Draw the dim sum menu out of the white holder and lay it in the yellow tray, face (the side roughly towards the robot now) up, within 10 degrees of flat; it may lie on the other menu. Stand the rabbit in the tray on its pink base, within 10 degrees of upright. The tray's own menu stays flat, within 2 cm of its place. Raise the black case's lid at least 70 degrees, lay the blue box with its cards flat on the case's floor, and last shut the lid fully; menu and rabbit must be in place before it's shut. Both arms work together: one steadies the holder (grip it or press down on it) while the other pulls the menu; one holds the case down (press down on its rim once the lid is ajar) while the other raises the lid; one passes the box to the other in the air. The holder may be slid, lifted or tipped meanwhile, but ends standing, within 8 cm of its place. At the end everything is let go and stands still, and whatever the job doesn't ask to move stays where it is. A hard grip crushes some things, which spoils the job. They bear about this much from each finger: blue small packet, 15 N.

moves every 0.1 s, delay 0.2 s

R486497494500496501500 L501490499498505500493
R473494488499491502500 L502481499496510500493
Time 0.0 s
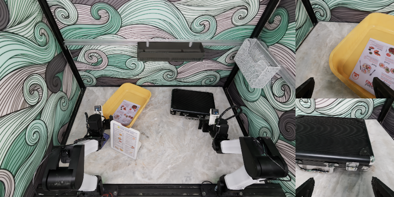C550 R594703381506542591600498495091 L432698380488546588599502513092

R473493487499491503500 L503477500497511500500
R468491485499489504491 L503469503498513500491
R465494482498488504491 L507472500495515500491
R458496478496486505495 L508472498493517500495
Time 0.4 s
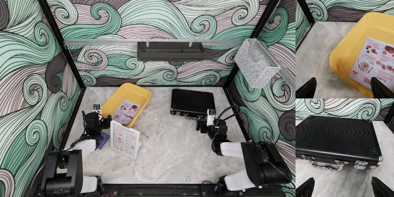C550 R588700379499541591600498502089 L432694379493549587600502507084

R467498482497489504500 L508477498495514500500
R469498482496490504493 L510478495495515500490
R467500480495489504494 L512480493494516499490
R460497477496487505500 L512473493494517499495
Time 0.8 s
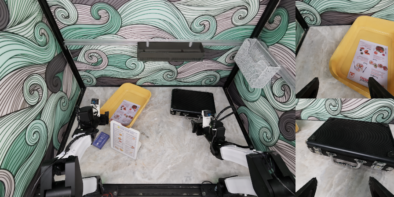C550 R576697374486541590599501515081 L433686379504553585600501494075

R469497482497490505500 L510473495497514499500
R469499482496490505494 L514474493496515499489
R468499481495489504494 L517477489495516499489
R460496478496487505500 L518473489494517499494
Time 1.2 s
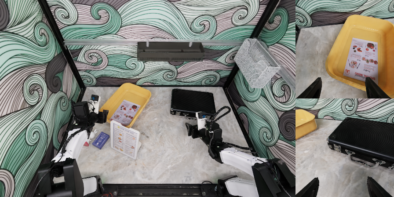C550 R565695369473541587596505527075 L435680378515558580598499482066

R469494483497490504500 L515477490496514499500
R469492484497490505494 L518479488496515498489
R467490484498490505494 L521483485494516498489
R459485482499487506500 L524479484494517498494
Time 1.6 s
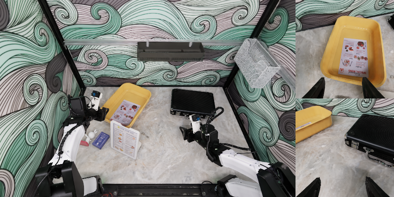C550 R555695362462544581592508539070 L439673377526561575595498469056

R467484488500490505500 L520482488496514498500
R468481489500490506494 L523486486495514497489
R465481488499490506494 L527490484493516497489
R458480484499487507500 L532486483493518497494
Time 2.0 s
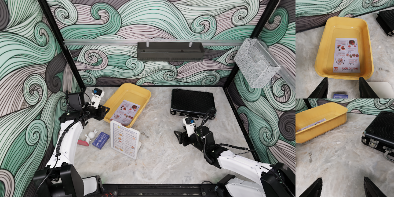C550 R544694357451545575586512550064 L443667373535564569591495458045

R466481488500490506500 L527486486495515497500
R467484488499490506494 L527488484495515497489
R464486486498489505494 L528490482494516497489
R457485483498487506500 L531489481494518496494
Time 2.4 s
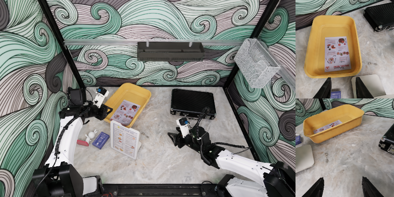C550 R534690352440543568579515560059 L450664370544567560584491447035

R466485487499490505500 L526490484496515496500
R466484488499490505500 L525491483496515496491
R464482487499489506500 L525491483495516497491
R456481484499487507500 L528489483495517497495
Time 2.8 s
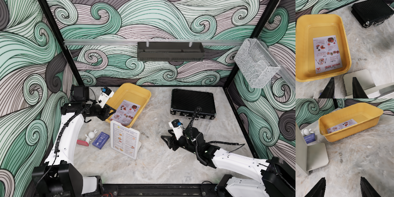C550 R523688346431542559570519568055 L457662366553569550577487437025

R465483486499489506500 L523491485496514497500
R465482486499489507500 L522493484495515497500
R463479486500489508500 L521493484494515497500
R459478485500488508500 L521492485495516496500
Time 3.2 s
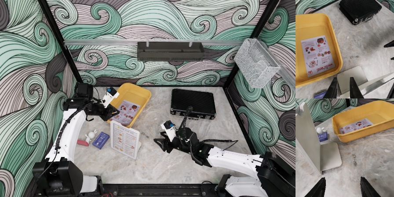C550 R513687341424542549561522576055 L463661363559570540568483429019

R463479487500489508500 L520493484495515496500
R469479490500491507500 L519493483495515496500
R474480491501492507500 L518493484495515496500
R476481492501493506500 L517493485495514496500
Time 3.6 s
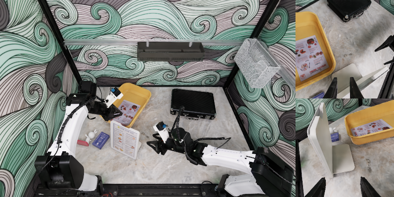C550 R503685337418541540552525582055 L467660360564572529559479422019

R479483493501494506500 L515493486495513496500
R482484495500495505500 L514493487496511496500
R485485496500496505500 L512493489497509496500
R488486498501497505500 L513493488496509496500
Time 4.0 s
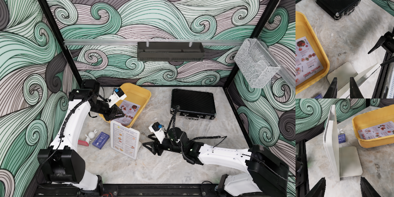C550 R498683334415539534546527585055 L470660358566572519550476417019

R491488498501498504500 L513492489496510496500
R492489499501499504500 L514492489495511496500
R492488499501499504500 L513493489496510496500
R492488500501499504500 L510494489496507496500
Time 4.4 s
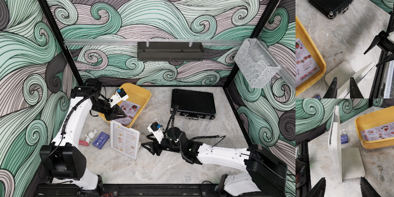C550 R496682334414538533544527585055 L472659356568573512543474414019

R493488500501499504500 L508494490497505496500
R494489501501499504500 L507493492498504496500
R496492500 L507493494498503496500
R497496500 L507493495498503496500
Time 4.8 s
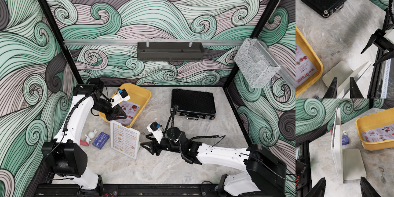C550 R495681334413537533544528586055 L474659355568573507539472412019

L507493495498502496500
L506495496499502497500
L504497497
L502498498
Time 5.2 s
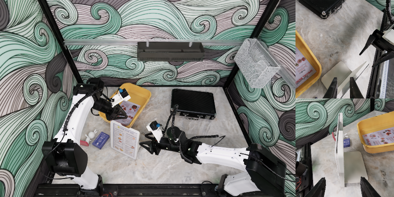C550 R494679334412534532542528586055 L475658354570572506537471412019

hold
hold
hold
hold
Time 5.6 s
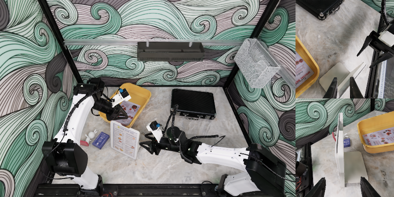C550 R494679334412534532542528586055 L475657353571571505536470412019

R493503503
R485505507500501500500
R479508509
R480508509
R482506509
R484503509
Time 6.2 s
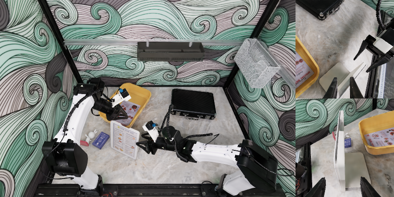C550 R489682335412536530541529586055 L475657353571571505536470412019

R490500507501502501489
R496499505501502500489
R501499504501503500482
R502499504501503500487
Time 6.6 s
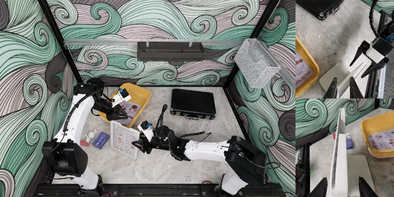C550 R484684336411535530541529587047 L475657353571571505536470412019

R502500504501503500494
R502500504
R502501503
R502501502
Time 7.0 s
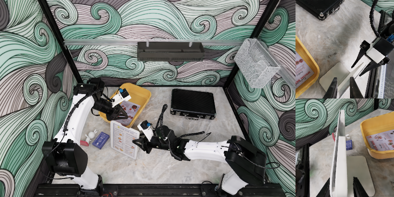C550 R484683337411535531541529586032 L475657353571571505536470412019

R501501501500500499490
R501502500500500499490
R501502499500500499494
R501502500
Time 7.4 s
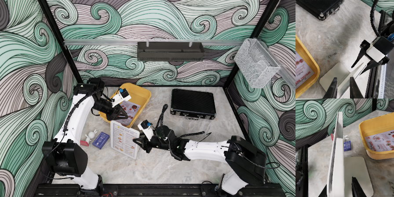C550 R484683337412534532542528586025 L476657353571571505536470412019

R501502500
R501502500
R501502500499500499478
R501502500499500499478
R502503500499500499486
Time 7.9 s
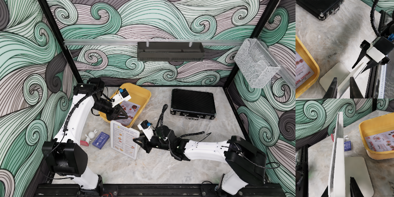C550 R484683337412534532542528586018 L476657353571571505536470412019

R502503500499500499486
R501503500499500499486
R503500503499495499490
R505496506499489499490
R507495510500484499490
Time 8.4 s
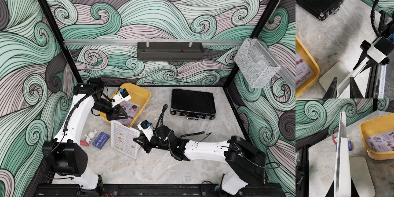C550 R484683337411534532542528586014 L475657353571571505536470412019

R507494510500480499490
R504495509500477500490
R502495507501475501490
R501495505501473502490
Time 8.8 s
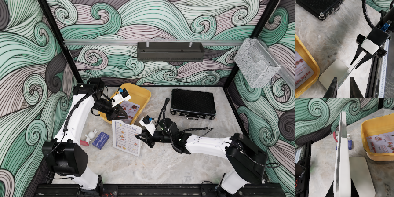C550 R487682342409536521532529590014 L475657353571571505536470412019

R501496502500472502490
R501496500500471502490
R501497498500471503490
R501498496499470503490
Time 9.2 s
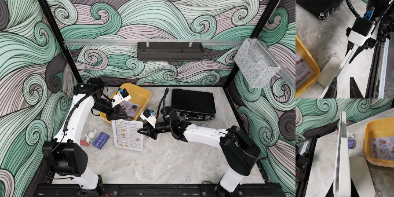C550 R488682348407537504515529594014 L475658353571571505536470412019

R502499496499470503490
R503500494498471503490 L500504499
R505501491498473503490 L501508498
R506502489497476503490 L501509497
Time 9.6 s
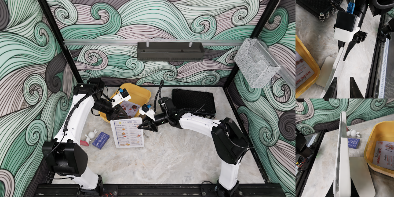C550 R488682354409537484495528596014 L475658354571571505536470412019

R506502486496482503490 L501505498
R507505485495485502490 L501502499
R506507487494487502490 L501503499
R504509491494487502490 L501505498
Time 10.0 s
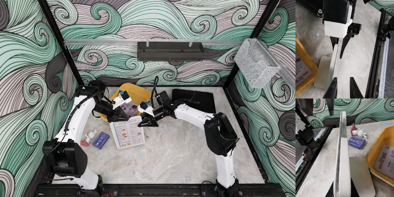C550 R488681355412537469477526594014 L476661353570571503536469412019

R504510493494489501490 L501506498
R505509492494492501490 L500503499
R506508490494494500490
R505507490494496499490 L500498500
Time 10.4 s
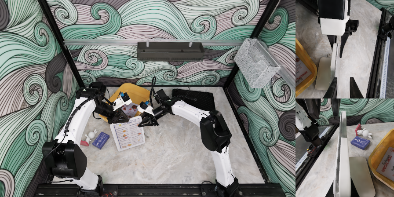C550 R488682356415535461468525591014 L476663352570571504536469412019

R504507492494497499490 L500498500
R503507494494498499490 L500498499
R502506495495498500490
R501506496495498500490
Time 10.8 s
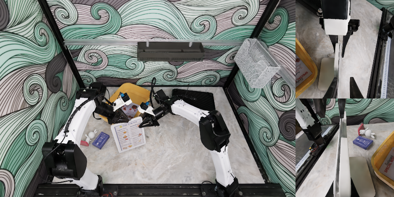C550 R488682354416535458466526590014 L476663352571571504536470412019

R501505496496499500490
R501505496497499500490
R501505497
R501505497
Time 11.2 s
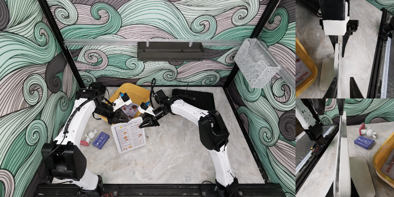C550 R489683354416534457465527590014 L476663352571571505536470412019

R501505497
R501505498
R501505498
R500504499
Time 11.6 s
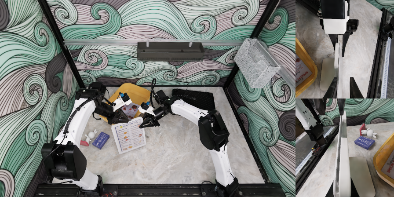C550 R489683354416532456464528589014 L476663352571571505536470412019

R500504500
R500504500
R500504500
R500504500
R500504500
R500504500
R500504500
R500504500
R500504500 L501504502
R500504500 L503507503
R500504500 L503506503
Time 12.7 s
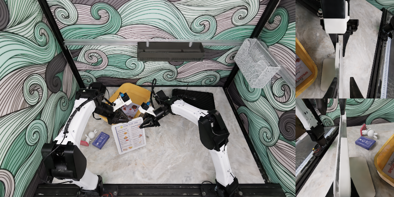C550 R489683354416532456464529589014 L476663352571571505536470412019

R500504500 L502504503
R500504500 L501505502501499499500
R500504500 L501508502
R500504500 L501509500
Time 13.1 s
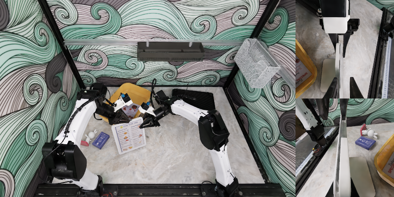C550 R489683354416532456464529589014 L477664352571571505536470411019

R500504500 L501506501
R500504500 L501502500503500500500
R500504500 L502502499
R500504500 L502503499
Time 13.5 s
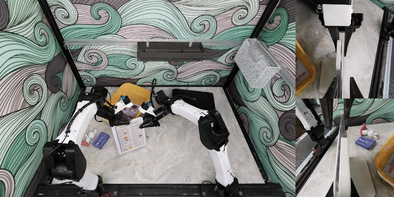C550 R489683354416532456464529589014 L477668352571571504536469412019

R500504500 L501505498501500500500
R500504500 L500503499
R500504500 L500503498498500500500
R500504500 L500503498
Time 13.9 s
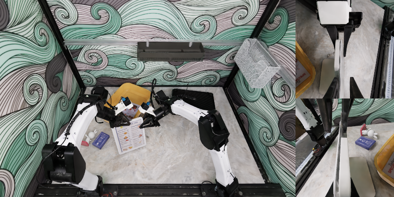C550 R489683354416532456464529589014 L477669351571570506536471411019

R500504500 L500503498
R500504500 L500503498
R500504500 L500503498
R500504500 L500503498
R500504500 L500503498
R500504500 L500503499
R500504500 L500503499
R500504500 L500503499
R500504500 L500503499
R500504500 L500503499
R500504500 L500503499
R500504500 L500503499
R500504500 L499503499
R500504500 L500502498
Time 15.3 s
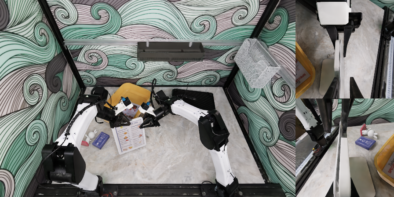C550 R489683354416532456464529589014 L477669351571570506536471411019

R500504500 L500502497
R500504500 L501500495
R500504500 L501499493
R500504500 L501496493
R500504500 L501493493
R500504500 L501490494
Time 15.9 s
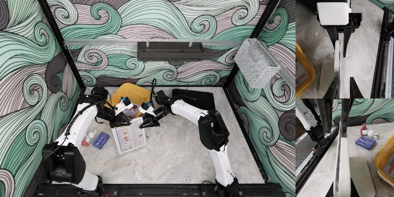C550 R489683354416532456464528589014 L478669351571570506536471411019

R500504500 L501488495
R500504500 L500485497
R500504501 L499482501
R500504501 L500482502503500499500
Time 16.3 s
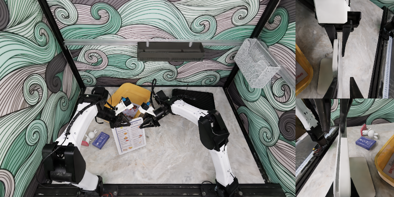C550 R489683354416531455463529589014 L478669350571571504536468412019

R500504501 L501483502504500499500
R500504501 L501484502505500498500
R500504501 L501485502505500498500
R500504501 L501485502505500498500
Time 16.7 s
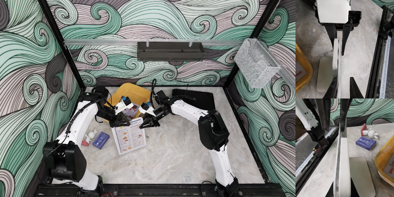C550 R489683353416531455463529589014 L477668350570572502537467413019

R500504501 L501485502505500498500
R500504501 L501486502505500498500
R500504501 L501488501504500498500
R500504501 L501491500504500498500
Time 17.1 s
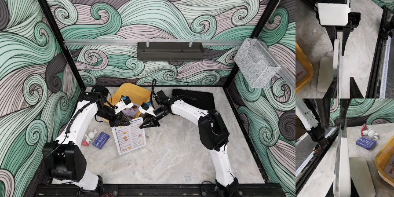C550 R489683353416531455463529588014 L477667350570572503537468413019

R500504501 L501493500503500498500
R500504501 L501494500503500498500
R500504501 L501496500
R500504502 L502497500
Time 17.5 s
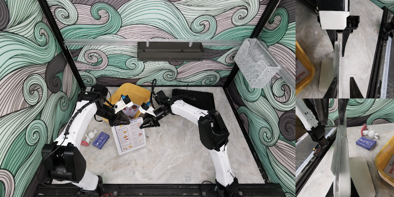C550 R489683353416531455463529588014 L477665351570571504537470412019

R500504502 L502499500
R500504502
R500504502500501497490
R500504501
R499503501
R500503501
R500503501
R500503501
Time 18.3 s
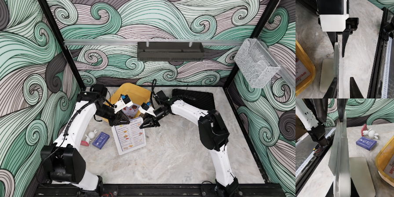C550 R489683353416531455463529588014 L477665351570571505536471412019

R500503501
R500503501
R500503501
R500503501
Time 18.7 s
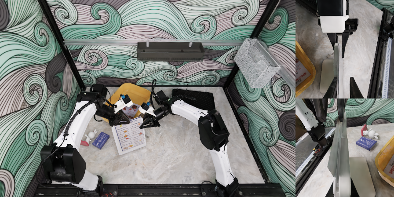C550 R489683353416531455463529588014 L477664351571570506536471411019

R500503501
R500503501 L498502502499500501482
R500503501 L497503505499500501482
R500503503 L498502503498501500495
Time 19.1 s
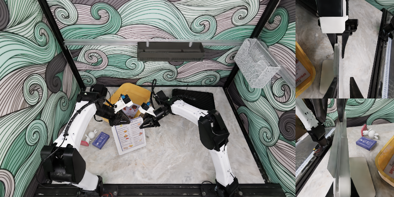C550 R489683353416531455463529588014 L477664351571570506536471411012

R500503505 L500502503
R500503505 L499493505500501501500
R500503505 L498485507502501502500
R501503505 L498474508509501504500
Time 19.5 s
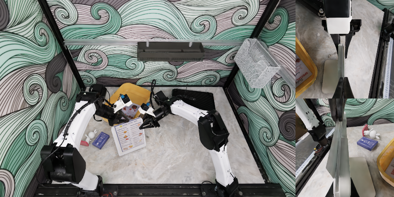C550 R489683352417531454462529588014 L477665352571570507537471412000

R501503505 L497469508515501507500
R501503505 L497468506520501510500
R501503505 L497464504524501513500
R501503505 L497460504527500514500
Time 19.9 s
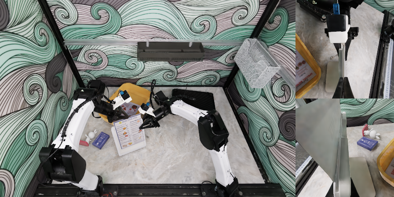C550 R489683352417531454462529588014 L477658353570571511537477410000

R501503505 L498454505530500513500
R501503505 L496459507530498514500
R501503505 L495464509529496515500
R501503505 L495465510529495515500
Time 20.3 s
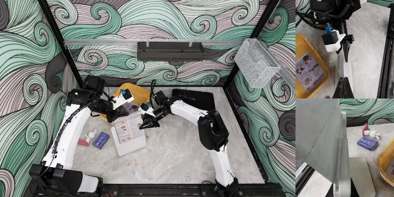C550 R489683352417531454462529588014 L478645349565572524535500406001

R501503505 L495462510531495515500
R501503505 L495460508532494515500
R501503505 L495459507533493514500
R501503505 L496458506534492514500
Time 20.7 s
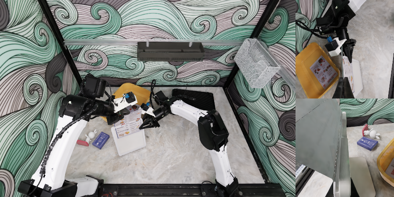C550 R489683352417531454462529588014 L480637345559571538531524408001

R501503505 L496457506534491513500
R501503505 L495460509531490511500
R501503505 L493462512529489509500
R501503505 L492469518523489506500
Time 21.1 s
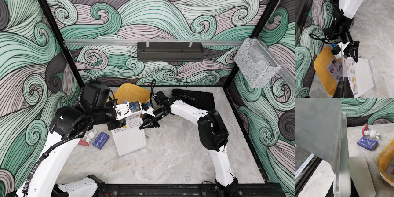C550 R489683352417531454462529588014 L483629338553566553523549416001

R501503505 L490475522518489504500
R501503505 L490479524514489502500
R501503505 L492482522512490501500
R501503505 L493483521511491501500
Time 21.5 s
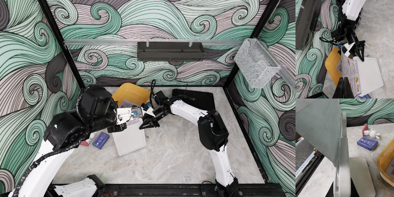C550 R489683352417531454462529588014 L483625336550561562521560423001

R501503505 L494483520510491501500
R501503505 L494485518509492501500
R501503505 L495487515507493501500
R501503505 L496492511505495501500
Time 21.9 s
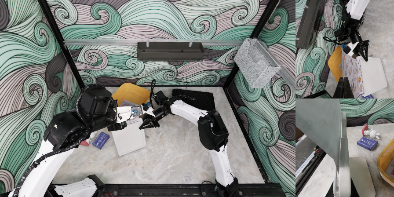C550 R489683352417531454462529588014 L482623338548559565523564426001

R501503505 L497495506503497500500
R501503505 L498499503
R501503505
R501503505 L499503499
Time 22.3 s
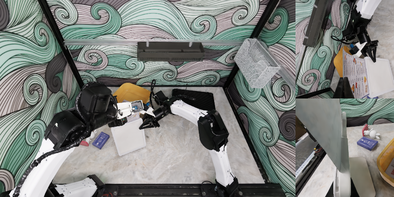C550 R489683352417531454462529588014 L482620342544555571526568431000

R501503505 L499503499
R501503505 L500503498
R501503505 L500503498
R501503505 L500503498
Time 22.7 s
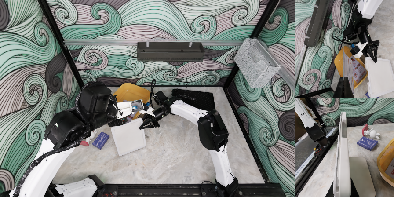C550 R489683352417531454462529588014 L482619342544554571526568432000

R501503505 L499503499
R501503505 L500503498
R501503505 L500503498
R501503505 L500503498
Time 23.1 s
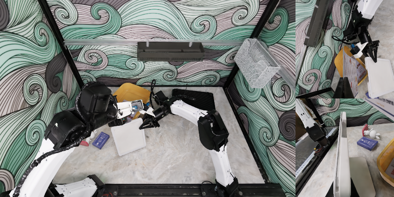C550 R489683352417531454462529588014 L482619342544554571526568432000

R501503505 L500503499
R501503505 L500503499
R501503505 L500502499
R501503505
R501503505
R501503505
R501503505
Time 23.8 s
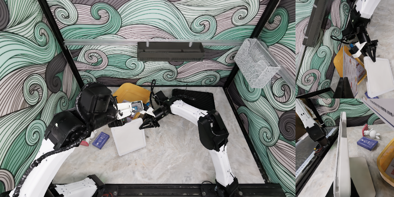C550 R489683352417531454462529588014 L482620341544555571526568431000

R501503505
R501503505 L499494506500495497500
R501503505 L499488512500490493500
R501503505 L498481520500484488500
R501503504 L497474526501479484500
R501503505 L496472529502476482500
R501503505 L495470530502475480500
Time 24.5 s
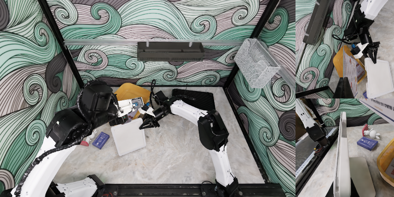C550 R489683352417531454462529588014 L482619344542554573533565432000

R501498505500502498527 L495472530503475480500
R501494504500502498527 L495474530503474479500
R511484510501502500525 L494478530503474479500
R518459513503499507505 L493480530504474479500
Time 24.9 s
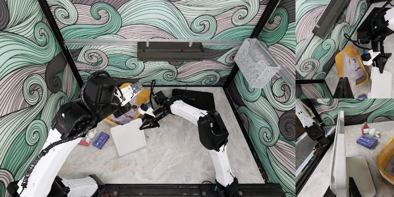C550 R489686353418535455465532588029 L481613351533549580556558441000

R522443516505498511506 L492484530505474478500
R526439519506498513500 L492487529505474478500
R520451509504498513500 L492492530505474478500
R510461501503497512500 L493500531504474479500
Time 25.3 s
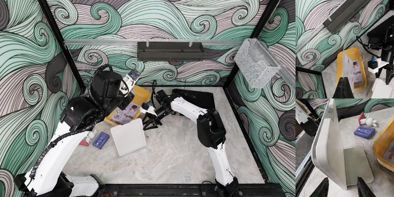C550 R494685357420541456470536588046 L480611359522544587577547456000

R502467496503497512500 L493509532504475479500
R497466498505497513500 L492513532504475479500
R495464500506498514500 L490515532505474479500
R495464501506498515500 L489515533506474478500
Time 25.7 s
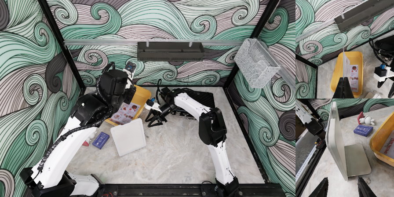C550 R500683358421541455470538587047 L478613366510541591591533475000

R495465501505499514500 L489519533506474478500
R495468501504499513500 L488522533506474478500
R496472500503499510500 L489524533506474478500
R497476500503500508500 L489526533507474478500
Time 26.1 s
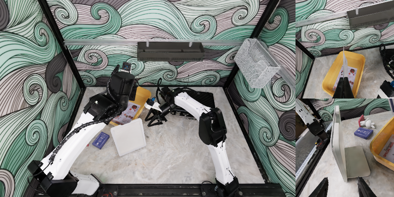C550 R499681358420539455468535588047 L476621375497540592599516497000

R499483499501500505500 L488528534506474479500
R500493499 L487529534506475479500
R500502499 L490518525506481484500
R500507500 L490519524505481485500
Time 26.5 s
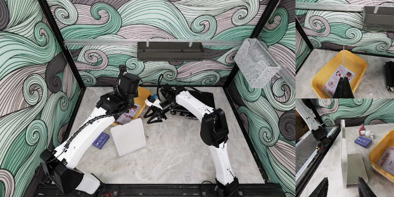C550 R498673358417533456464528589047 L474632384484540590598498519000

R500507500 L490521525505479485500
R501507500 L490517522504482488500
R501507501 L490519525504481487500
R501507500 L489516527505480485500
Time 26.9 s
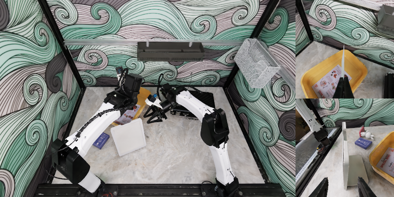C550 R498673358416533456464528589047 L472641391475543587593485535000

R500507500 L490508522505482488500
R500507500 L489516524503481488500
R500507500 L488521525502479488500
R501507500 L489516520502482490500
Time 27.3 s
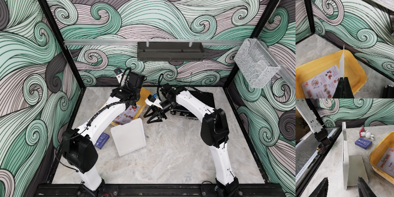C550 R498673358416533456464528589047 L470647399468546583584473548000

R500506500 L487522521500481490500
R500506500 L487525522500480489500
R500505500 L489517519501483492500
R501503500 L487524520499481491500
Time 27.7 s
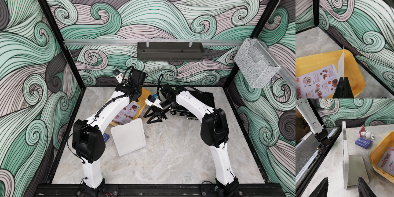C550 R498673358417533456464529589047 L469653407462550578571463559000

L486527522498480490500
L489519518499483493500
L485532507496484495500
L483541497493485497500
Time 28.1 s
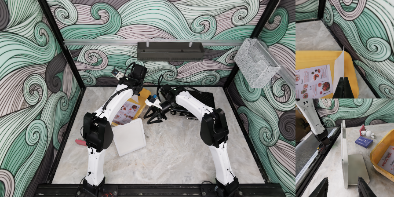C550 R498674358417533455464530588047 L467658416456555572555454569000

L487533498495488498500
L485535491494491501500
L485536482493494503500
L486532480493496504500
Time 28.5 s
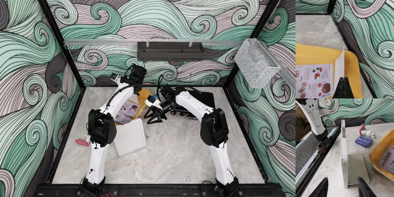C550 R498674358417533455465530589047 L463668416452560563544454577000

L486524479496497504500
L486514480499498503500
L487506483501498503500
L487509485501498503500
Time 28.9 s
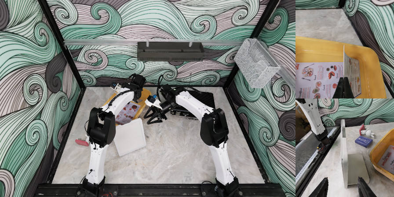C550 R498674358417533455465530589047 L460683409448566554544466583000

L487516485500498503500
L485525480498498504500
L485527480497498505500
L486526481498499505500
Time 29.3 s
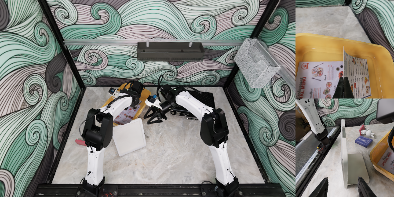C550 R498674358417533455465530589047 L456691403447567552544470584000

L486525482499499505500
L486522483499499505500
L487518486499499505500
L490507492501499504500
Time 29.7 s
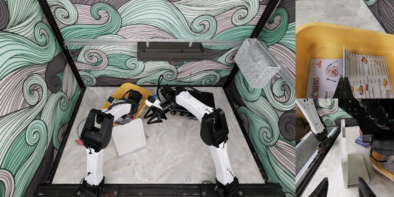C550 R498674358417533455465530589047 L453704395445568547545477586000

L493498497501499504500
L494492500502499504500
L494490500502499504500
L494491499501499504525
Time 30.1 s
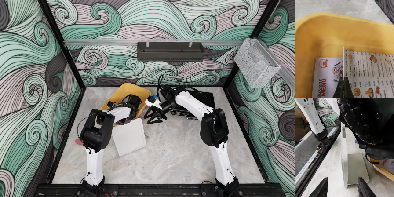C550 R498674358417533455465530589047 L451709393444569546545478587000

L494491498501499504525
L494492498500499504517
L494494498500499504500
L496497498499500503500
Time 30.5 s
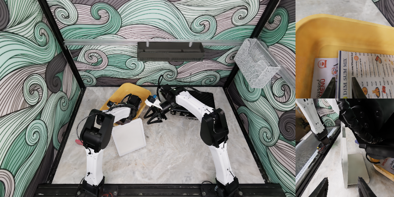C550 R498674358417533455465530589047 L451708393444568547545477586025

L497499498
L499489499499500501518
L500479499500500500518
L501465501500500500512
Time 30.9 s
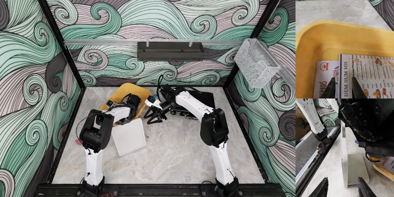C550 R498674358417533455465530589047 L450707393442566547545479587029

L502457503
L502461503
L501470500
L501479498
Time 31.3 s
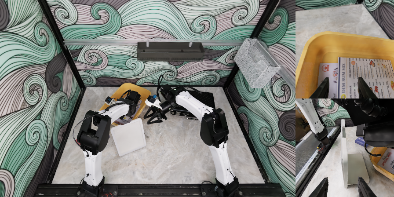C550 R498674358417533455465530589047 L450697393442566547545478586045

L501483499
L501483500
L502484501
L502485501
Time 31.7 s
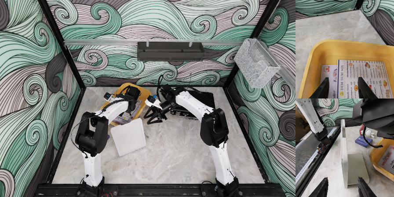C550 R498674358417533455465530589047 L449690393441566546545479587045

L502487502
L502487502
L503487502
L503488503
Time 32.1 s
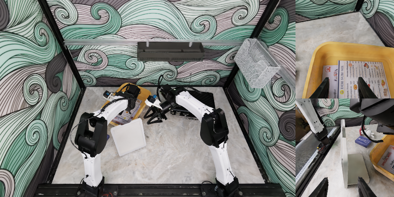C550 R498674358417533455465530589047 L449686392441566546545480587045

L503491503
L503493503
L503495503
L503495503
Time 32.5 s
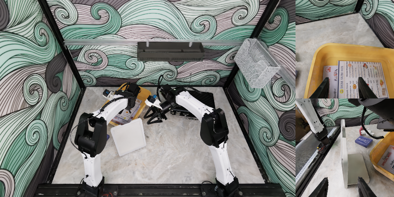C550 R498674358417533455465530589047 L449684392441566546545481587045

L503495504
L503495504
L503496503
L502498502
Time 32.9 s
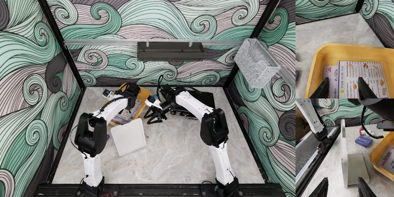C550 R498674358417533455465530589047 L449684392441566546545480587045

L502499501
L502500501
hold
L502501500
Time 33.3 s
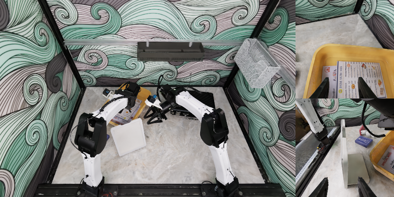C550 R498674358417533455465530589047 L450683393441566546545479587045

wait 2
R508503503501506500500 L496501494495502498500
R516506505502512499500 L490500489489504497500
R525506510505519499500 L484500482482506495507
R528496521511523501500 L479501477477508494507
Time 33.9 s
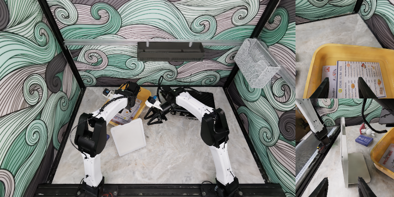C550 R499678357417534456467534588047 L449683393442567546546480587045

R528493527514526501500 L479504474474510494507
R526496529514527501500 L481508471472511494500
R526500530513527500495 L484512470471512494505
R526500531512528500495 L484515469470513493500
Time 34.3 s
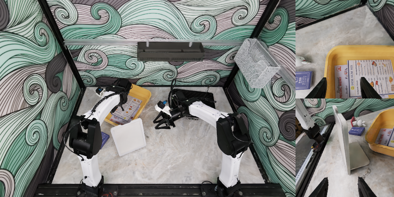C550 R511682356411538474488535593047 L442681387448577536549493587053

R528499532513528500495 L483518468470513493506
R529497531513529500500 L483520469471512492500
R530496530513529499500 L484523469471512492506
R531495530513529499500 L484527470470512492500
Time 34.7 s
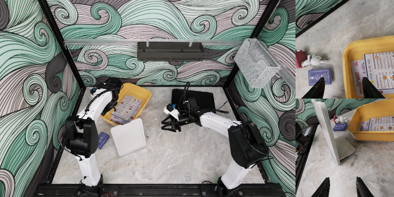C550 R521688359410543499514531594041 L435683380455587519557511582060

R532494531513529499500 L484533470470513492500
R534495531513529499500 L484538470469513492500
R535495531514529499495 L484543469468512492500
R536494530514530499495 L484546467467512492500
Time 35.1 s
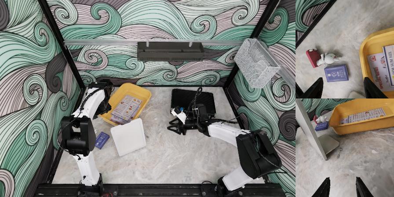C550 R532693362415547524539526588041 L428687373462592503565525572064

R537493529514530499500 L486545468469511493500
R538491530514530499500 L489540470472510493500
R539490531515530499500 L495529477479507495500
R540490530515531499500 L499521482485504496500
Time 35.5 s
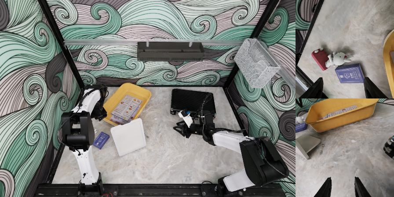C550 R542699365427550546562520576036 L421696367466593484573537558064

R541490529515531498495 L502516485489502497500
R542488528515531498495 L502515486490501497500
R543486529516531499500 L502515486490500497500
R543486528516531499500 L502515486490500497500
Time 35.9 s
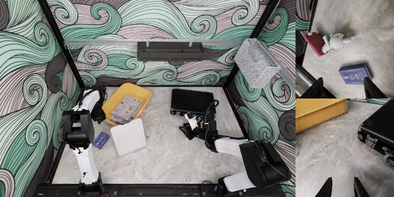C550 R553705368444552565580513558033 L420698365467592479576539552064

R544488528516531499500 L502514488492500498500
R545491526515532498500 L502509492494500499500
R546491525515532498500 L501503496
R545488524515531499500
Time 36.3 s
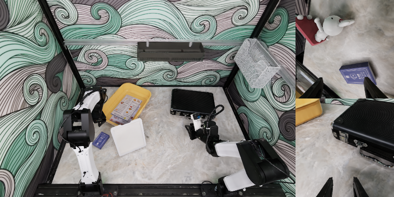C550 R564708372465550579593506537032 L421702362469591473577541548064

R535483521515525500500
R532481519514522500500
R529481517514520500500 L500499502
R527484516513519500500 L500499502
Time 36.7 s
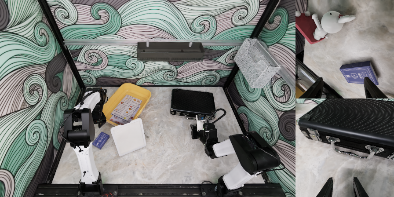C550 R574712375487548587599500514032 L421702361469590471577542548064

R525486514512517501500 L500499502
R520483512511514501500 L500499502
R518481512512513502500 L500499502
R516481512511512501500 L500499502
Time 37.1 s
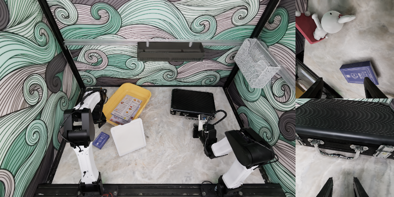C550 R580714377500546589600497501032 L421702361469590471577542548064

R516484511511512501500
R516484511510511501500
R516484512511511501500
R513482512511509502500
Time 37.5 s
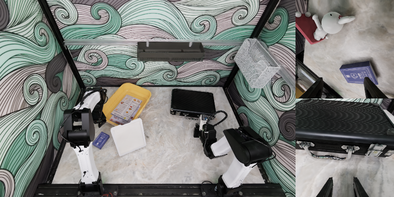C550 R583714377507544589600496494032 L421702361469591471577542548064

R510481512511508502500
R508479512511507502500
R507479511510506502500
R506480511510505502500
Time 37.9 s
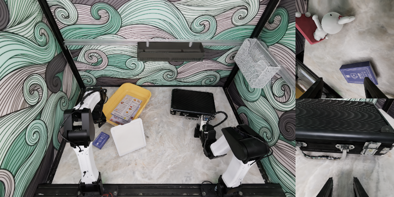C550 R585715378511544589599495490032 L421702361469591471577542548064

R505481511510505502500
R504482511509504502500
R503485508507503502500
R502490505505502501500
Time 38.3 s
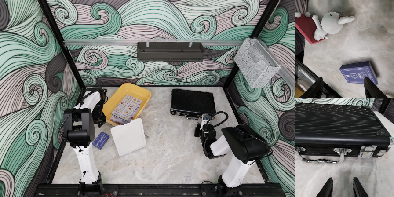C550 R586713379513540591599496487032 L421702361469591471577542548064

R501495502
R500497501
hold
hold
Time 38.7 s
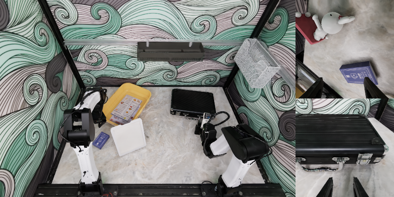C550 R587710381515535592599498484032 L421702361469591471577542548064

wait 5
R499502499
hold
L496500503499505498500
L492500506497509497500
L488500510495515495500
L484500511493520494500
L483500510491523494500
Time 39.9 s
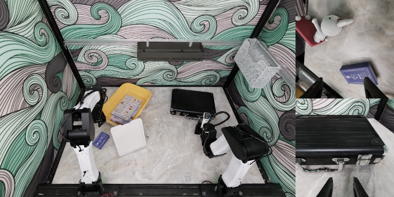C550 R587709381515535592599498484032 L420702363469591472580541545064

L482499510491525493500
L482499510490526493500
L482499510490526493500
L482499510490527493500
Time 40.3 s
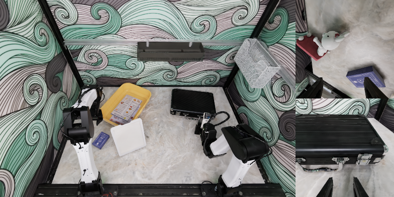C550 R587710381515535592599498484032 L415702367470591472589538527064

L484500508490526493500
L488499505492520495500
L490499504493518496500
L491500504494516496500
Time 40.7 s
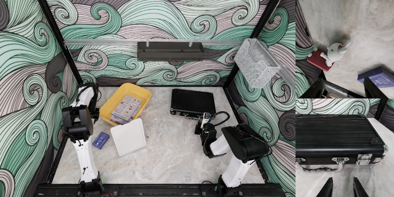C550 R587710381515535592599498484032 L410702371469591472594533504064

L490500505494515496500
L490500505495513496500
L490500504495513496500
L491500503495513496500
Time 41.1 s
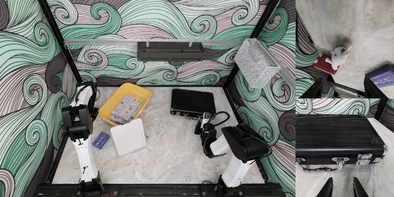C550 R587710381515535592599498484032 L407702373469591472595529490064

L493500503495512497500
L495501502496509498500
L497501500497506498500
L498501499498504499500
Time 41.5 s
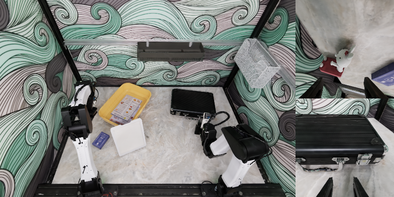C550 R587710381515535592599498484032 L405702375469591472594526480064

hold
hold
hold
hold
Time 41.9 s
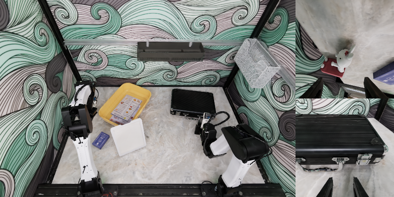C550 R587710381515535592599498484032 L405702374468590471594525476064

hold
hold
hold
L495512506504503500500
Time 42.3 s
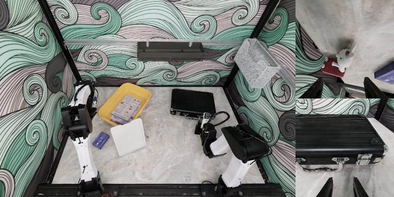C550 R587710381515535592599498484032 L404702374468590471594525475064

L490524511507506501500
L488531506506505501500
L488527503505503501500
L489520501505501501500
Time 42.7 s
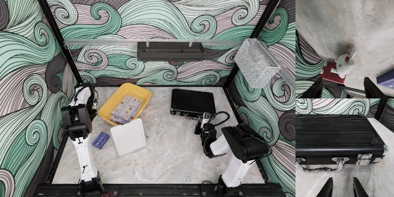C550 R587710381515535592599498484032 L403708374468590472593524472064

L491518497504500501500
L495510495502500500500
L498501496501500500500
L500494501503500501495
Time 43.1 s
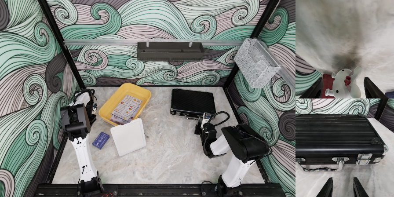C550 R587710381515535592599498484032 L400717372468590471593523471064

L501494501502500501495
L501494501502500501495
L501494501
L502494501
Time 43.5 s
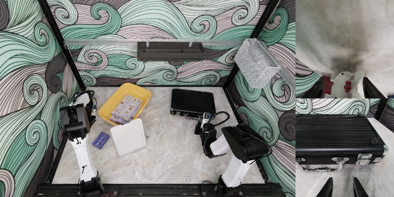C550 R587710381515535592599498484032 L399718371468590471593523471060

L502494501
L501494500
L501494500
L500494501
L500494501
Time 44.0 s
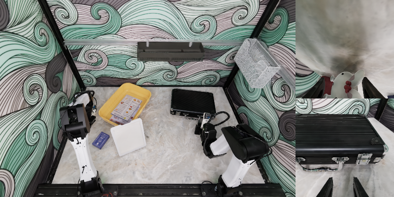C550 R587710381515536592599498484032 L399718371468590471593523471058

L500496501
hold
L500500500500500500495
L500501499500500499495
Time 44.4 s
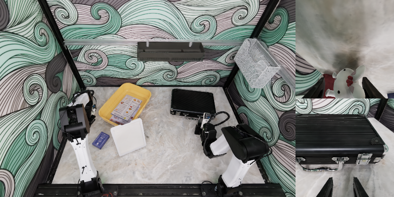C550 R587710381515536592599498484032 L399716371468591472593524471058

hold
hold
hold
hold
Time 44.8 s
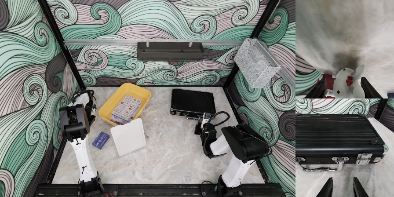C550 R587710381515536592599498484032 L399716371468591472593524471054

L501500501501500500495
L501500501500500500495
L501500501500500500490
L500501500500500499490
L500500500500500499490
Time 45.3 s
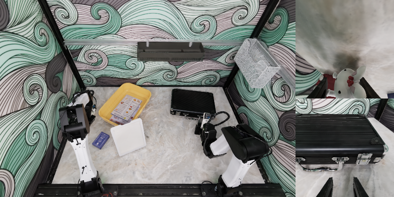C550 R587710381515536592599498484032 L399716371468591473593524471048

L500500500500500500490
L501500500500500500490
L500500500500500500490
L500500500500500500495
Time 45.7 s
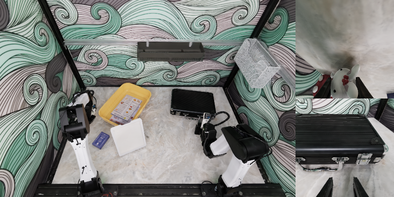C550 R587710381515536592599498484032 L399716371468591473593524472037

L500500500500500500495
L500485500500500500495
L500471500500500500505
L504454503503501498500
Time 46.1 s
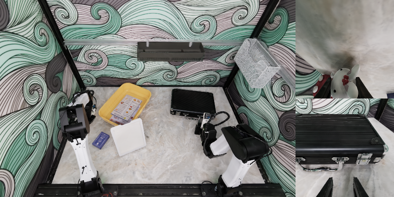C550 R587710381515536592599498484032 L399716371468591473593524472036

L507442507507503496500
L514442509512505492500
L520448510515507488500
L526456512516509485500
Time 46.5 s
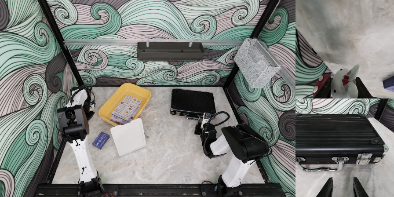C550 R587710381515536592599498484032 L400705373470593478593523472036

L529460516517510484500
L532461520519510484500
L535460523520510484500
L539459526522511484500
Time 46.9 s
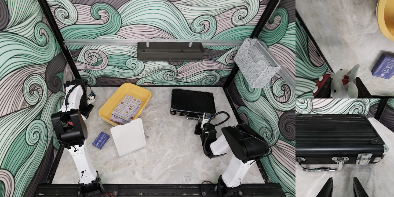C550 R587710381515536592599498484032 L407691376482598495594516469036

L544458529523511483500
L549461530523512483500
L551462533524512482500
L551466534524511483500
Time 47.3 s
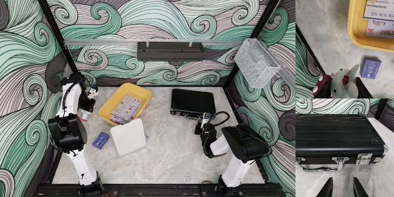C550 R587710381515536592599498484032 L417681380497599513593508464036

L550469534524510484500
L541476530520508486500
L541482530519507486500
L542486532520507485500
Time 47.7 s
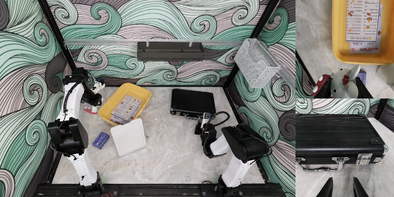C550 R587710381515536592599498484032 L430673387513594531590502455036

L538488529518506487500
L541488533520507486500
L542487537523507484500
L535488533521506486500
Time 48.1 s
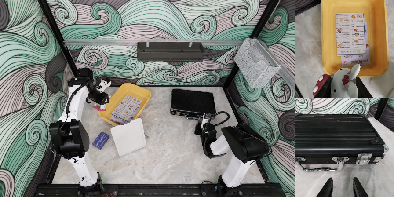C550 R587710381515536592599498484032 L441673391526588539587497450036

L536490535523507485500
L538490539525508485500
L533488534523507487500
L535489536524508486500
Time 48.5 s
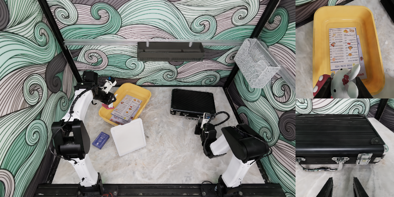C550 R587710381515536592599498484032 L450676397537580548584494446036

L536492539527509485500
L530493534523508487500
L531498536524509486500
L532501539525510485500
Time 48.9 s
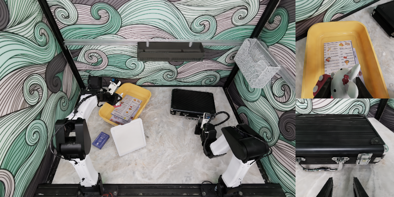C550 R587710381515536592599498484032 L458680403548568556580493441036

L529505534522509487500
L526509528518508488500
L522504524518507490500
L520500522518507491500
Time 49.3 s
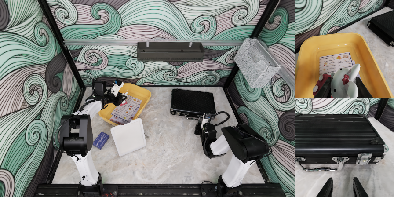C550 R587710381515536592599498484032 L464685410557554562576494436036

L518501519516507492500
L516502515513506494500
L513502511510505495500
L512502508509505496500
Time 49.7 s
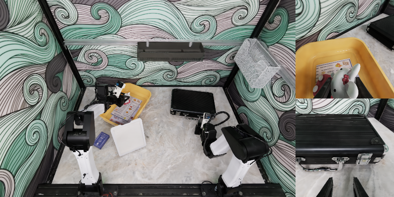C550 R587710381515536592599498484032 L467689414562545565574495433036

L511503507508504496500
L510505506507504497500
L510507506506504497500
L510505506506504497500
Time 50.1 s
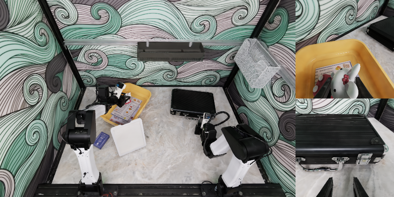C550 R587710381515536592599498484032 L468691415563541566573496432036

L510503505506504497500
L510501504506504497500
L510499504505504498500
L509499504505504498500
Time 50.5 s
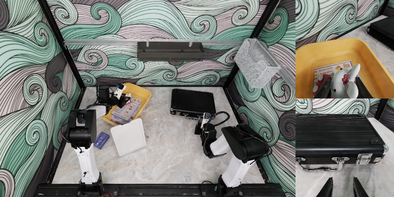C550 R587710381515536592599498484032 L468692416563540566573497432036

L509500504505504498500
L508499504505503498500
L505496504505502498500
L502493504504501499500
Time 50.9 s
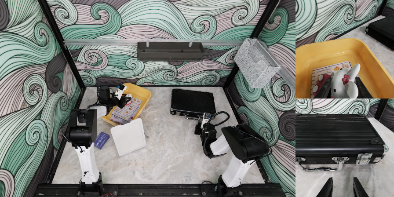C550 R587710381515536592599498484032 L470694416565539565572496430036

L500494503503500500500
L499497502
L499498501
hold
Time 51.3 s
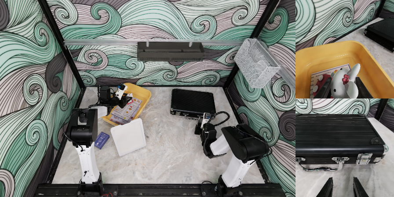C550 R587710381515536592599498484032 L471693417567536565571498429036

hold
L499508501500500500490
L499516501
L499525501
L499531499
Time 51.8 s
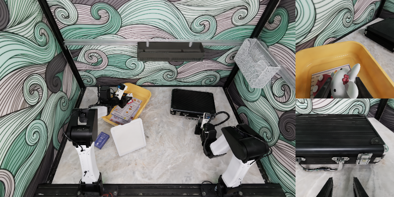C550 R587710381515536592599498484032 L471693417567536566571499429036

L499528498
L499522498
L499516499
L499514499
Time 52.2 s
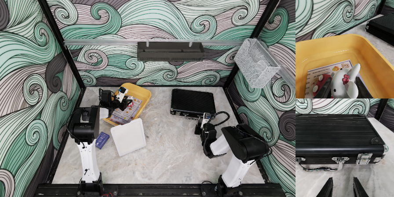C550 R587710381515536592599498484032 L471701417567537565571497429036

L499511499
L499509498
L499508497
L499508497
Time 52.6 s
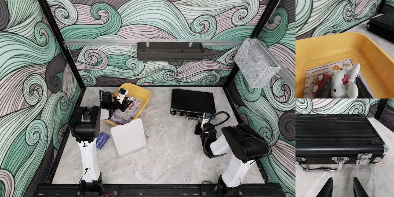C550 R587710381515536592599498484032 L471703418567535566571499429036

L499508497498499500527
L499508497498499500527
L499508497498499500518
L499509497497500500500
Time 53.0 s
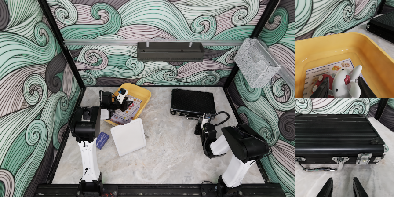C550 R587710381515536592599498484032 L471703418567534566571500429053

L499508497497500500500
L499507498
L494496493
L488486488
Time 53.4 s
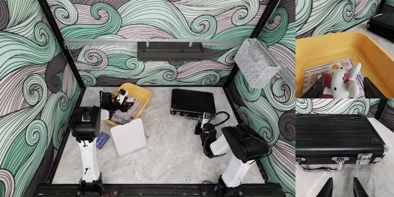C550 R587710381515536592599498484032 L471704417567535566571500429062

L484477482
L481468480
L483454484
L487444488503501501500
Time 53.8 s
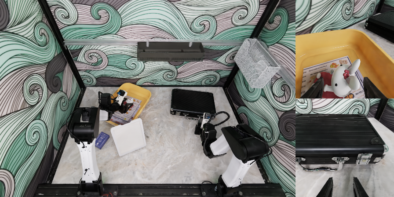C550 R587710381515536592599498484032 L469704414567536565571496429062

L491447490503501501500
R501503506 L500448491
R501505512 L506448491
R500505516 L509447493
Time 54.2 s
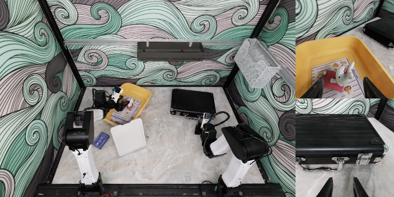C550 R587710381515536592599498484032 L465692410567537565571496430062

R501500521502500501494 L520451493502499500493
R501497522504500501494 L533460492501498500493
R501498522503499501500 L541469491499496500489
R501498516503499500500 L528475495500496500492
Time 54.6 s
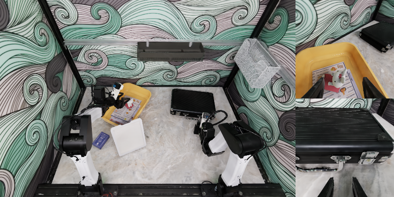C550 R587714384515538591599498484028 L469682408567537564570495429058

R501497516503499500500 L524477496500493501486
R501498517503500500500 L525477496499490501489
R501499520503500500500 L530476494499488502494
R501497516503500500500 L526475494500491501500
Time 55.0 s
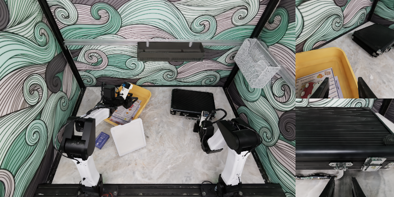C550 R587716387515539591599498485026 L482680405567540563571492430042

R501495511503500500495 L523476496500489502493
R501495508 L522478498500487503493
R501495507 L528477498499485504493
R502495507 L524473499502488502500
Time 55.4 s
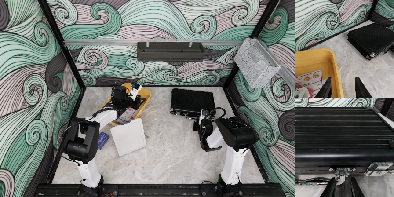C550 R587717390514538591599499485023 L493680401563545564574491434034

R502495507 L523474500502487502488
R502496506 L521481501501484503489
R501498503 L527483501500482504494
R500500500 L522485501501486503500
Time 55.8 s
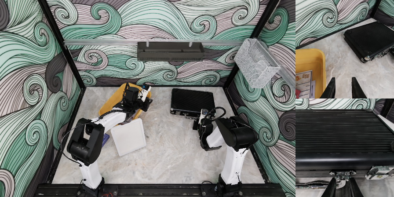C550 R587716392514537592599499485022 L505679399556549567579492440022

R500500499500500499493 L521496502500487504493
R500500499500500500493 L519506502499485505493
R500500499500500500489 L525508503499484505493
R500500499500500500490 L520501500500488503500
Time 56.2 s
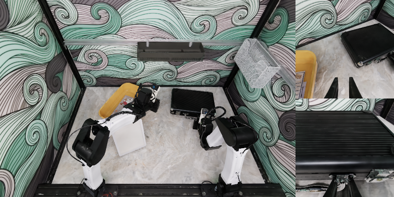C550 R587715392515536592599499485017 L516678396548551571584494447015

R500494499497500500493 L519502500503490502495
R501489499494500501494 L517505503505490501500
R501483499491500501495 L523510505506490501500
R501483499493500501495 L520504505506493500505
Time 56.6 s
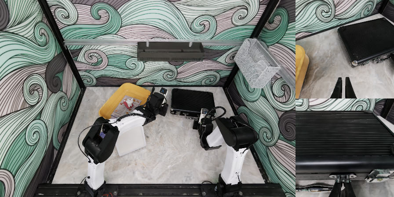C550 R587715392514537592599499485007 L525684394541556572588497453003

R501478501492500500494 L521503504509496497500
R501477502490500501494 L519501507512498495500
R501472502488500501494 L522508507514499494500
R501473502492500500494 L516511504510499496500
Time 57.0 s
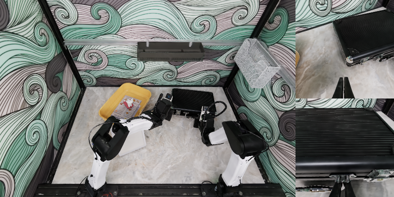C550 R587712392514546587599500485007 L533693392538555574589500454002

R501471504491500500494 L513514503509499497496
R501472504491500501494 L509507506509499497500
R502469505491500501494 L506505509509499497500
R502467505494500500494 L505506507508499498500
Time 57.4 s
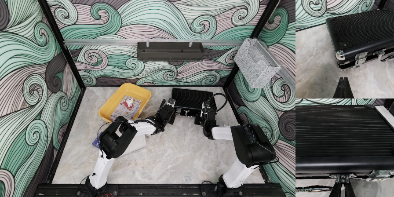C550 R587708392513558581599500485007 L538701392541550576588499453000

R502470504496500500494 L503506506506499499500
R502473504497500500494 L502503506505498500500
R502475504 L502501505505498500500
R502474504500500499494 L501500505505498500500
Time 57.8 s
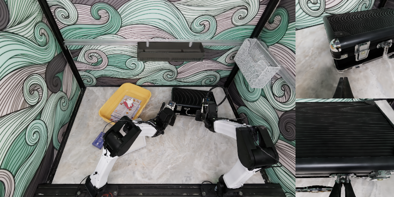C550 R587704393511566574599500485007 L540706393542546578588498453000

R502474505501500499494 L501501505504498500500
R502473505501500499494 L500502505504499501500
R502473505 L500502505504499501500
R502474505 L500499504504498501500
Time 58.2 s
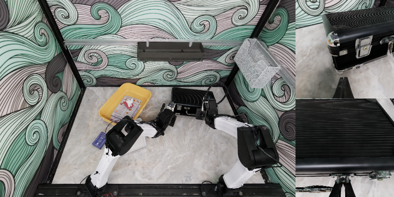C550 R587702393511570570599500485007 L540708394543545578588498453000

R502476505504500499494 L499496504504498501500
R502477504504500499494 L499494504503498501500
R502477504504500499494 L499494504503498501500
R502478504505500499494 L499494503503498501500
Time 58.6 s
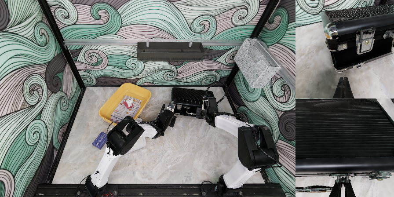C550 R587701393511571569599500485007 L540710394543545578588498453000

R502478504505500499494 L499494503503498501500
R502480504505500499494 L499494503503499501500
R502483503504500499494 L500495502
R501490502 L501496502
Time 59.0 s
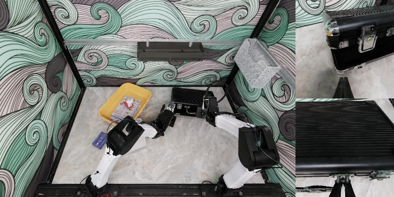C550 R587699394511571570599500485007 L540710394542545579589499454000

R500497501 L501496501
L501497501
L501498501
L501498501
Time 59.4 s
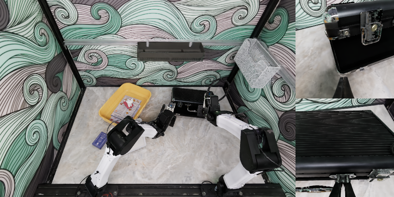C550 R588696394511568572599500485007 L540709395541544580589501454000

L501498501
L501498501
L501498501
L501498501
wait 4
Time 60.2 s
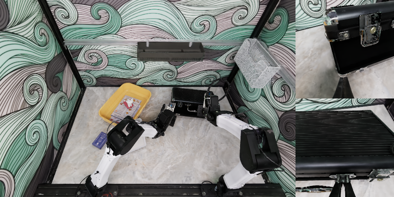C550 R588696394511568572599500485007 L540709395541543580589501454000

L506501508500499500500
L511502517500498500500
L514501522
L509505520497497502500
L502509514496497503500
L499508511496498504500
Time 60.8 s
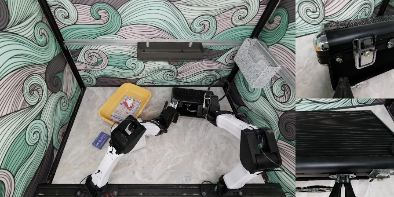C550 R588696394511568572599500485007 L546705400543539582589499454000

L497508509496498504500
L496508509496498504500
L495507509497498503500
L493509507497498503500
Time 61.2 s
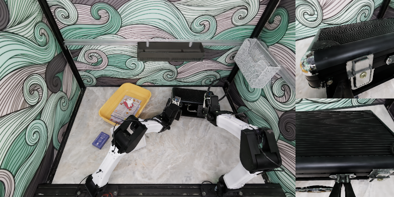C550 R588696394511568572599500485007 L549703403542540581589499454000

L492511504497498503500
L492513503497498503500
R501504499501500499494 L492512503497498503500
R501506498503500499494 L492512503497498503500
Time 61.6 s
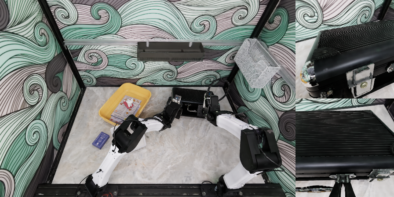C550 R588696394511568572599500485007 L549702405542540581589500454000

R501509497504500499494 L493510503497498502500
R501509497504500499494 L494508503498498502500
R501506498504501499494 L495506502
R501503499503501499494 L497502501
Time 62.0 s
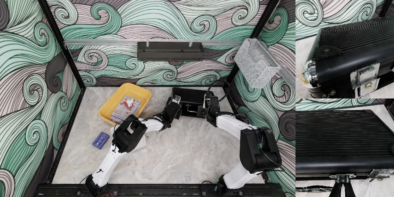C550 R588697394511568573599500485007 L548704405541542581589500455000

R501502499
R501502499
R501503499
R501502499
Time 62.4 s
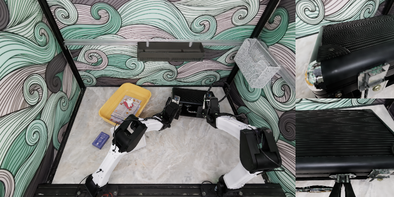C550 R588697394511567574599500485007 L547705405539544581590501456000

R501501499
hold
R501500499500500499518 L501499500500500499506
R501500499500500500518
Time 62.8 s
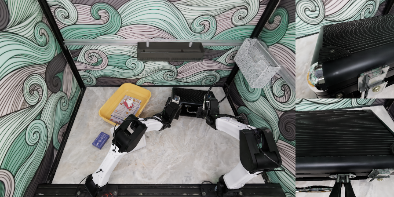C550 R588698394512565575599500485007 L547706405539544581590501456000

R500501499499500500513
R495504498498497503500 L501497500
R494505497497497503500 L502494501
R494505497497497503500 L502494501
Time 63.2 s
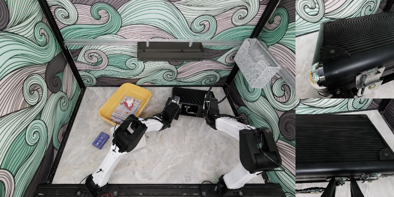C550 R589697395516563576598497482023 L547707405539545580590502456000

R492497487497497503500 L502494501
R492488478497497502500 L502494501
R505496475504498501495 L502494501
R516509477511498500495 L502494501
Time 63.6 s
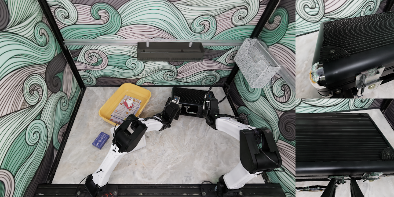C550 R589696394514564576599498483023 L547707405539545580590501456000

R525528483514498498492 L501495501
R530529494518499497492 L501496500
R523513506521498498493 L501497500
R521506512525496498495 L500498500
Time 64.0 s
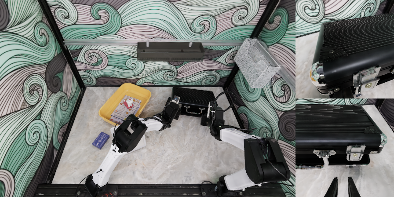C550 R595703383515560579599498483014 L547706405539544581590501456000

R522504512527496497495
R521503509526496497495
R511494512521496497500
R502479518518495498500
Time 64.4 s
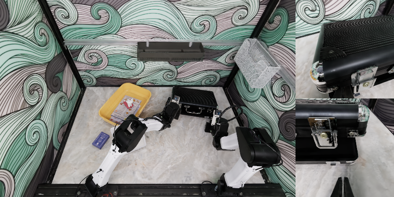C550 R604714382517548586598498482002 L547706406539543581590501456000

R499472529515496498500
R501480534510497499500
R502488537505497500500
R502494534
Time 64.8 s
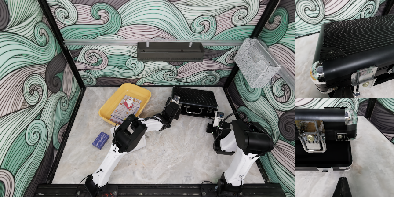C550 R607712387516536592599499483000 L547706405539543581590501456000

R501490522
R501485513496499501500
R500481504495499501500 L500511499
R500471502 L500523499
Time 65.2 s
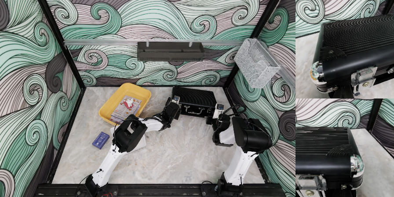C550 R607706397515530594599499484000 L547706405539544581590501456000

R500473503 L497534494
R501475506 L494546490498500503500
R501480507503499500500 L494548489495501505500
R501481508505499499500 L495543492495500506500
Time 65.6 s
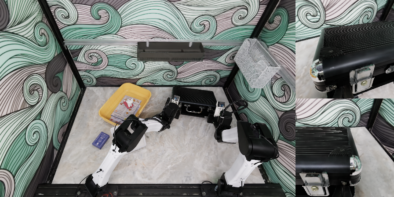C550 R607702396515536592599499485000 L548705406541538583590498456000

R501479509506499499500 L496533494495500505500
R501477510507499499500 L497528494495500505500
R502462514511499499500 L496529494495500506500
R502446517515499498500 L496531494494500506500
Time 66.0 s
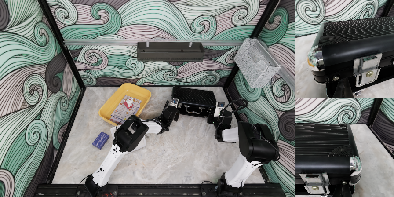C550 R607704395515540591599499485000 L547709405542537583590498456000

R503436525518499498500 L495530494494500506500
R504434530519499498500 L495525495495500505500
R503447527515499498500 L496516496497500504500
R503455529513499498500 L497515496497500504500
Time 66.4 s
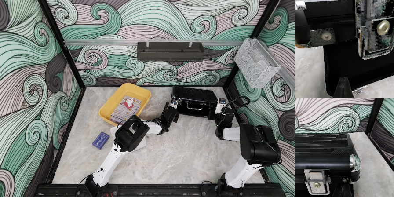C550 R608694399515532594599499485000 L547712405541539582590499456000

R504461532512499498500 L496514497497500504500
R504468531510499498500 L496514497497500504500
R505477536510499499500 L496514497497500504500
R505485539509499499500 L497514497497500503500
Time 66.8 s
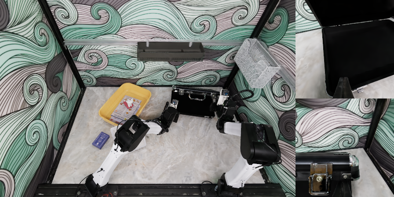C550 R609681408515520597599499484000 L547712405541539582590499456000

R505489535508499499500 L497513497497500503500
R506491537508499499500 L497513497497500503500
R506491539508499499500 L497513497497500503500
R506493537508499499500 L497513497497500503500
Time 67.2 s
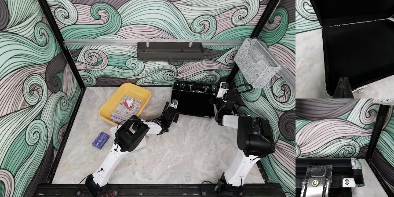C550 R610677419515513598599499485000 L547712405541539582590499456000

R506498538506499499500 L497512497497500503500
R507503539505499499500 L497511497497500503500
R506504535504499499500 L497511497497500503500
R506508535 L497511497497500503500
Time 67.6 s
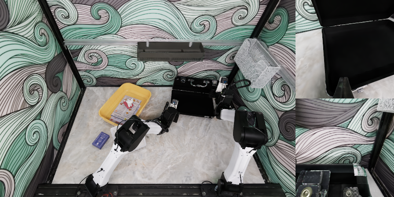C550 R612674431515506599599499485000 L547712405541539582590499456000

R506513536501500500500 L497511497497500503500
R507515539 L497511497497500503500
R506520537 L497511497497500503500
R504523523495499501500 L497511497497500503500
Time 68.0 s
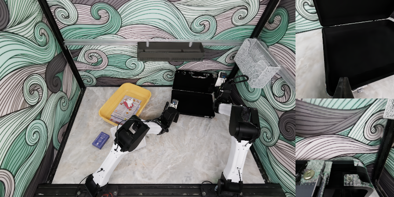C550 R614672443515499599599499485000 L547712405541539582590499456000

R503525512494499501500 L497511497497500503500
R500527491493499501500 L498500499497500503500
R498525476494500501500 L498490500497500503500
R495524462494500501500 L499478500497500503500
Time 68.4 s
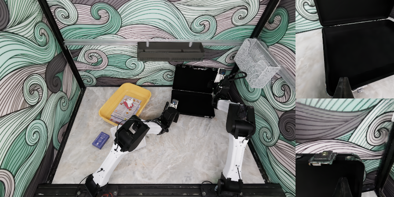C550 R615672449515497599599499485000 L547712405541539582590499456000

R494506458 L499469500497500502500
R495486463504500499500 L499461499
R496479473506500499500 L501458500
R498485485505500499500 L502451500502500497500
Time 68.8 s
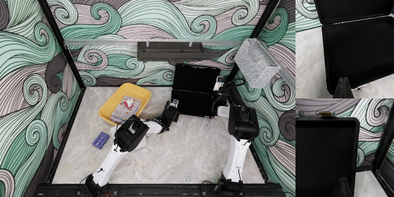C550 R613682438515508599599499485000 L546712404539544581590501456000

R499495493 L503446501504500496500
R499501496 L504442502505500494500
R499504496 L505439504507500493500
R499505497 L507435505509500491500
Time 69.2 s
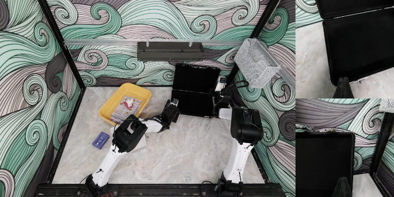C550 R613676434515502599599499485000 L544712402536551578590504456000

R499504497 L510429509511500488500
R499502498 L513422512514500485500
L515418514515500484500
L517416515516500483500
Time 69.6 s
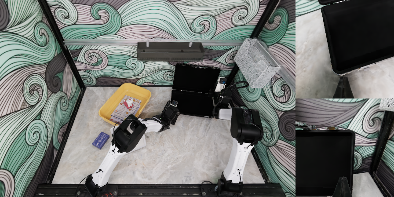C550 R613678433515503599599499485000 L541717399532559574589507456000

L517415516516500483500
L517414516517500482500
L517417516516500483500
L516426515515500484500
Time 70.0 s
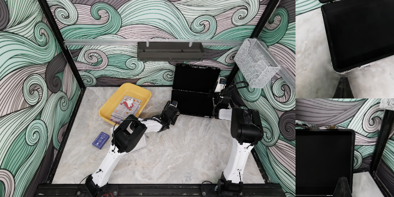C550 R613678433515503599599499485000 L541716399532559574589507456000

L513440511512500487500
L508459507508500491500
L504477502504500496500
L502489500
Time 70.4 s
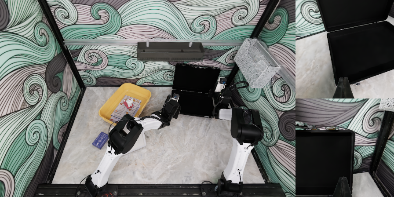C550 R613677433515503599599499485000 L544698403538547580590502456000

L501494499
L501495499
L501495500
L501496500
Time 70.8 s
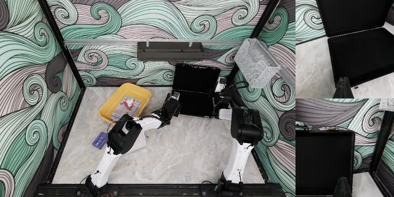C550 R613677433515503599599499485000 L545695403539545581590501456000

L501497499
L501497500
L501497500
L501498500
L501498500
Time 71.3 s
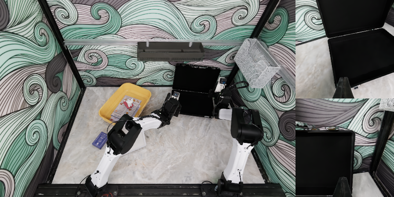C550 R613677433515503599599499485000 L545695403539544581590501456000

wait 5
L494494487501501500514
L487488475503502500508
L487490476502502500500
L487487475504502499507
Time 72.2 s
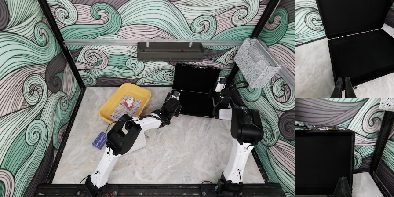C550 R613677433515503599599499485000 L544693401539544581590501456008

L485490474504503500510
L479496466502503502506
L485497475502502502500
L486493476503502501510
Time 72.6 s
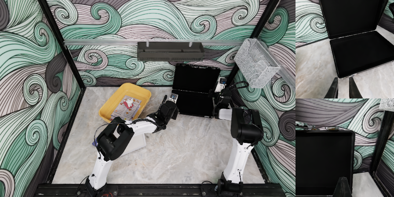C550 R613677433515503599599499485000 L539686392541541581589501454017

L483494474502502501510
L477497467501502502505
L483499476
L483498476500501502509
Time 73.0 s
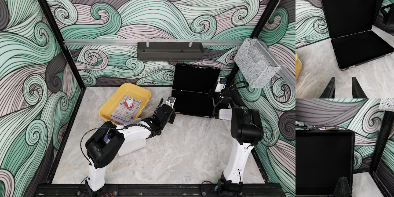C550 R613677433515503599599499485000 L534681383543539581588502452026

L481501474499500503509
L475503466498500504505
L480506474498500504500
L478507475497500504509
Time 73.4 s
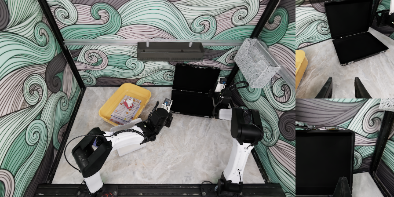C550 R613677433515503599599499485000 L529675374545537581587502451034

L476511474495499504509
L471514467493499505505
L478513475494499504500
L476513476494498504508
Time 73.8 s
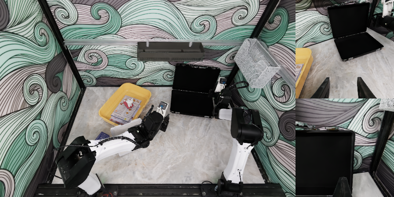C550 R613677433515503599599499485000 L523669366546536581587502450042

L473518475492498506508
L468520469491498507505
L475519476492498506500
L473520477492498506508
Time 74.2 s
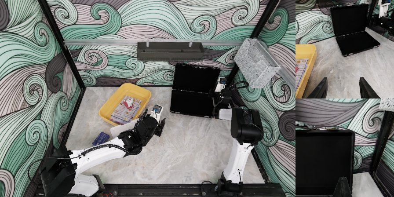C550 R613677433515503599599499485000 L516665357546537581587500451050

L471525476491498507508
L465526471490498507505
L473523478492498506500
L471524480492497506509
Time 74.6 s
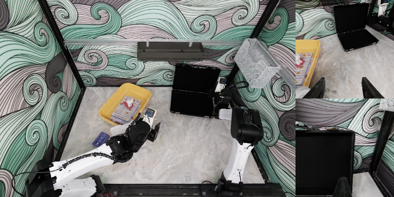C550 R613677433515503599599499485000 L508662349545539580587499451057

L469529480490497508508
L462531476490497508500
L471528481491498507500
L469531483491498508509
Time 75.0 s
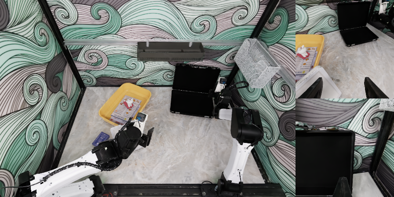C550 R613677433515503599599499485000 L499661342544541580588496453065

L467535484491499509509
L461538481490499509505
L471533485491499508500
L471534488491500507508
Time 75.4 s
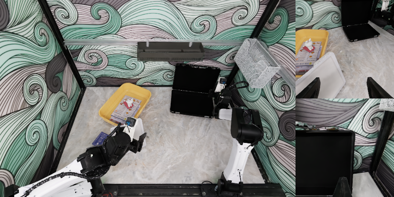C550 R613677433515503599599499485000 L488662335543543579589495454074

L470540490490500508508
L462543489490501508505
L475536490491503508500
L478537491492505508506
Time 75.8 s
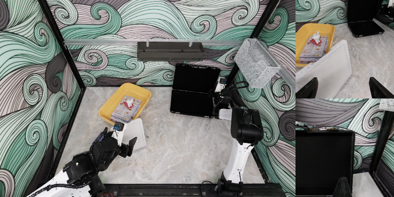C550 R613677433515503599599499485000 L476665332541545580590494457081

L478541491491507508506
L469544491492506506500
L482536491493508505500
L491538491493513504500
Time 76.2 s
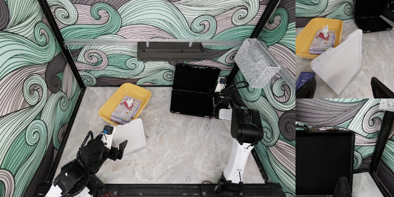C550 R613677433515503599599499485000 L464670331535547581593495463087

L494539493493517503500
L481542496494513502500
L495532494495516500500
L503531495497521498500
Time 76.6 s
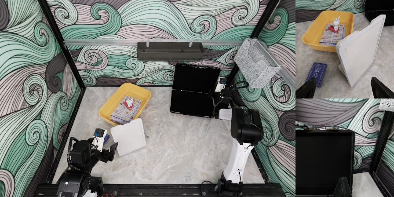C550 R613677433515503599599499485000 L451678331528551581595499469087

L502532497498522496500
L486537500498515496500
L494528499500514495500
L497525501504515496500
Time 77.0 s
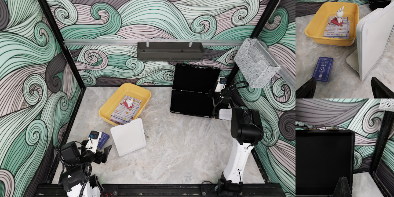C550 R613677433515503599599499485000 L443686331530555578594499465087

L493524503506514497500
L483531505505510496500
L489524504505509496500
L490521506507508498500
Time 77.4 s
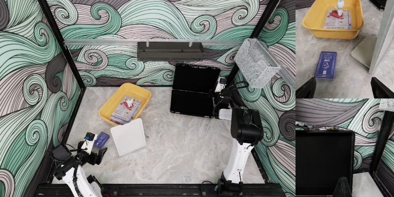C550 R613677433515503599599499485000 L437694332536557574591498458087

L489518507509507498500
L487520507507505496500
L489520505506504495500
L493512505507504497500
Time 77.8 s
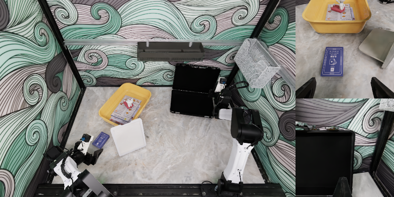C550 R613677433515503599599499485000 L430702334539556573589499454087

L494506505508503497500
L496505505506503496500
L497504504505502494500
L499503503505501494500
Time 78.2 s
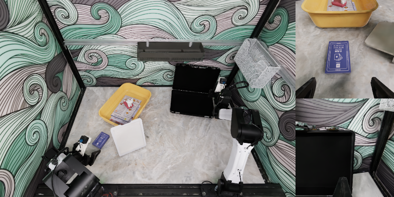C550 R613677433515503599599499485000 L425708335540556572587500451087

L500503502504501493500
L502504501504501492500
L502504501504501491500
L504503500504500491500
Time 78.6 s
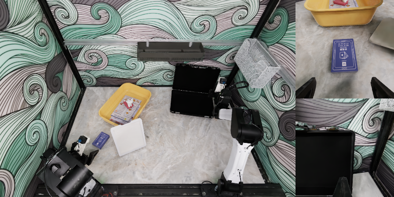C550 R613677433515503599599499485000 L422710337540556573586503450087

L506500500503500491500
L508499499503500491500
L509499499503500491500
L510499498502500490500
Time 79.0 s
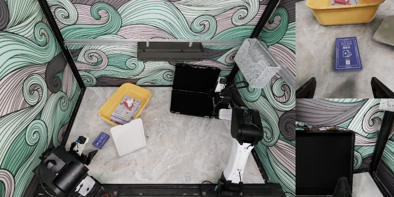C550 R613677433515503599599499485000 L420711337540555573586505449087

L510499498502500490500
L510499498502500491500
L508498498501500493500
L506499498501500495500
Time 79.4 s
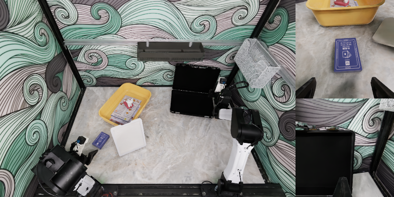C550 R613677433515503599599499485000 L421711337542553574586502449087

L505500498500500497500
L503501498
L503502499
L502502499
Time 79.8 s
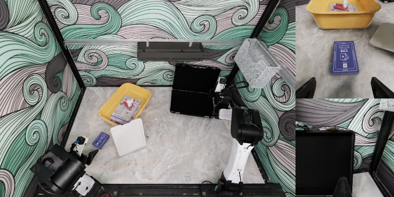C550 R613677433515503599599499485000 L422710337544550575586499449087

L501502499
hold
hold
L498509510500495501500
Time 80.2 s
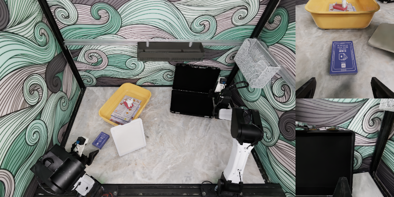C550 R613677433515503599599499485000 L423710337545550574586498449087

L496517520500490502500
L499519527500490502500
L495515533501491504500
L491510534503493506500
L493509533504495507500
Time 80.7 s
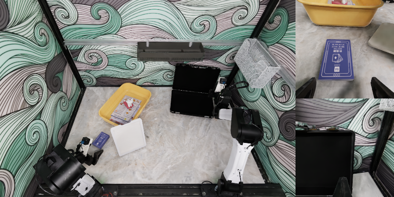C550 R613677433515503599599499485000 L428716340544550575588494452087

L494506521502496506495
L495504511501498505495
L493503504499497504495
L494503503499498503495
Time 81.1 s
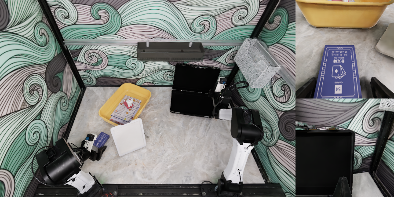C550 R613677433515503599599499485000 L430720346543549576588496452084

L494503503499498503495
L494503503499498503495
L494502503499498503495
L494502503499498503495
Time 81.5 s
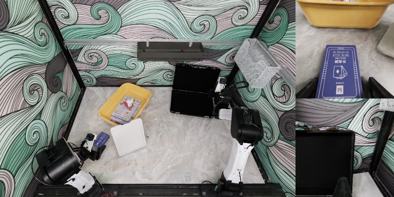C550 R613677433515503599599499485000 L429720346543549576588496453078

L495502503499498503500
L496502502
L497502501
L498501500
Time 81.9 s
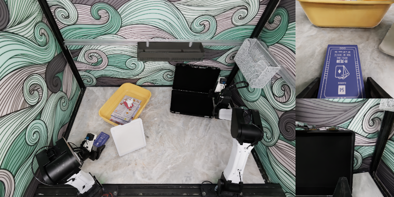C550 R613677433515503599599499485000 L429720347541550576589498454073

L499501500500499500495
L500501500500500500495
L500501499500500499495
L501501499499500499495
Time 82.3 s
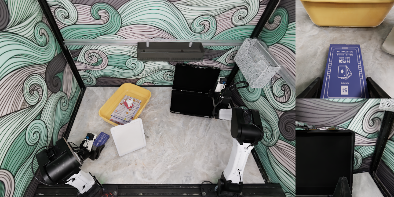C550 R613677433515503599599499485000 L428720347540551576589499454069

L502501499499500499495
L502501498499500499495
L502501498499500499495
L502501498499500499495
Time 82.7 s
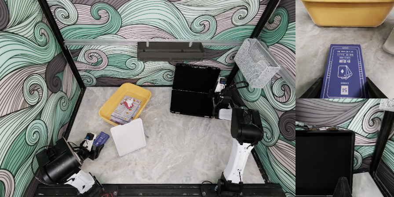C550 R613677433515503599599499485000 L427720347539551577589500455063

L502501498
L502501498
L502501498
L502501498499500499508
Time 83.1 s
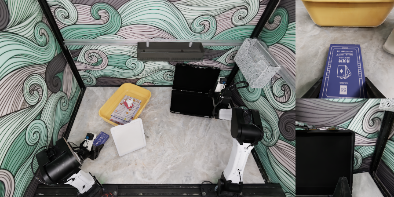C550 R613677433515503599599499485000 L427720347539551577589500455060

L502500498
L502500499
hold
R492502496499494499508
R483504493497488498508
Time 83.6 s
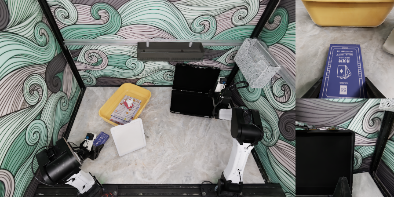C550 R613677433515503599599499485000 L427720347539551577589499455060

R473506489496481496514
R468503487495477494510
R465501486495474494514 L501485500
R463503485495473493509 L501471501501501500500
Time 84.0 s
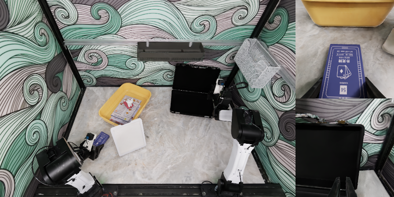C550 R608680431504506600600497496012 L428720347539551576589499455060

R464506485495474494513 L503458506502505500500
R467509486494476494509 L503451515505509500500
R471509487494479495505 L504451518506511500500
R474508487494481495509 L510452519508514500500
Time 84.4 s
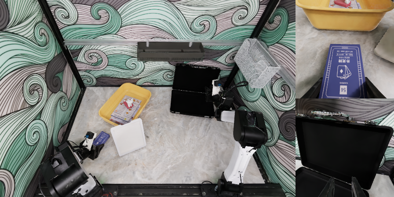C550 R598680427481510598598492520029 L429714346541553574589496454060

R475506487495482496509 L515451520509516500500
R476505487495482496505 L517448524511519500500
R481503490497485497500 L512455521512515500500
R481502490497485496509 L515457522512515499500
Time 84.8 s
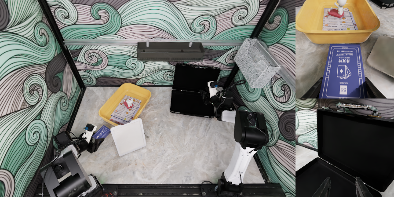C550 R590682424464516592592490538040 L432703351549554569583494445060

R480500491497484496509 L521460522511515499500
R478498491497483496505 L526455528512517499500
R481494493499486497500 L518459525512514499500
R480495492499486497509 L520464526511512498500
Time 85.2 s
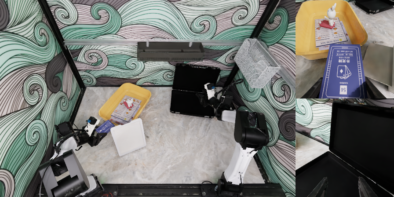C550 R585686421452522585586490551049 L439695355559552562575495434060

R479496491498484497509 L525469527509512498500
R476496491498482496505 L533467531509513498500
R479495492499485497500 L523469528510510498500
R477499490498485497509 L522473529510507499500
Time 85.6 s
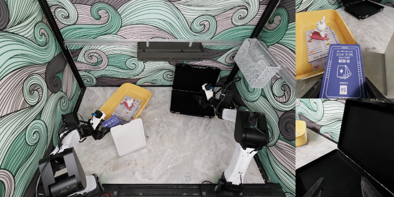C550 R581686419443525578578489561058 L447689361567550554565495424060

R475502488496483497509 L525478531510507499500
R472501489496482497505 L533479536510509499500
R477499491497485498500 L523478534511506500500
R477505489496484498509 L522480535511505500500
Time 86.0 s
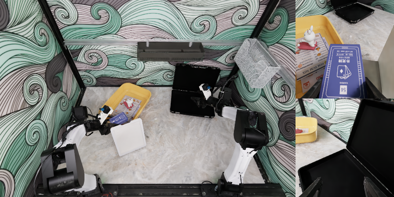C550 R576686417434529570569488571066 L458687365574550546557492418060

R476509487494483498509 L526482535511505500500
R474510487494482497505 L534484538511507500500
R477512489494484498500 L526483534512505500500
R477519486492484498509 L525483535512505500500
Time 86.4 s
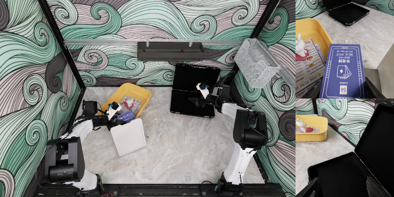C550 R571683415427531560559485579075 L468688370577551539551489414060

R477521485490483498509 L527484536513505499500
R475520484490482498505 L535487539513507499500
R478517486491485499500 L528486533512506499500
R477517483491484500500 L528486534512506499500
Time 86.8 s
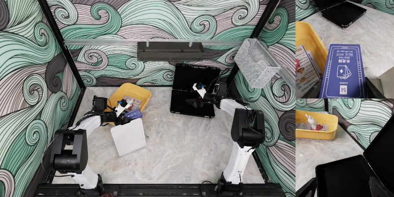C550 R565684413421536549547485587084 L478690375579552533545488411060

R477518482490483499500 L530486535513506498500
R475517483490482499500 L537489537513508498500
R478516483491485500500 L530489531512507498500
R478517480490484500505 L530489532512507498500
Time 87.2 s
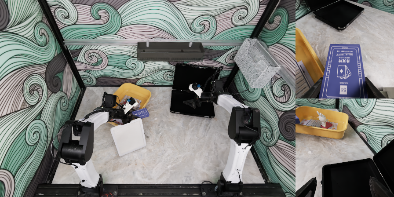C550 R560686411417541537535486593084 L488693379580553527539488409060

R478517479489483500505 L532489533513508497500
R476515480489482499500 L539492535512510497500
R479515479489485500500 L532492529511509497500
R478515476488485501500 L532493527511509498500
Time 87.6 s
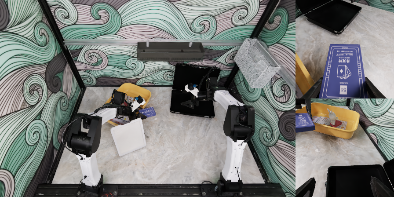C550 R554687410414545525521487597088 L498696385582553521532489406060

R480515477488486501500 L530493526511509498500
R481513480489486501500 L531493528512510497500
R482513480489487501500 L529495524511510497500
R485512479488489501500 L522493520510508497500
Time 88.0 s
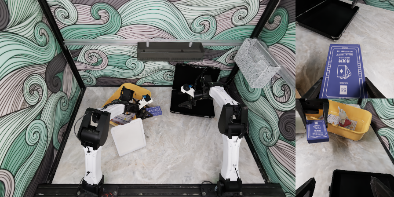C550 R549689407413548513508488599088 L507699390583554515524489404060

R487511480488491501500 L518491518510507497500
R488511481488492501500 L516489517510507496500
R489511483489493501500 L516488518511506496500
R490511484489494501500 L515489517510506496500
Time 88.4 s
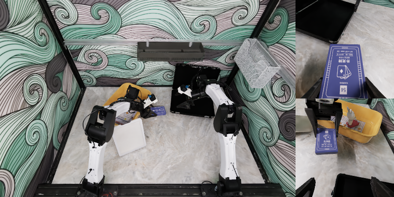C550 R546689405414550503498490600088 L513702392583555510519489402060

R491512485489495501500 L514489516510506496500
R492511486490495501500 L514489516510506496500
R492511486490495501500 L513489515510506495500
R493511487490495500500 L512489515510505495500
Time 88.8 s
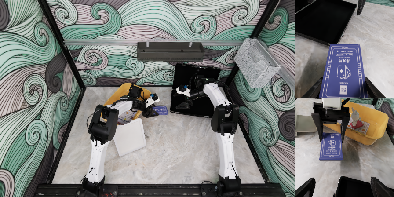C550 R544690404414551498493492599088 L516703394583556508516490402060

R493512487490496501500 L510488514510505495500
R495512487490498501500 L508487513510504495500
R496512487489498501500 L507485513510504495500
R497512488490499501500 L507485513510504494500
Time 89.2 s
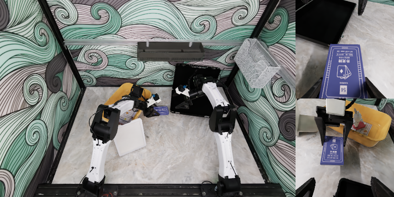C550 R542690404414551496490492599088 L518704394583556506515490402060

R496510489491499501500 L507485513510504494500
R496509490492499501500 L507485514510504494500
R497508492493499501500 L506486512509503495500
R498506494494500501500 L505489508507502495500
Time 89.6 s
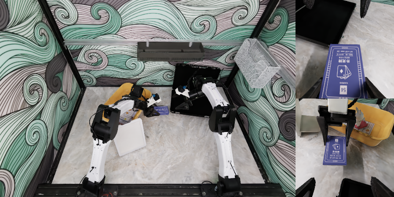C550 R542691402414551493489495599088 L518703395583556507514491401060

R499502497497500501500 L502493504504502497500
R500497500 L501497502
R500496501
R500496501
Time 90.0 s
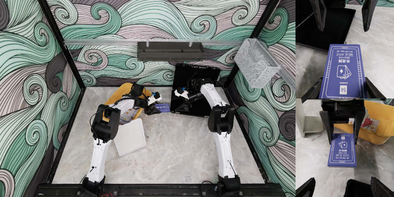C550 R542693400414551490489501599088 L520700397585552508511498401060

R500497502
R500497502
R500498502
R500498502
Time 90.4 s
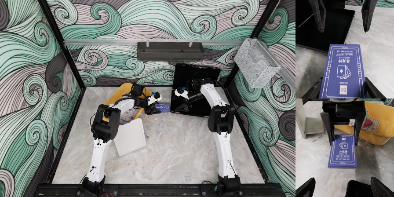C550 R541693400414550489489502599088 L520700397585551508510498401060

R501498502
R500498502
R500498502
hold
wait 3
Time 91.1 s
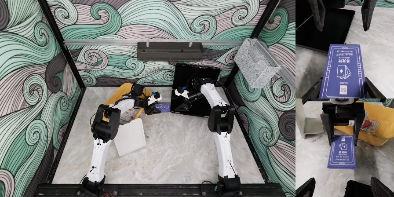C550 R541692400414550490489501599088 L520700398585551508510498401060

R490501506503503500500
R480501511506505501500
R474504505504504501500
R471496502505503501500
R474492502505502500500
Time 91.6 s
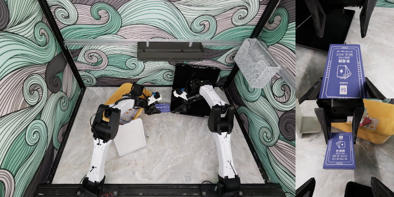C550 R539697401414550491491502600088 L520700397585552507510498401060

R478494502504502500500
R481497501503502500500
R483500497
R489496497502501499495
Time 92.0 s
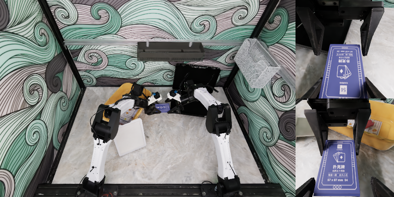C550 R530700400413549491491501600088 L520700397585552507510498401060

R495490498502500499495
R500486501503500499495
R502485501503501499495
R502487501503501499495
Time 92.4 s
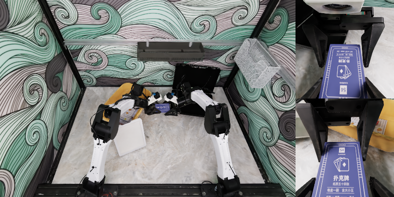C550 R527703398413549490490503599084 L520700397585552507510498401060

R502488500503501499495
R502488501503501499495
R502488501503501499495
R502489500503501499495
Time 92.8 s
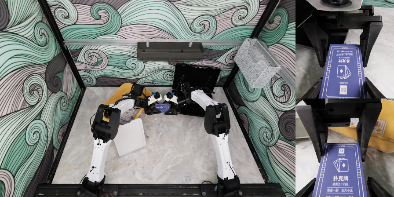C550 R526702398413549490490503600077 L520700397585552507510498401060

R502493500
R501498500
R501504501
R501506500
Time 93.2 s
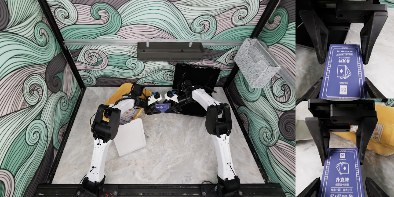C550 R527698398413549492491500600071 L520700397585552507510498401060

R501505500
R500504500499500500495
R500503500499500500495
R500503500499500500495
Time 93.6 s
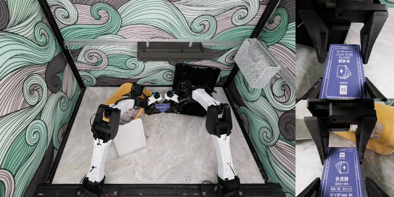C550 R527699399414550493491500600070 L520700397585552508510498401060

R500503500499500500495
R500502500499500500495
R500503500499500500495
R500502500499500500495
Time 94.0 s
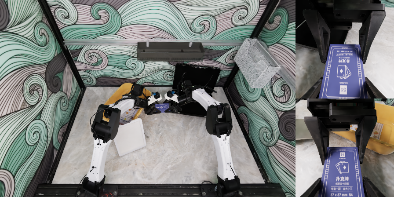C550 R527699399414550493491500600063 L520700398585552508510498401060

R499502500
R499502500
R500502500
R500502501500500500495
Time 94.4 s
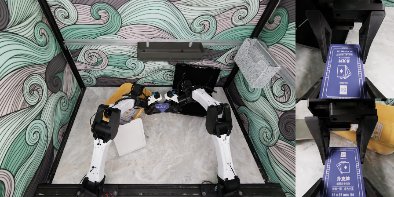C550 R527699398414550493491500600060 L520700398585552508511498401060

R500502501500500500508
R500502500
R500502500
R500502501
R500502500 L500500499500500499523
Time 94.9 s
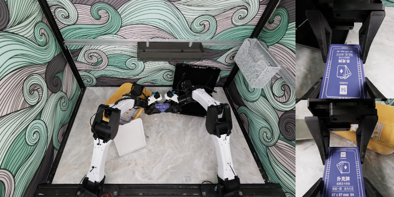C550 R527699398414550493491500600060 L520700398585552508511498401060

L500500499500500499523
L500500499500500500513
R499498500
R499497500 L499502499
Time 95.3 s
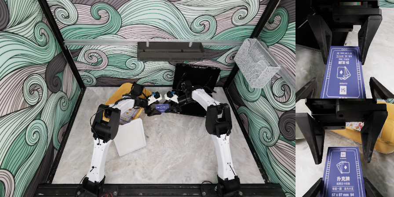C550 R527700398414551492491501600060 L520700398586551508510498401082

R500498500 L499501499
R500498500 L486494498
R499498500 L473486496
R499498500 L475485496
R500498500 L469474497
R500498500 L468464495504501499500
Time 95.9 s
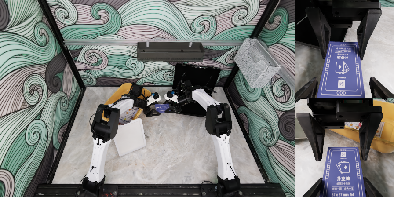C550 R527700398414551492491501600060 L517702397585552507511495401082

R500498500 L469462492504502499500
R499498500 L467462491503502499500
R499498500 L467466490502502499500
R499498500 L479474491502503499500
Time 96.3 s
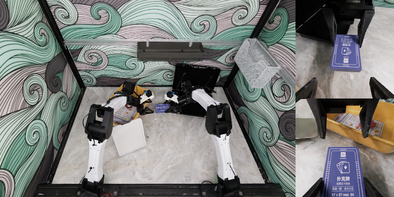C550 R527700398414551492491501600060 L507696397585552509513496401082

R500498500 L489478493503503499500
R512498508500504500500 L498479494504503499500
R524498515500508500500 L501479496504502499500
R535498522500512499500 L502478498504502499500
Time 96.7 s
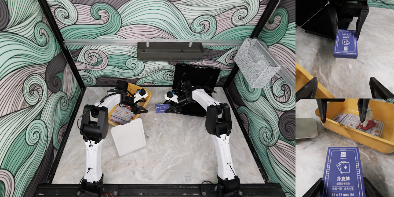C550 R527700398414551492492501600060 L499694396585552508513494401082

R543498526500515499500 L502478498505502499500
R543497526500515498500 L502480499505502499500
R540495526501515497500 L501485499504501499500
R537492526502514497500 L501493500
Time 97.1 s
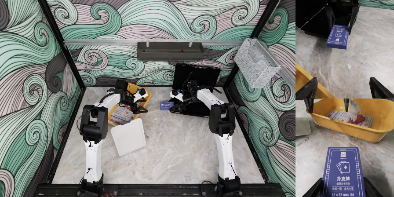C550 R537701405414550501503503600060 L499691396585552508512495401082

R537492526502514497500
R539492527502515497500 L501504500
R541491528502516496500 L501504500
R540491529503515496500 L501504500
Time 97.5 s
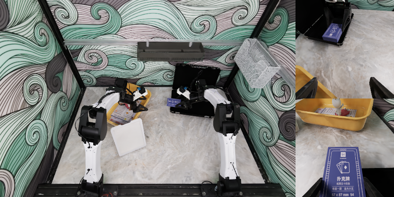C550 R549701412415551513517504598060 L499687396586551509511499401082

R528491522503511496500 L501504500
R524493522504509497500 L501504500
R521497520503509497500 L500504501
R521500519503509497500 L500504501
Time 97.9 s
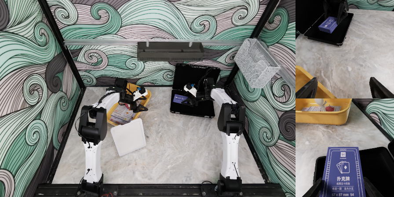C550 R560701418419553524531505595060 L499687395586551509511498401082

R521503518502508497500 L500504501
R519504516502507497500 L500504501
R514508513502505497500 L500504501
R509511510502503497500 L500504501
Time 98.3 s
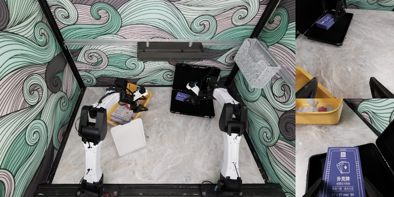C550 R565700422421553530537504593060 L500687395586551509511499401082

R505513508502502497500 L499504500
R505515506501502497500 L499504500
R505516506501502497500 L499504500
R504518504501502498500 L499504500
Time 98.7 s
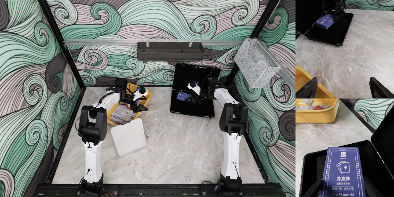C550 R566701423422553532539503592060 L500687396586551509511499401082

R504518503 L499504500
R504516502 L499504500
R504510504 L500504500
R504509504 L500503500
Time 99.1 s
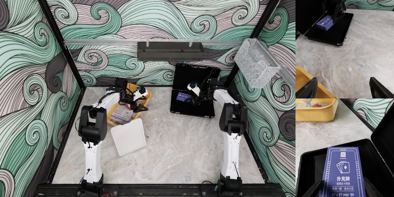C550 R567703424422553532539502592060 L500687396586551509511499401082

R504509503
R504509502
R503507501
R503505500
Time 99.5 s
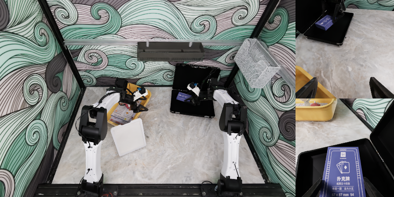C550 R567704424422553533540501592060 L500688396586551509511498401082

R502502500
hold
hold
hold
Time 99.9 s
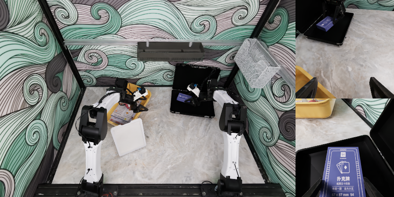C550 R568706425423555534541501591060 L500688396586551509511498401082

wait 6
R499507500
R499515500
R499523500
R499528500
R499525501
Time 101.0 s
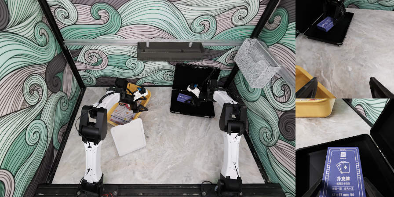C550 R568708424423555534541501591060 L500688396586551509511498401082

R499520502
R499514503
R500512503
R499508502
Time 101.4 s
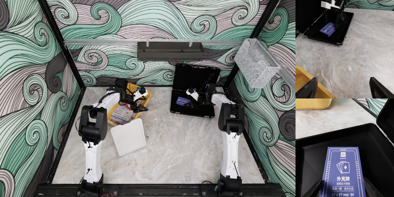C550 R568716424423555533541502591060 L500688396586551509511498401082

R499508500
R499507499
R499507499
R499507498498500500518
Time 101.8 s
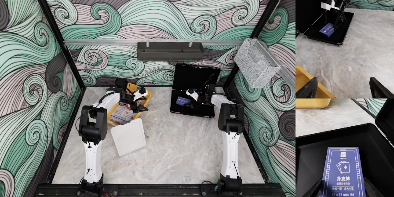C550 R568717425423554534541500591060 L500688396586551509511498401082

R499507498498500500518
R499506498498500500510
R499505499
R500502499
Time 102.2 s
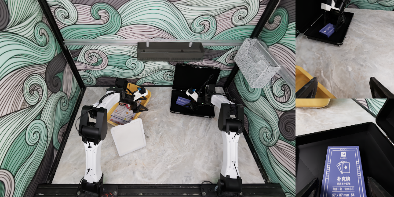C550 R568718425423554534541500591077 L500688396586551509511498401082

hold
R500486499
R500471499
R501454500499502502500
R502437502500504504500
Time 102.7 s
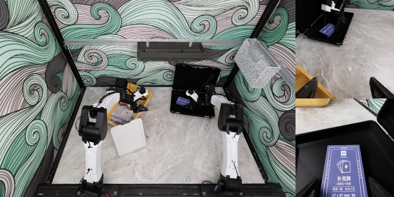C550 R568718424423554534541501591077 L500688396586551509511498401082

R502435505501508510500
R504434508503512515500
R505441508503515519496
R506450509502516521500
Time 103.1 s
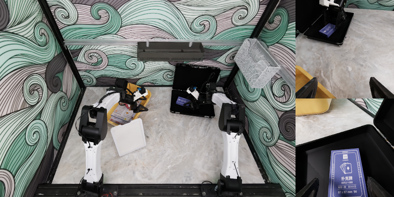C550 R568711424423553534545509589077 L500688396585551509511498401082

R506452513503517521495
R505449515504517521500
R505443516506517521500
R506438517508517521500
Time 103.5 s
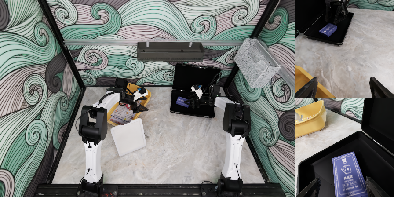C550 R569707423421543544558525578072 L500688396585551509511498401082

R507436516509517521495
R509437516508518521495
R510438515508519520495
R511439516508520519500
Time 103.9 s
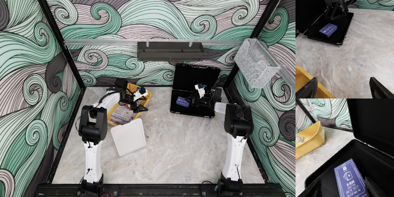C550 R569702425423530556563541565068 L500688396585551509511498401082

R511439515508521519500
R511438514508521519500
R510439513508521519495
R507438512508520519495
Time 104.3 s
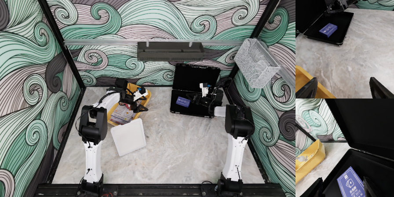C550 R572697427430519569565557550064 L500688396585551509511498401082

R507439510508520520495
R509440509507521520500
R510440509507522520500
R511440509507522520500
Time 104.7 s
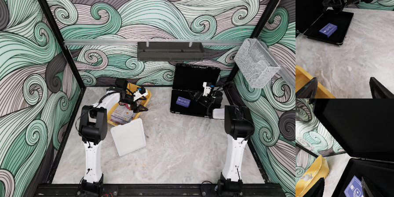C550 R573692430441511580562570536058 L500688396585551509511498401082

R512440508507522520495
R513442506507522520495
R514443505507523520495
R514444504506523520500
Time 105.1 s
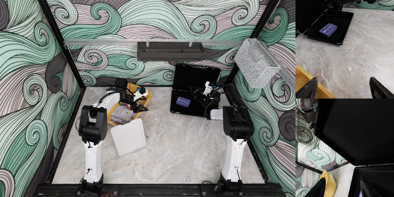C550 R574686432456506589553582521054 L500688396585551509511498401082

R514444504506523520500
R515445503506523520500
R516448502505523521500
R516450502503523521500
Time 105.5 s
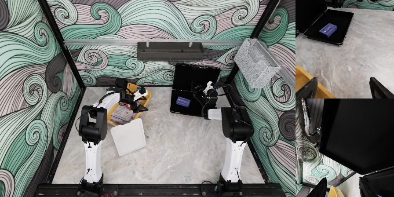C550 R576680434473502596541591510051 L500688396585551509511498401082

R516450502503523521500
R516446503504523521500
R516443503505523521500
R516444502505523521500
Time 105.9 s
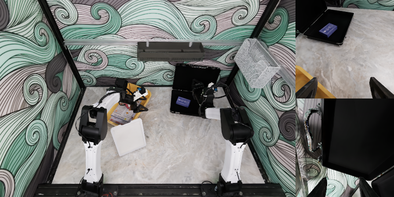C550 R577676435491504600524597498051 L500688396585551509511498401082

R515444503505519517500
R514443505505515512500
R513450503506511507500
R510456499506508504500
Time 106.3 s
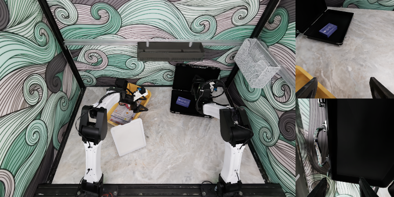C550 R579670438508507599506600493051 L500688396585551509511498401082

R507464495506505502500
R505464495506504501500
R504461495508504501500
R504459495509504500500
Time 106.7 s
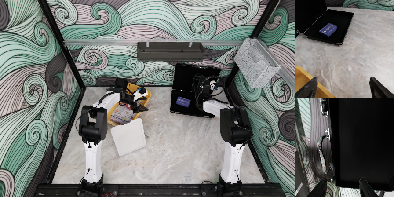C550 R581668440512510599501600490051 L500688396585551509511498401082

R503461496509503500500
R501469497507502500500
R500484499504501500500
R499498500
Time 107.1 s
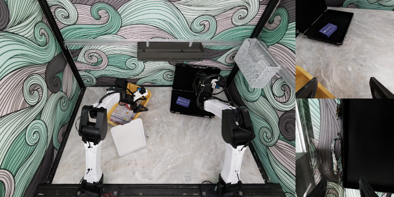C550 R582660439515505599500600495051 L500688396585551509511498401082

R499505501
R499506501
R500506501
R500506501
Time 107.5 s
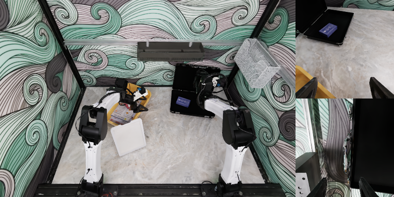C550 R582656438516502599500600498051 L500688396585551509511498401082

R499506501
R499507501
R500507501
R500507501
R500507501
R501515512497499499500
R502523524494498499500
R504522532495499499500
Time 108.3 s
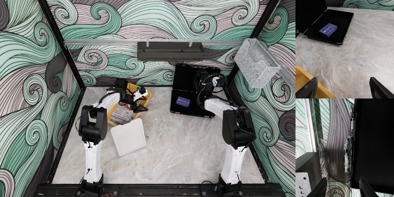C550 R582656439516501599500600499051 L500688396585551509511498401082

R505518534495499499500
R509507530497500500500
R510499528
R508496518500500500495
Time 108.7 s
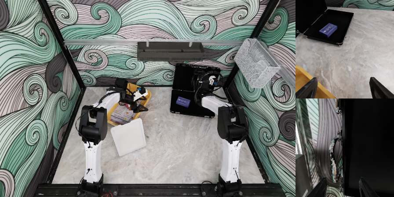C550 R581662448515504599501600496051 L500688396585551509511498401082

R506497509500500500495
R504503503498499500492
R504504503498499500492
R504504503498500500492
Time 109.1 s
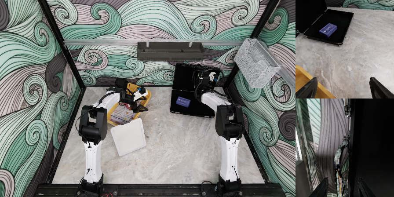C550 R583659453516501599501600498045 L500688396585551509511498401082

R505504503498500500492
R505504503498500500492
R505504503498500500495
R504504502
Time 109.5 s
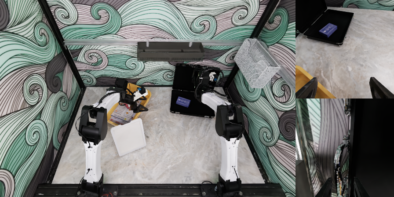C550 R583659453516502599501600498033 L500688396585551509511498401082

R503504502
R500503501
hold
R499500500500500500495
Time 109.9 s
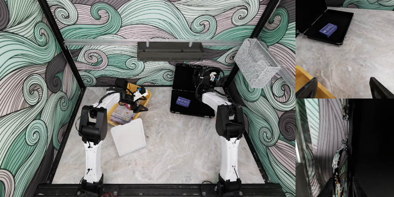C550 R584660453516503599501600497030 L500688396585551509511498401082

R499500500500500500495
R499501500500500500492
R499502499500500500492
R499503499499500500492
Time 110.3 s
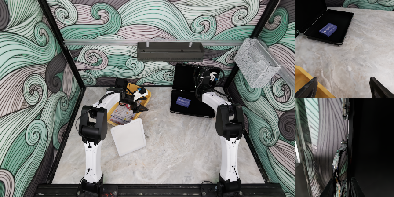C550 R584660454516503599501600497024 L500688396585551509511498401082

R500505499499500500492
R499506499498500500492
R500508499497500500494
R500509499497500500495
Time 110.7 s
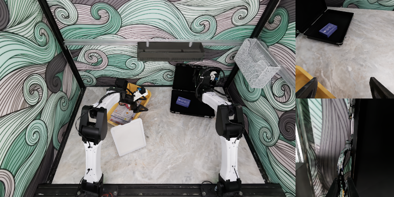C550 R584658454516500599501600499012 L500688396585551509511498401082

R500510500496500500495
R500509500496500500495
R500509500496500500495
R498508485495500500506
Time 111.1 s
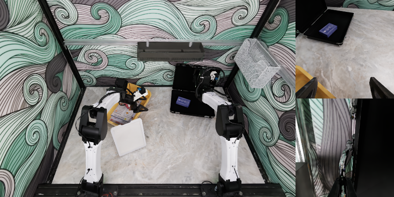C550 R584658454516500599501600500010 L500688396585551509511498401082

R495506470494500500500
R496505469495500500500
R496505466495501500500
R496507464495502500500
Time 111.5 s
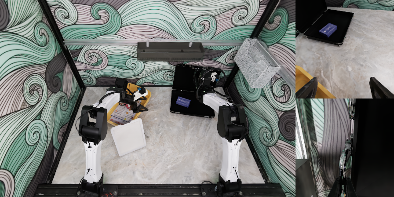C550 R583658449514502599500600498010 L500688396585551509511498401082

R495505457495502500500
R497503467496502500500
R497504467497502500500
R497505465498502500500
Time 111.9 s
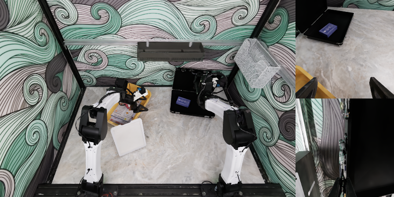C550 R581659437513508599500600492008 L500688396585551509511498401082

R496507457497503500500
R498504468498503500500
R498506469499503500500
R498509467499503500500
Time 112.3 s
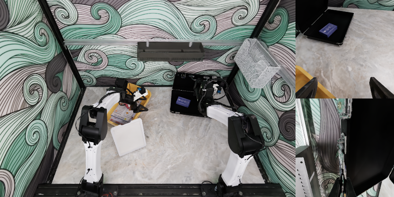C550 R579662425513512598500599488008 L500688396585551509511498401082

R497513460498503500500
R499508470
R499510473500502499500
R499512473501502499500
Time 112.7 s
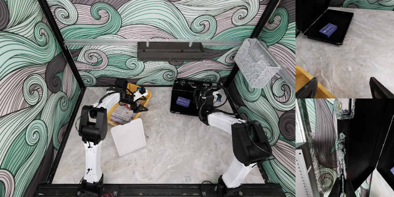C550 R577667414513516598499599484008 L500688396585551509511498401082

R499517466500502499500
R500509475
R501507479503503499500
R501502481506503499500
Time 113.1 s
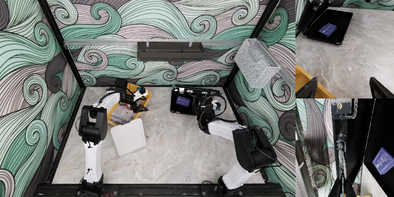C550 R576677404512523597499597477008 L500688396585551509511498401082

R500501478508503500500
R501487486511504500500
R501481492514504500500
R500481496516504500500
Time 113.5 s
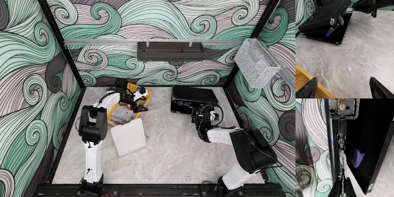C550 R575693394511535593499593464009 L500688396585551509511498401082

R499491493515504500500
R499487497515504501500
R500487500515504501500
R500486503516503501500
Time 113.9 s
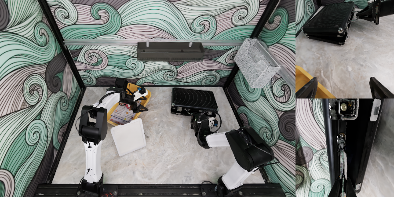C550 R575702388512538592499592462009 L500688396585551509511498401082

R500490505515503501500
R500492506514503501500
R500490509514503501500
R500497509511503501500
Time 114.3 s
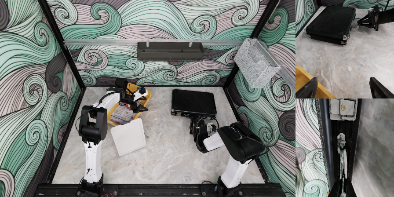C550 R575710385512538591499592461009 L500688396585551509511498401082

R500496507509502500500
R501494505506502499500
R501492504505501499500
R501492503504501499500
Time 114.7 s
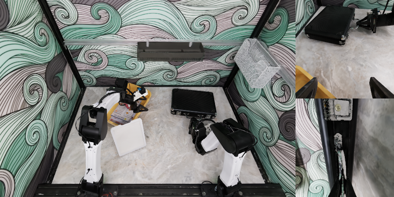C550 R575711387513532594496595468008 L500688396585551509511498401082

R500492503504501499526
R501492503504501498526
R501489504505501499514
R500486504506501501500
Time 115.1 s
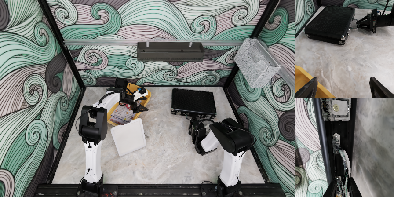C550 R575712387513533593498594467026 L500688396585551509511498401082

R500485505506501502500
R500485504506502502500
R498480495506501502500
R497475485506501502500
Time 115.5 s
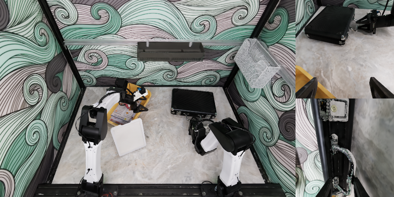C550 R575713386514533593500594466033 L500688396585551509511498401082

R496467478505501502500
R495463476503501502500
R496458477500501502506
R499458475495501500506
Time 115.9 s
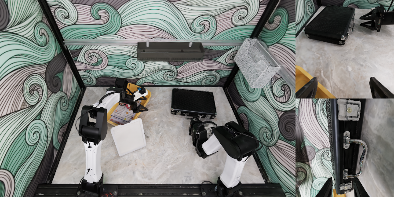C550 R574704382514526595499596473033 L500688396585551509511498401082

R501480481492501499500
R502504487489500498500
R501525494487500496500
R500525497489499497500
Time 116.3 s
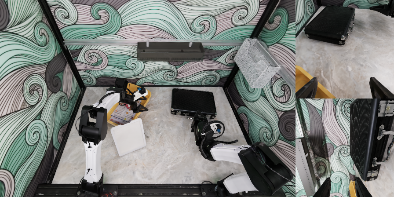C550 R573684377514518597495598482039 L500688396585551509511498401082

R499517498492499499500
R498513498494499500500
R498509499495499500500
R498505500497499501500
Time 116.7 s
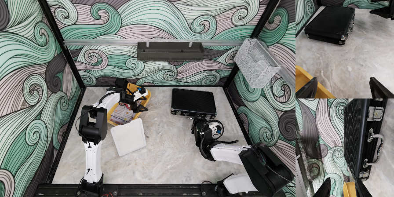C550 R573689376516525596498597475039 L500688396585551509511498401082

R497502501
R497499502
R497498501
R498498501
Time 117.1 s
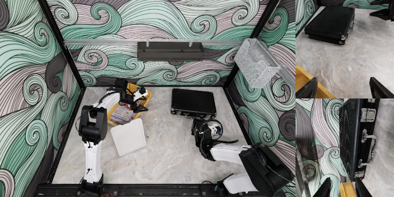C550 R573691375516529594498596471039 L500688396585551509511498401082

hold
hold
hold
hold
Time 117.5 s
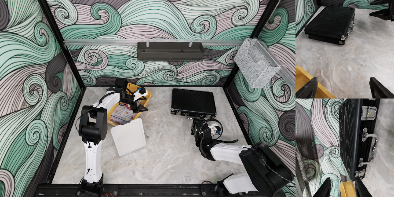C550 R573691375515529595497596471039 L500688396585551509511498401082

hold
hold
hold
hold
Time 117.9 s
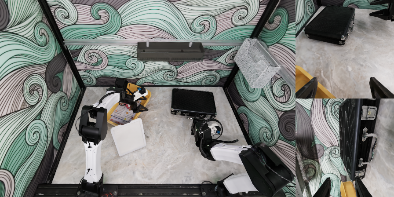C550 R573691375515529595497596471039 L500688396585551509511498401082

hold
hold
hold
hold
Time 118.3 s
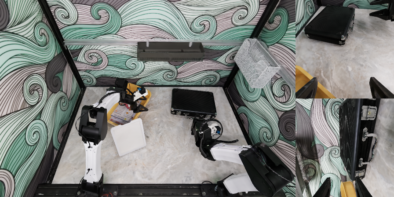C550 R573691375515529595497596471039 L500688396585551509511498401082

hold
hold
hold
hold
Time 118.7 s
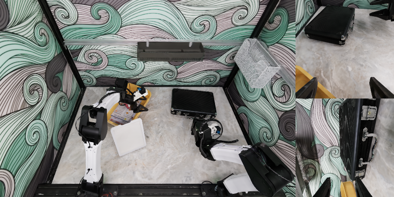C550 R573691375515529595497596471039 L500688396585551509511498401082

done
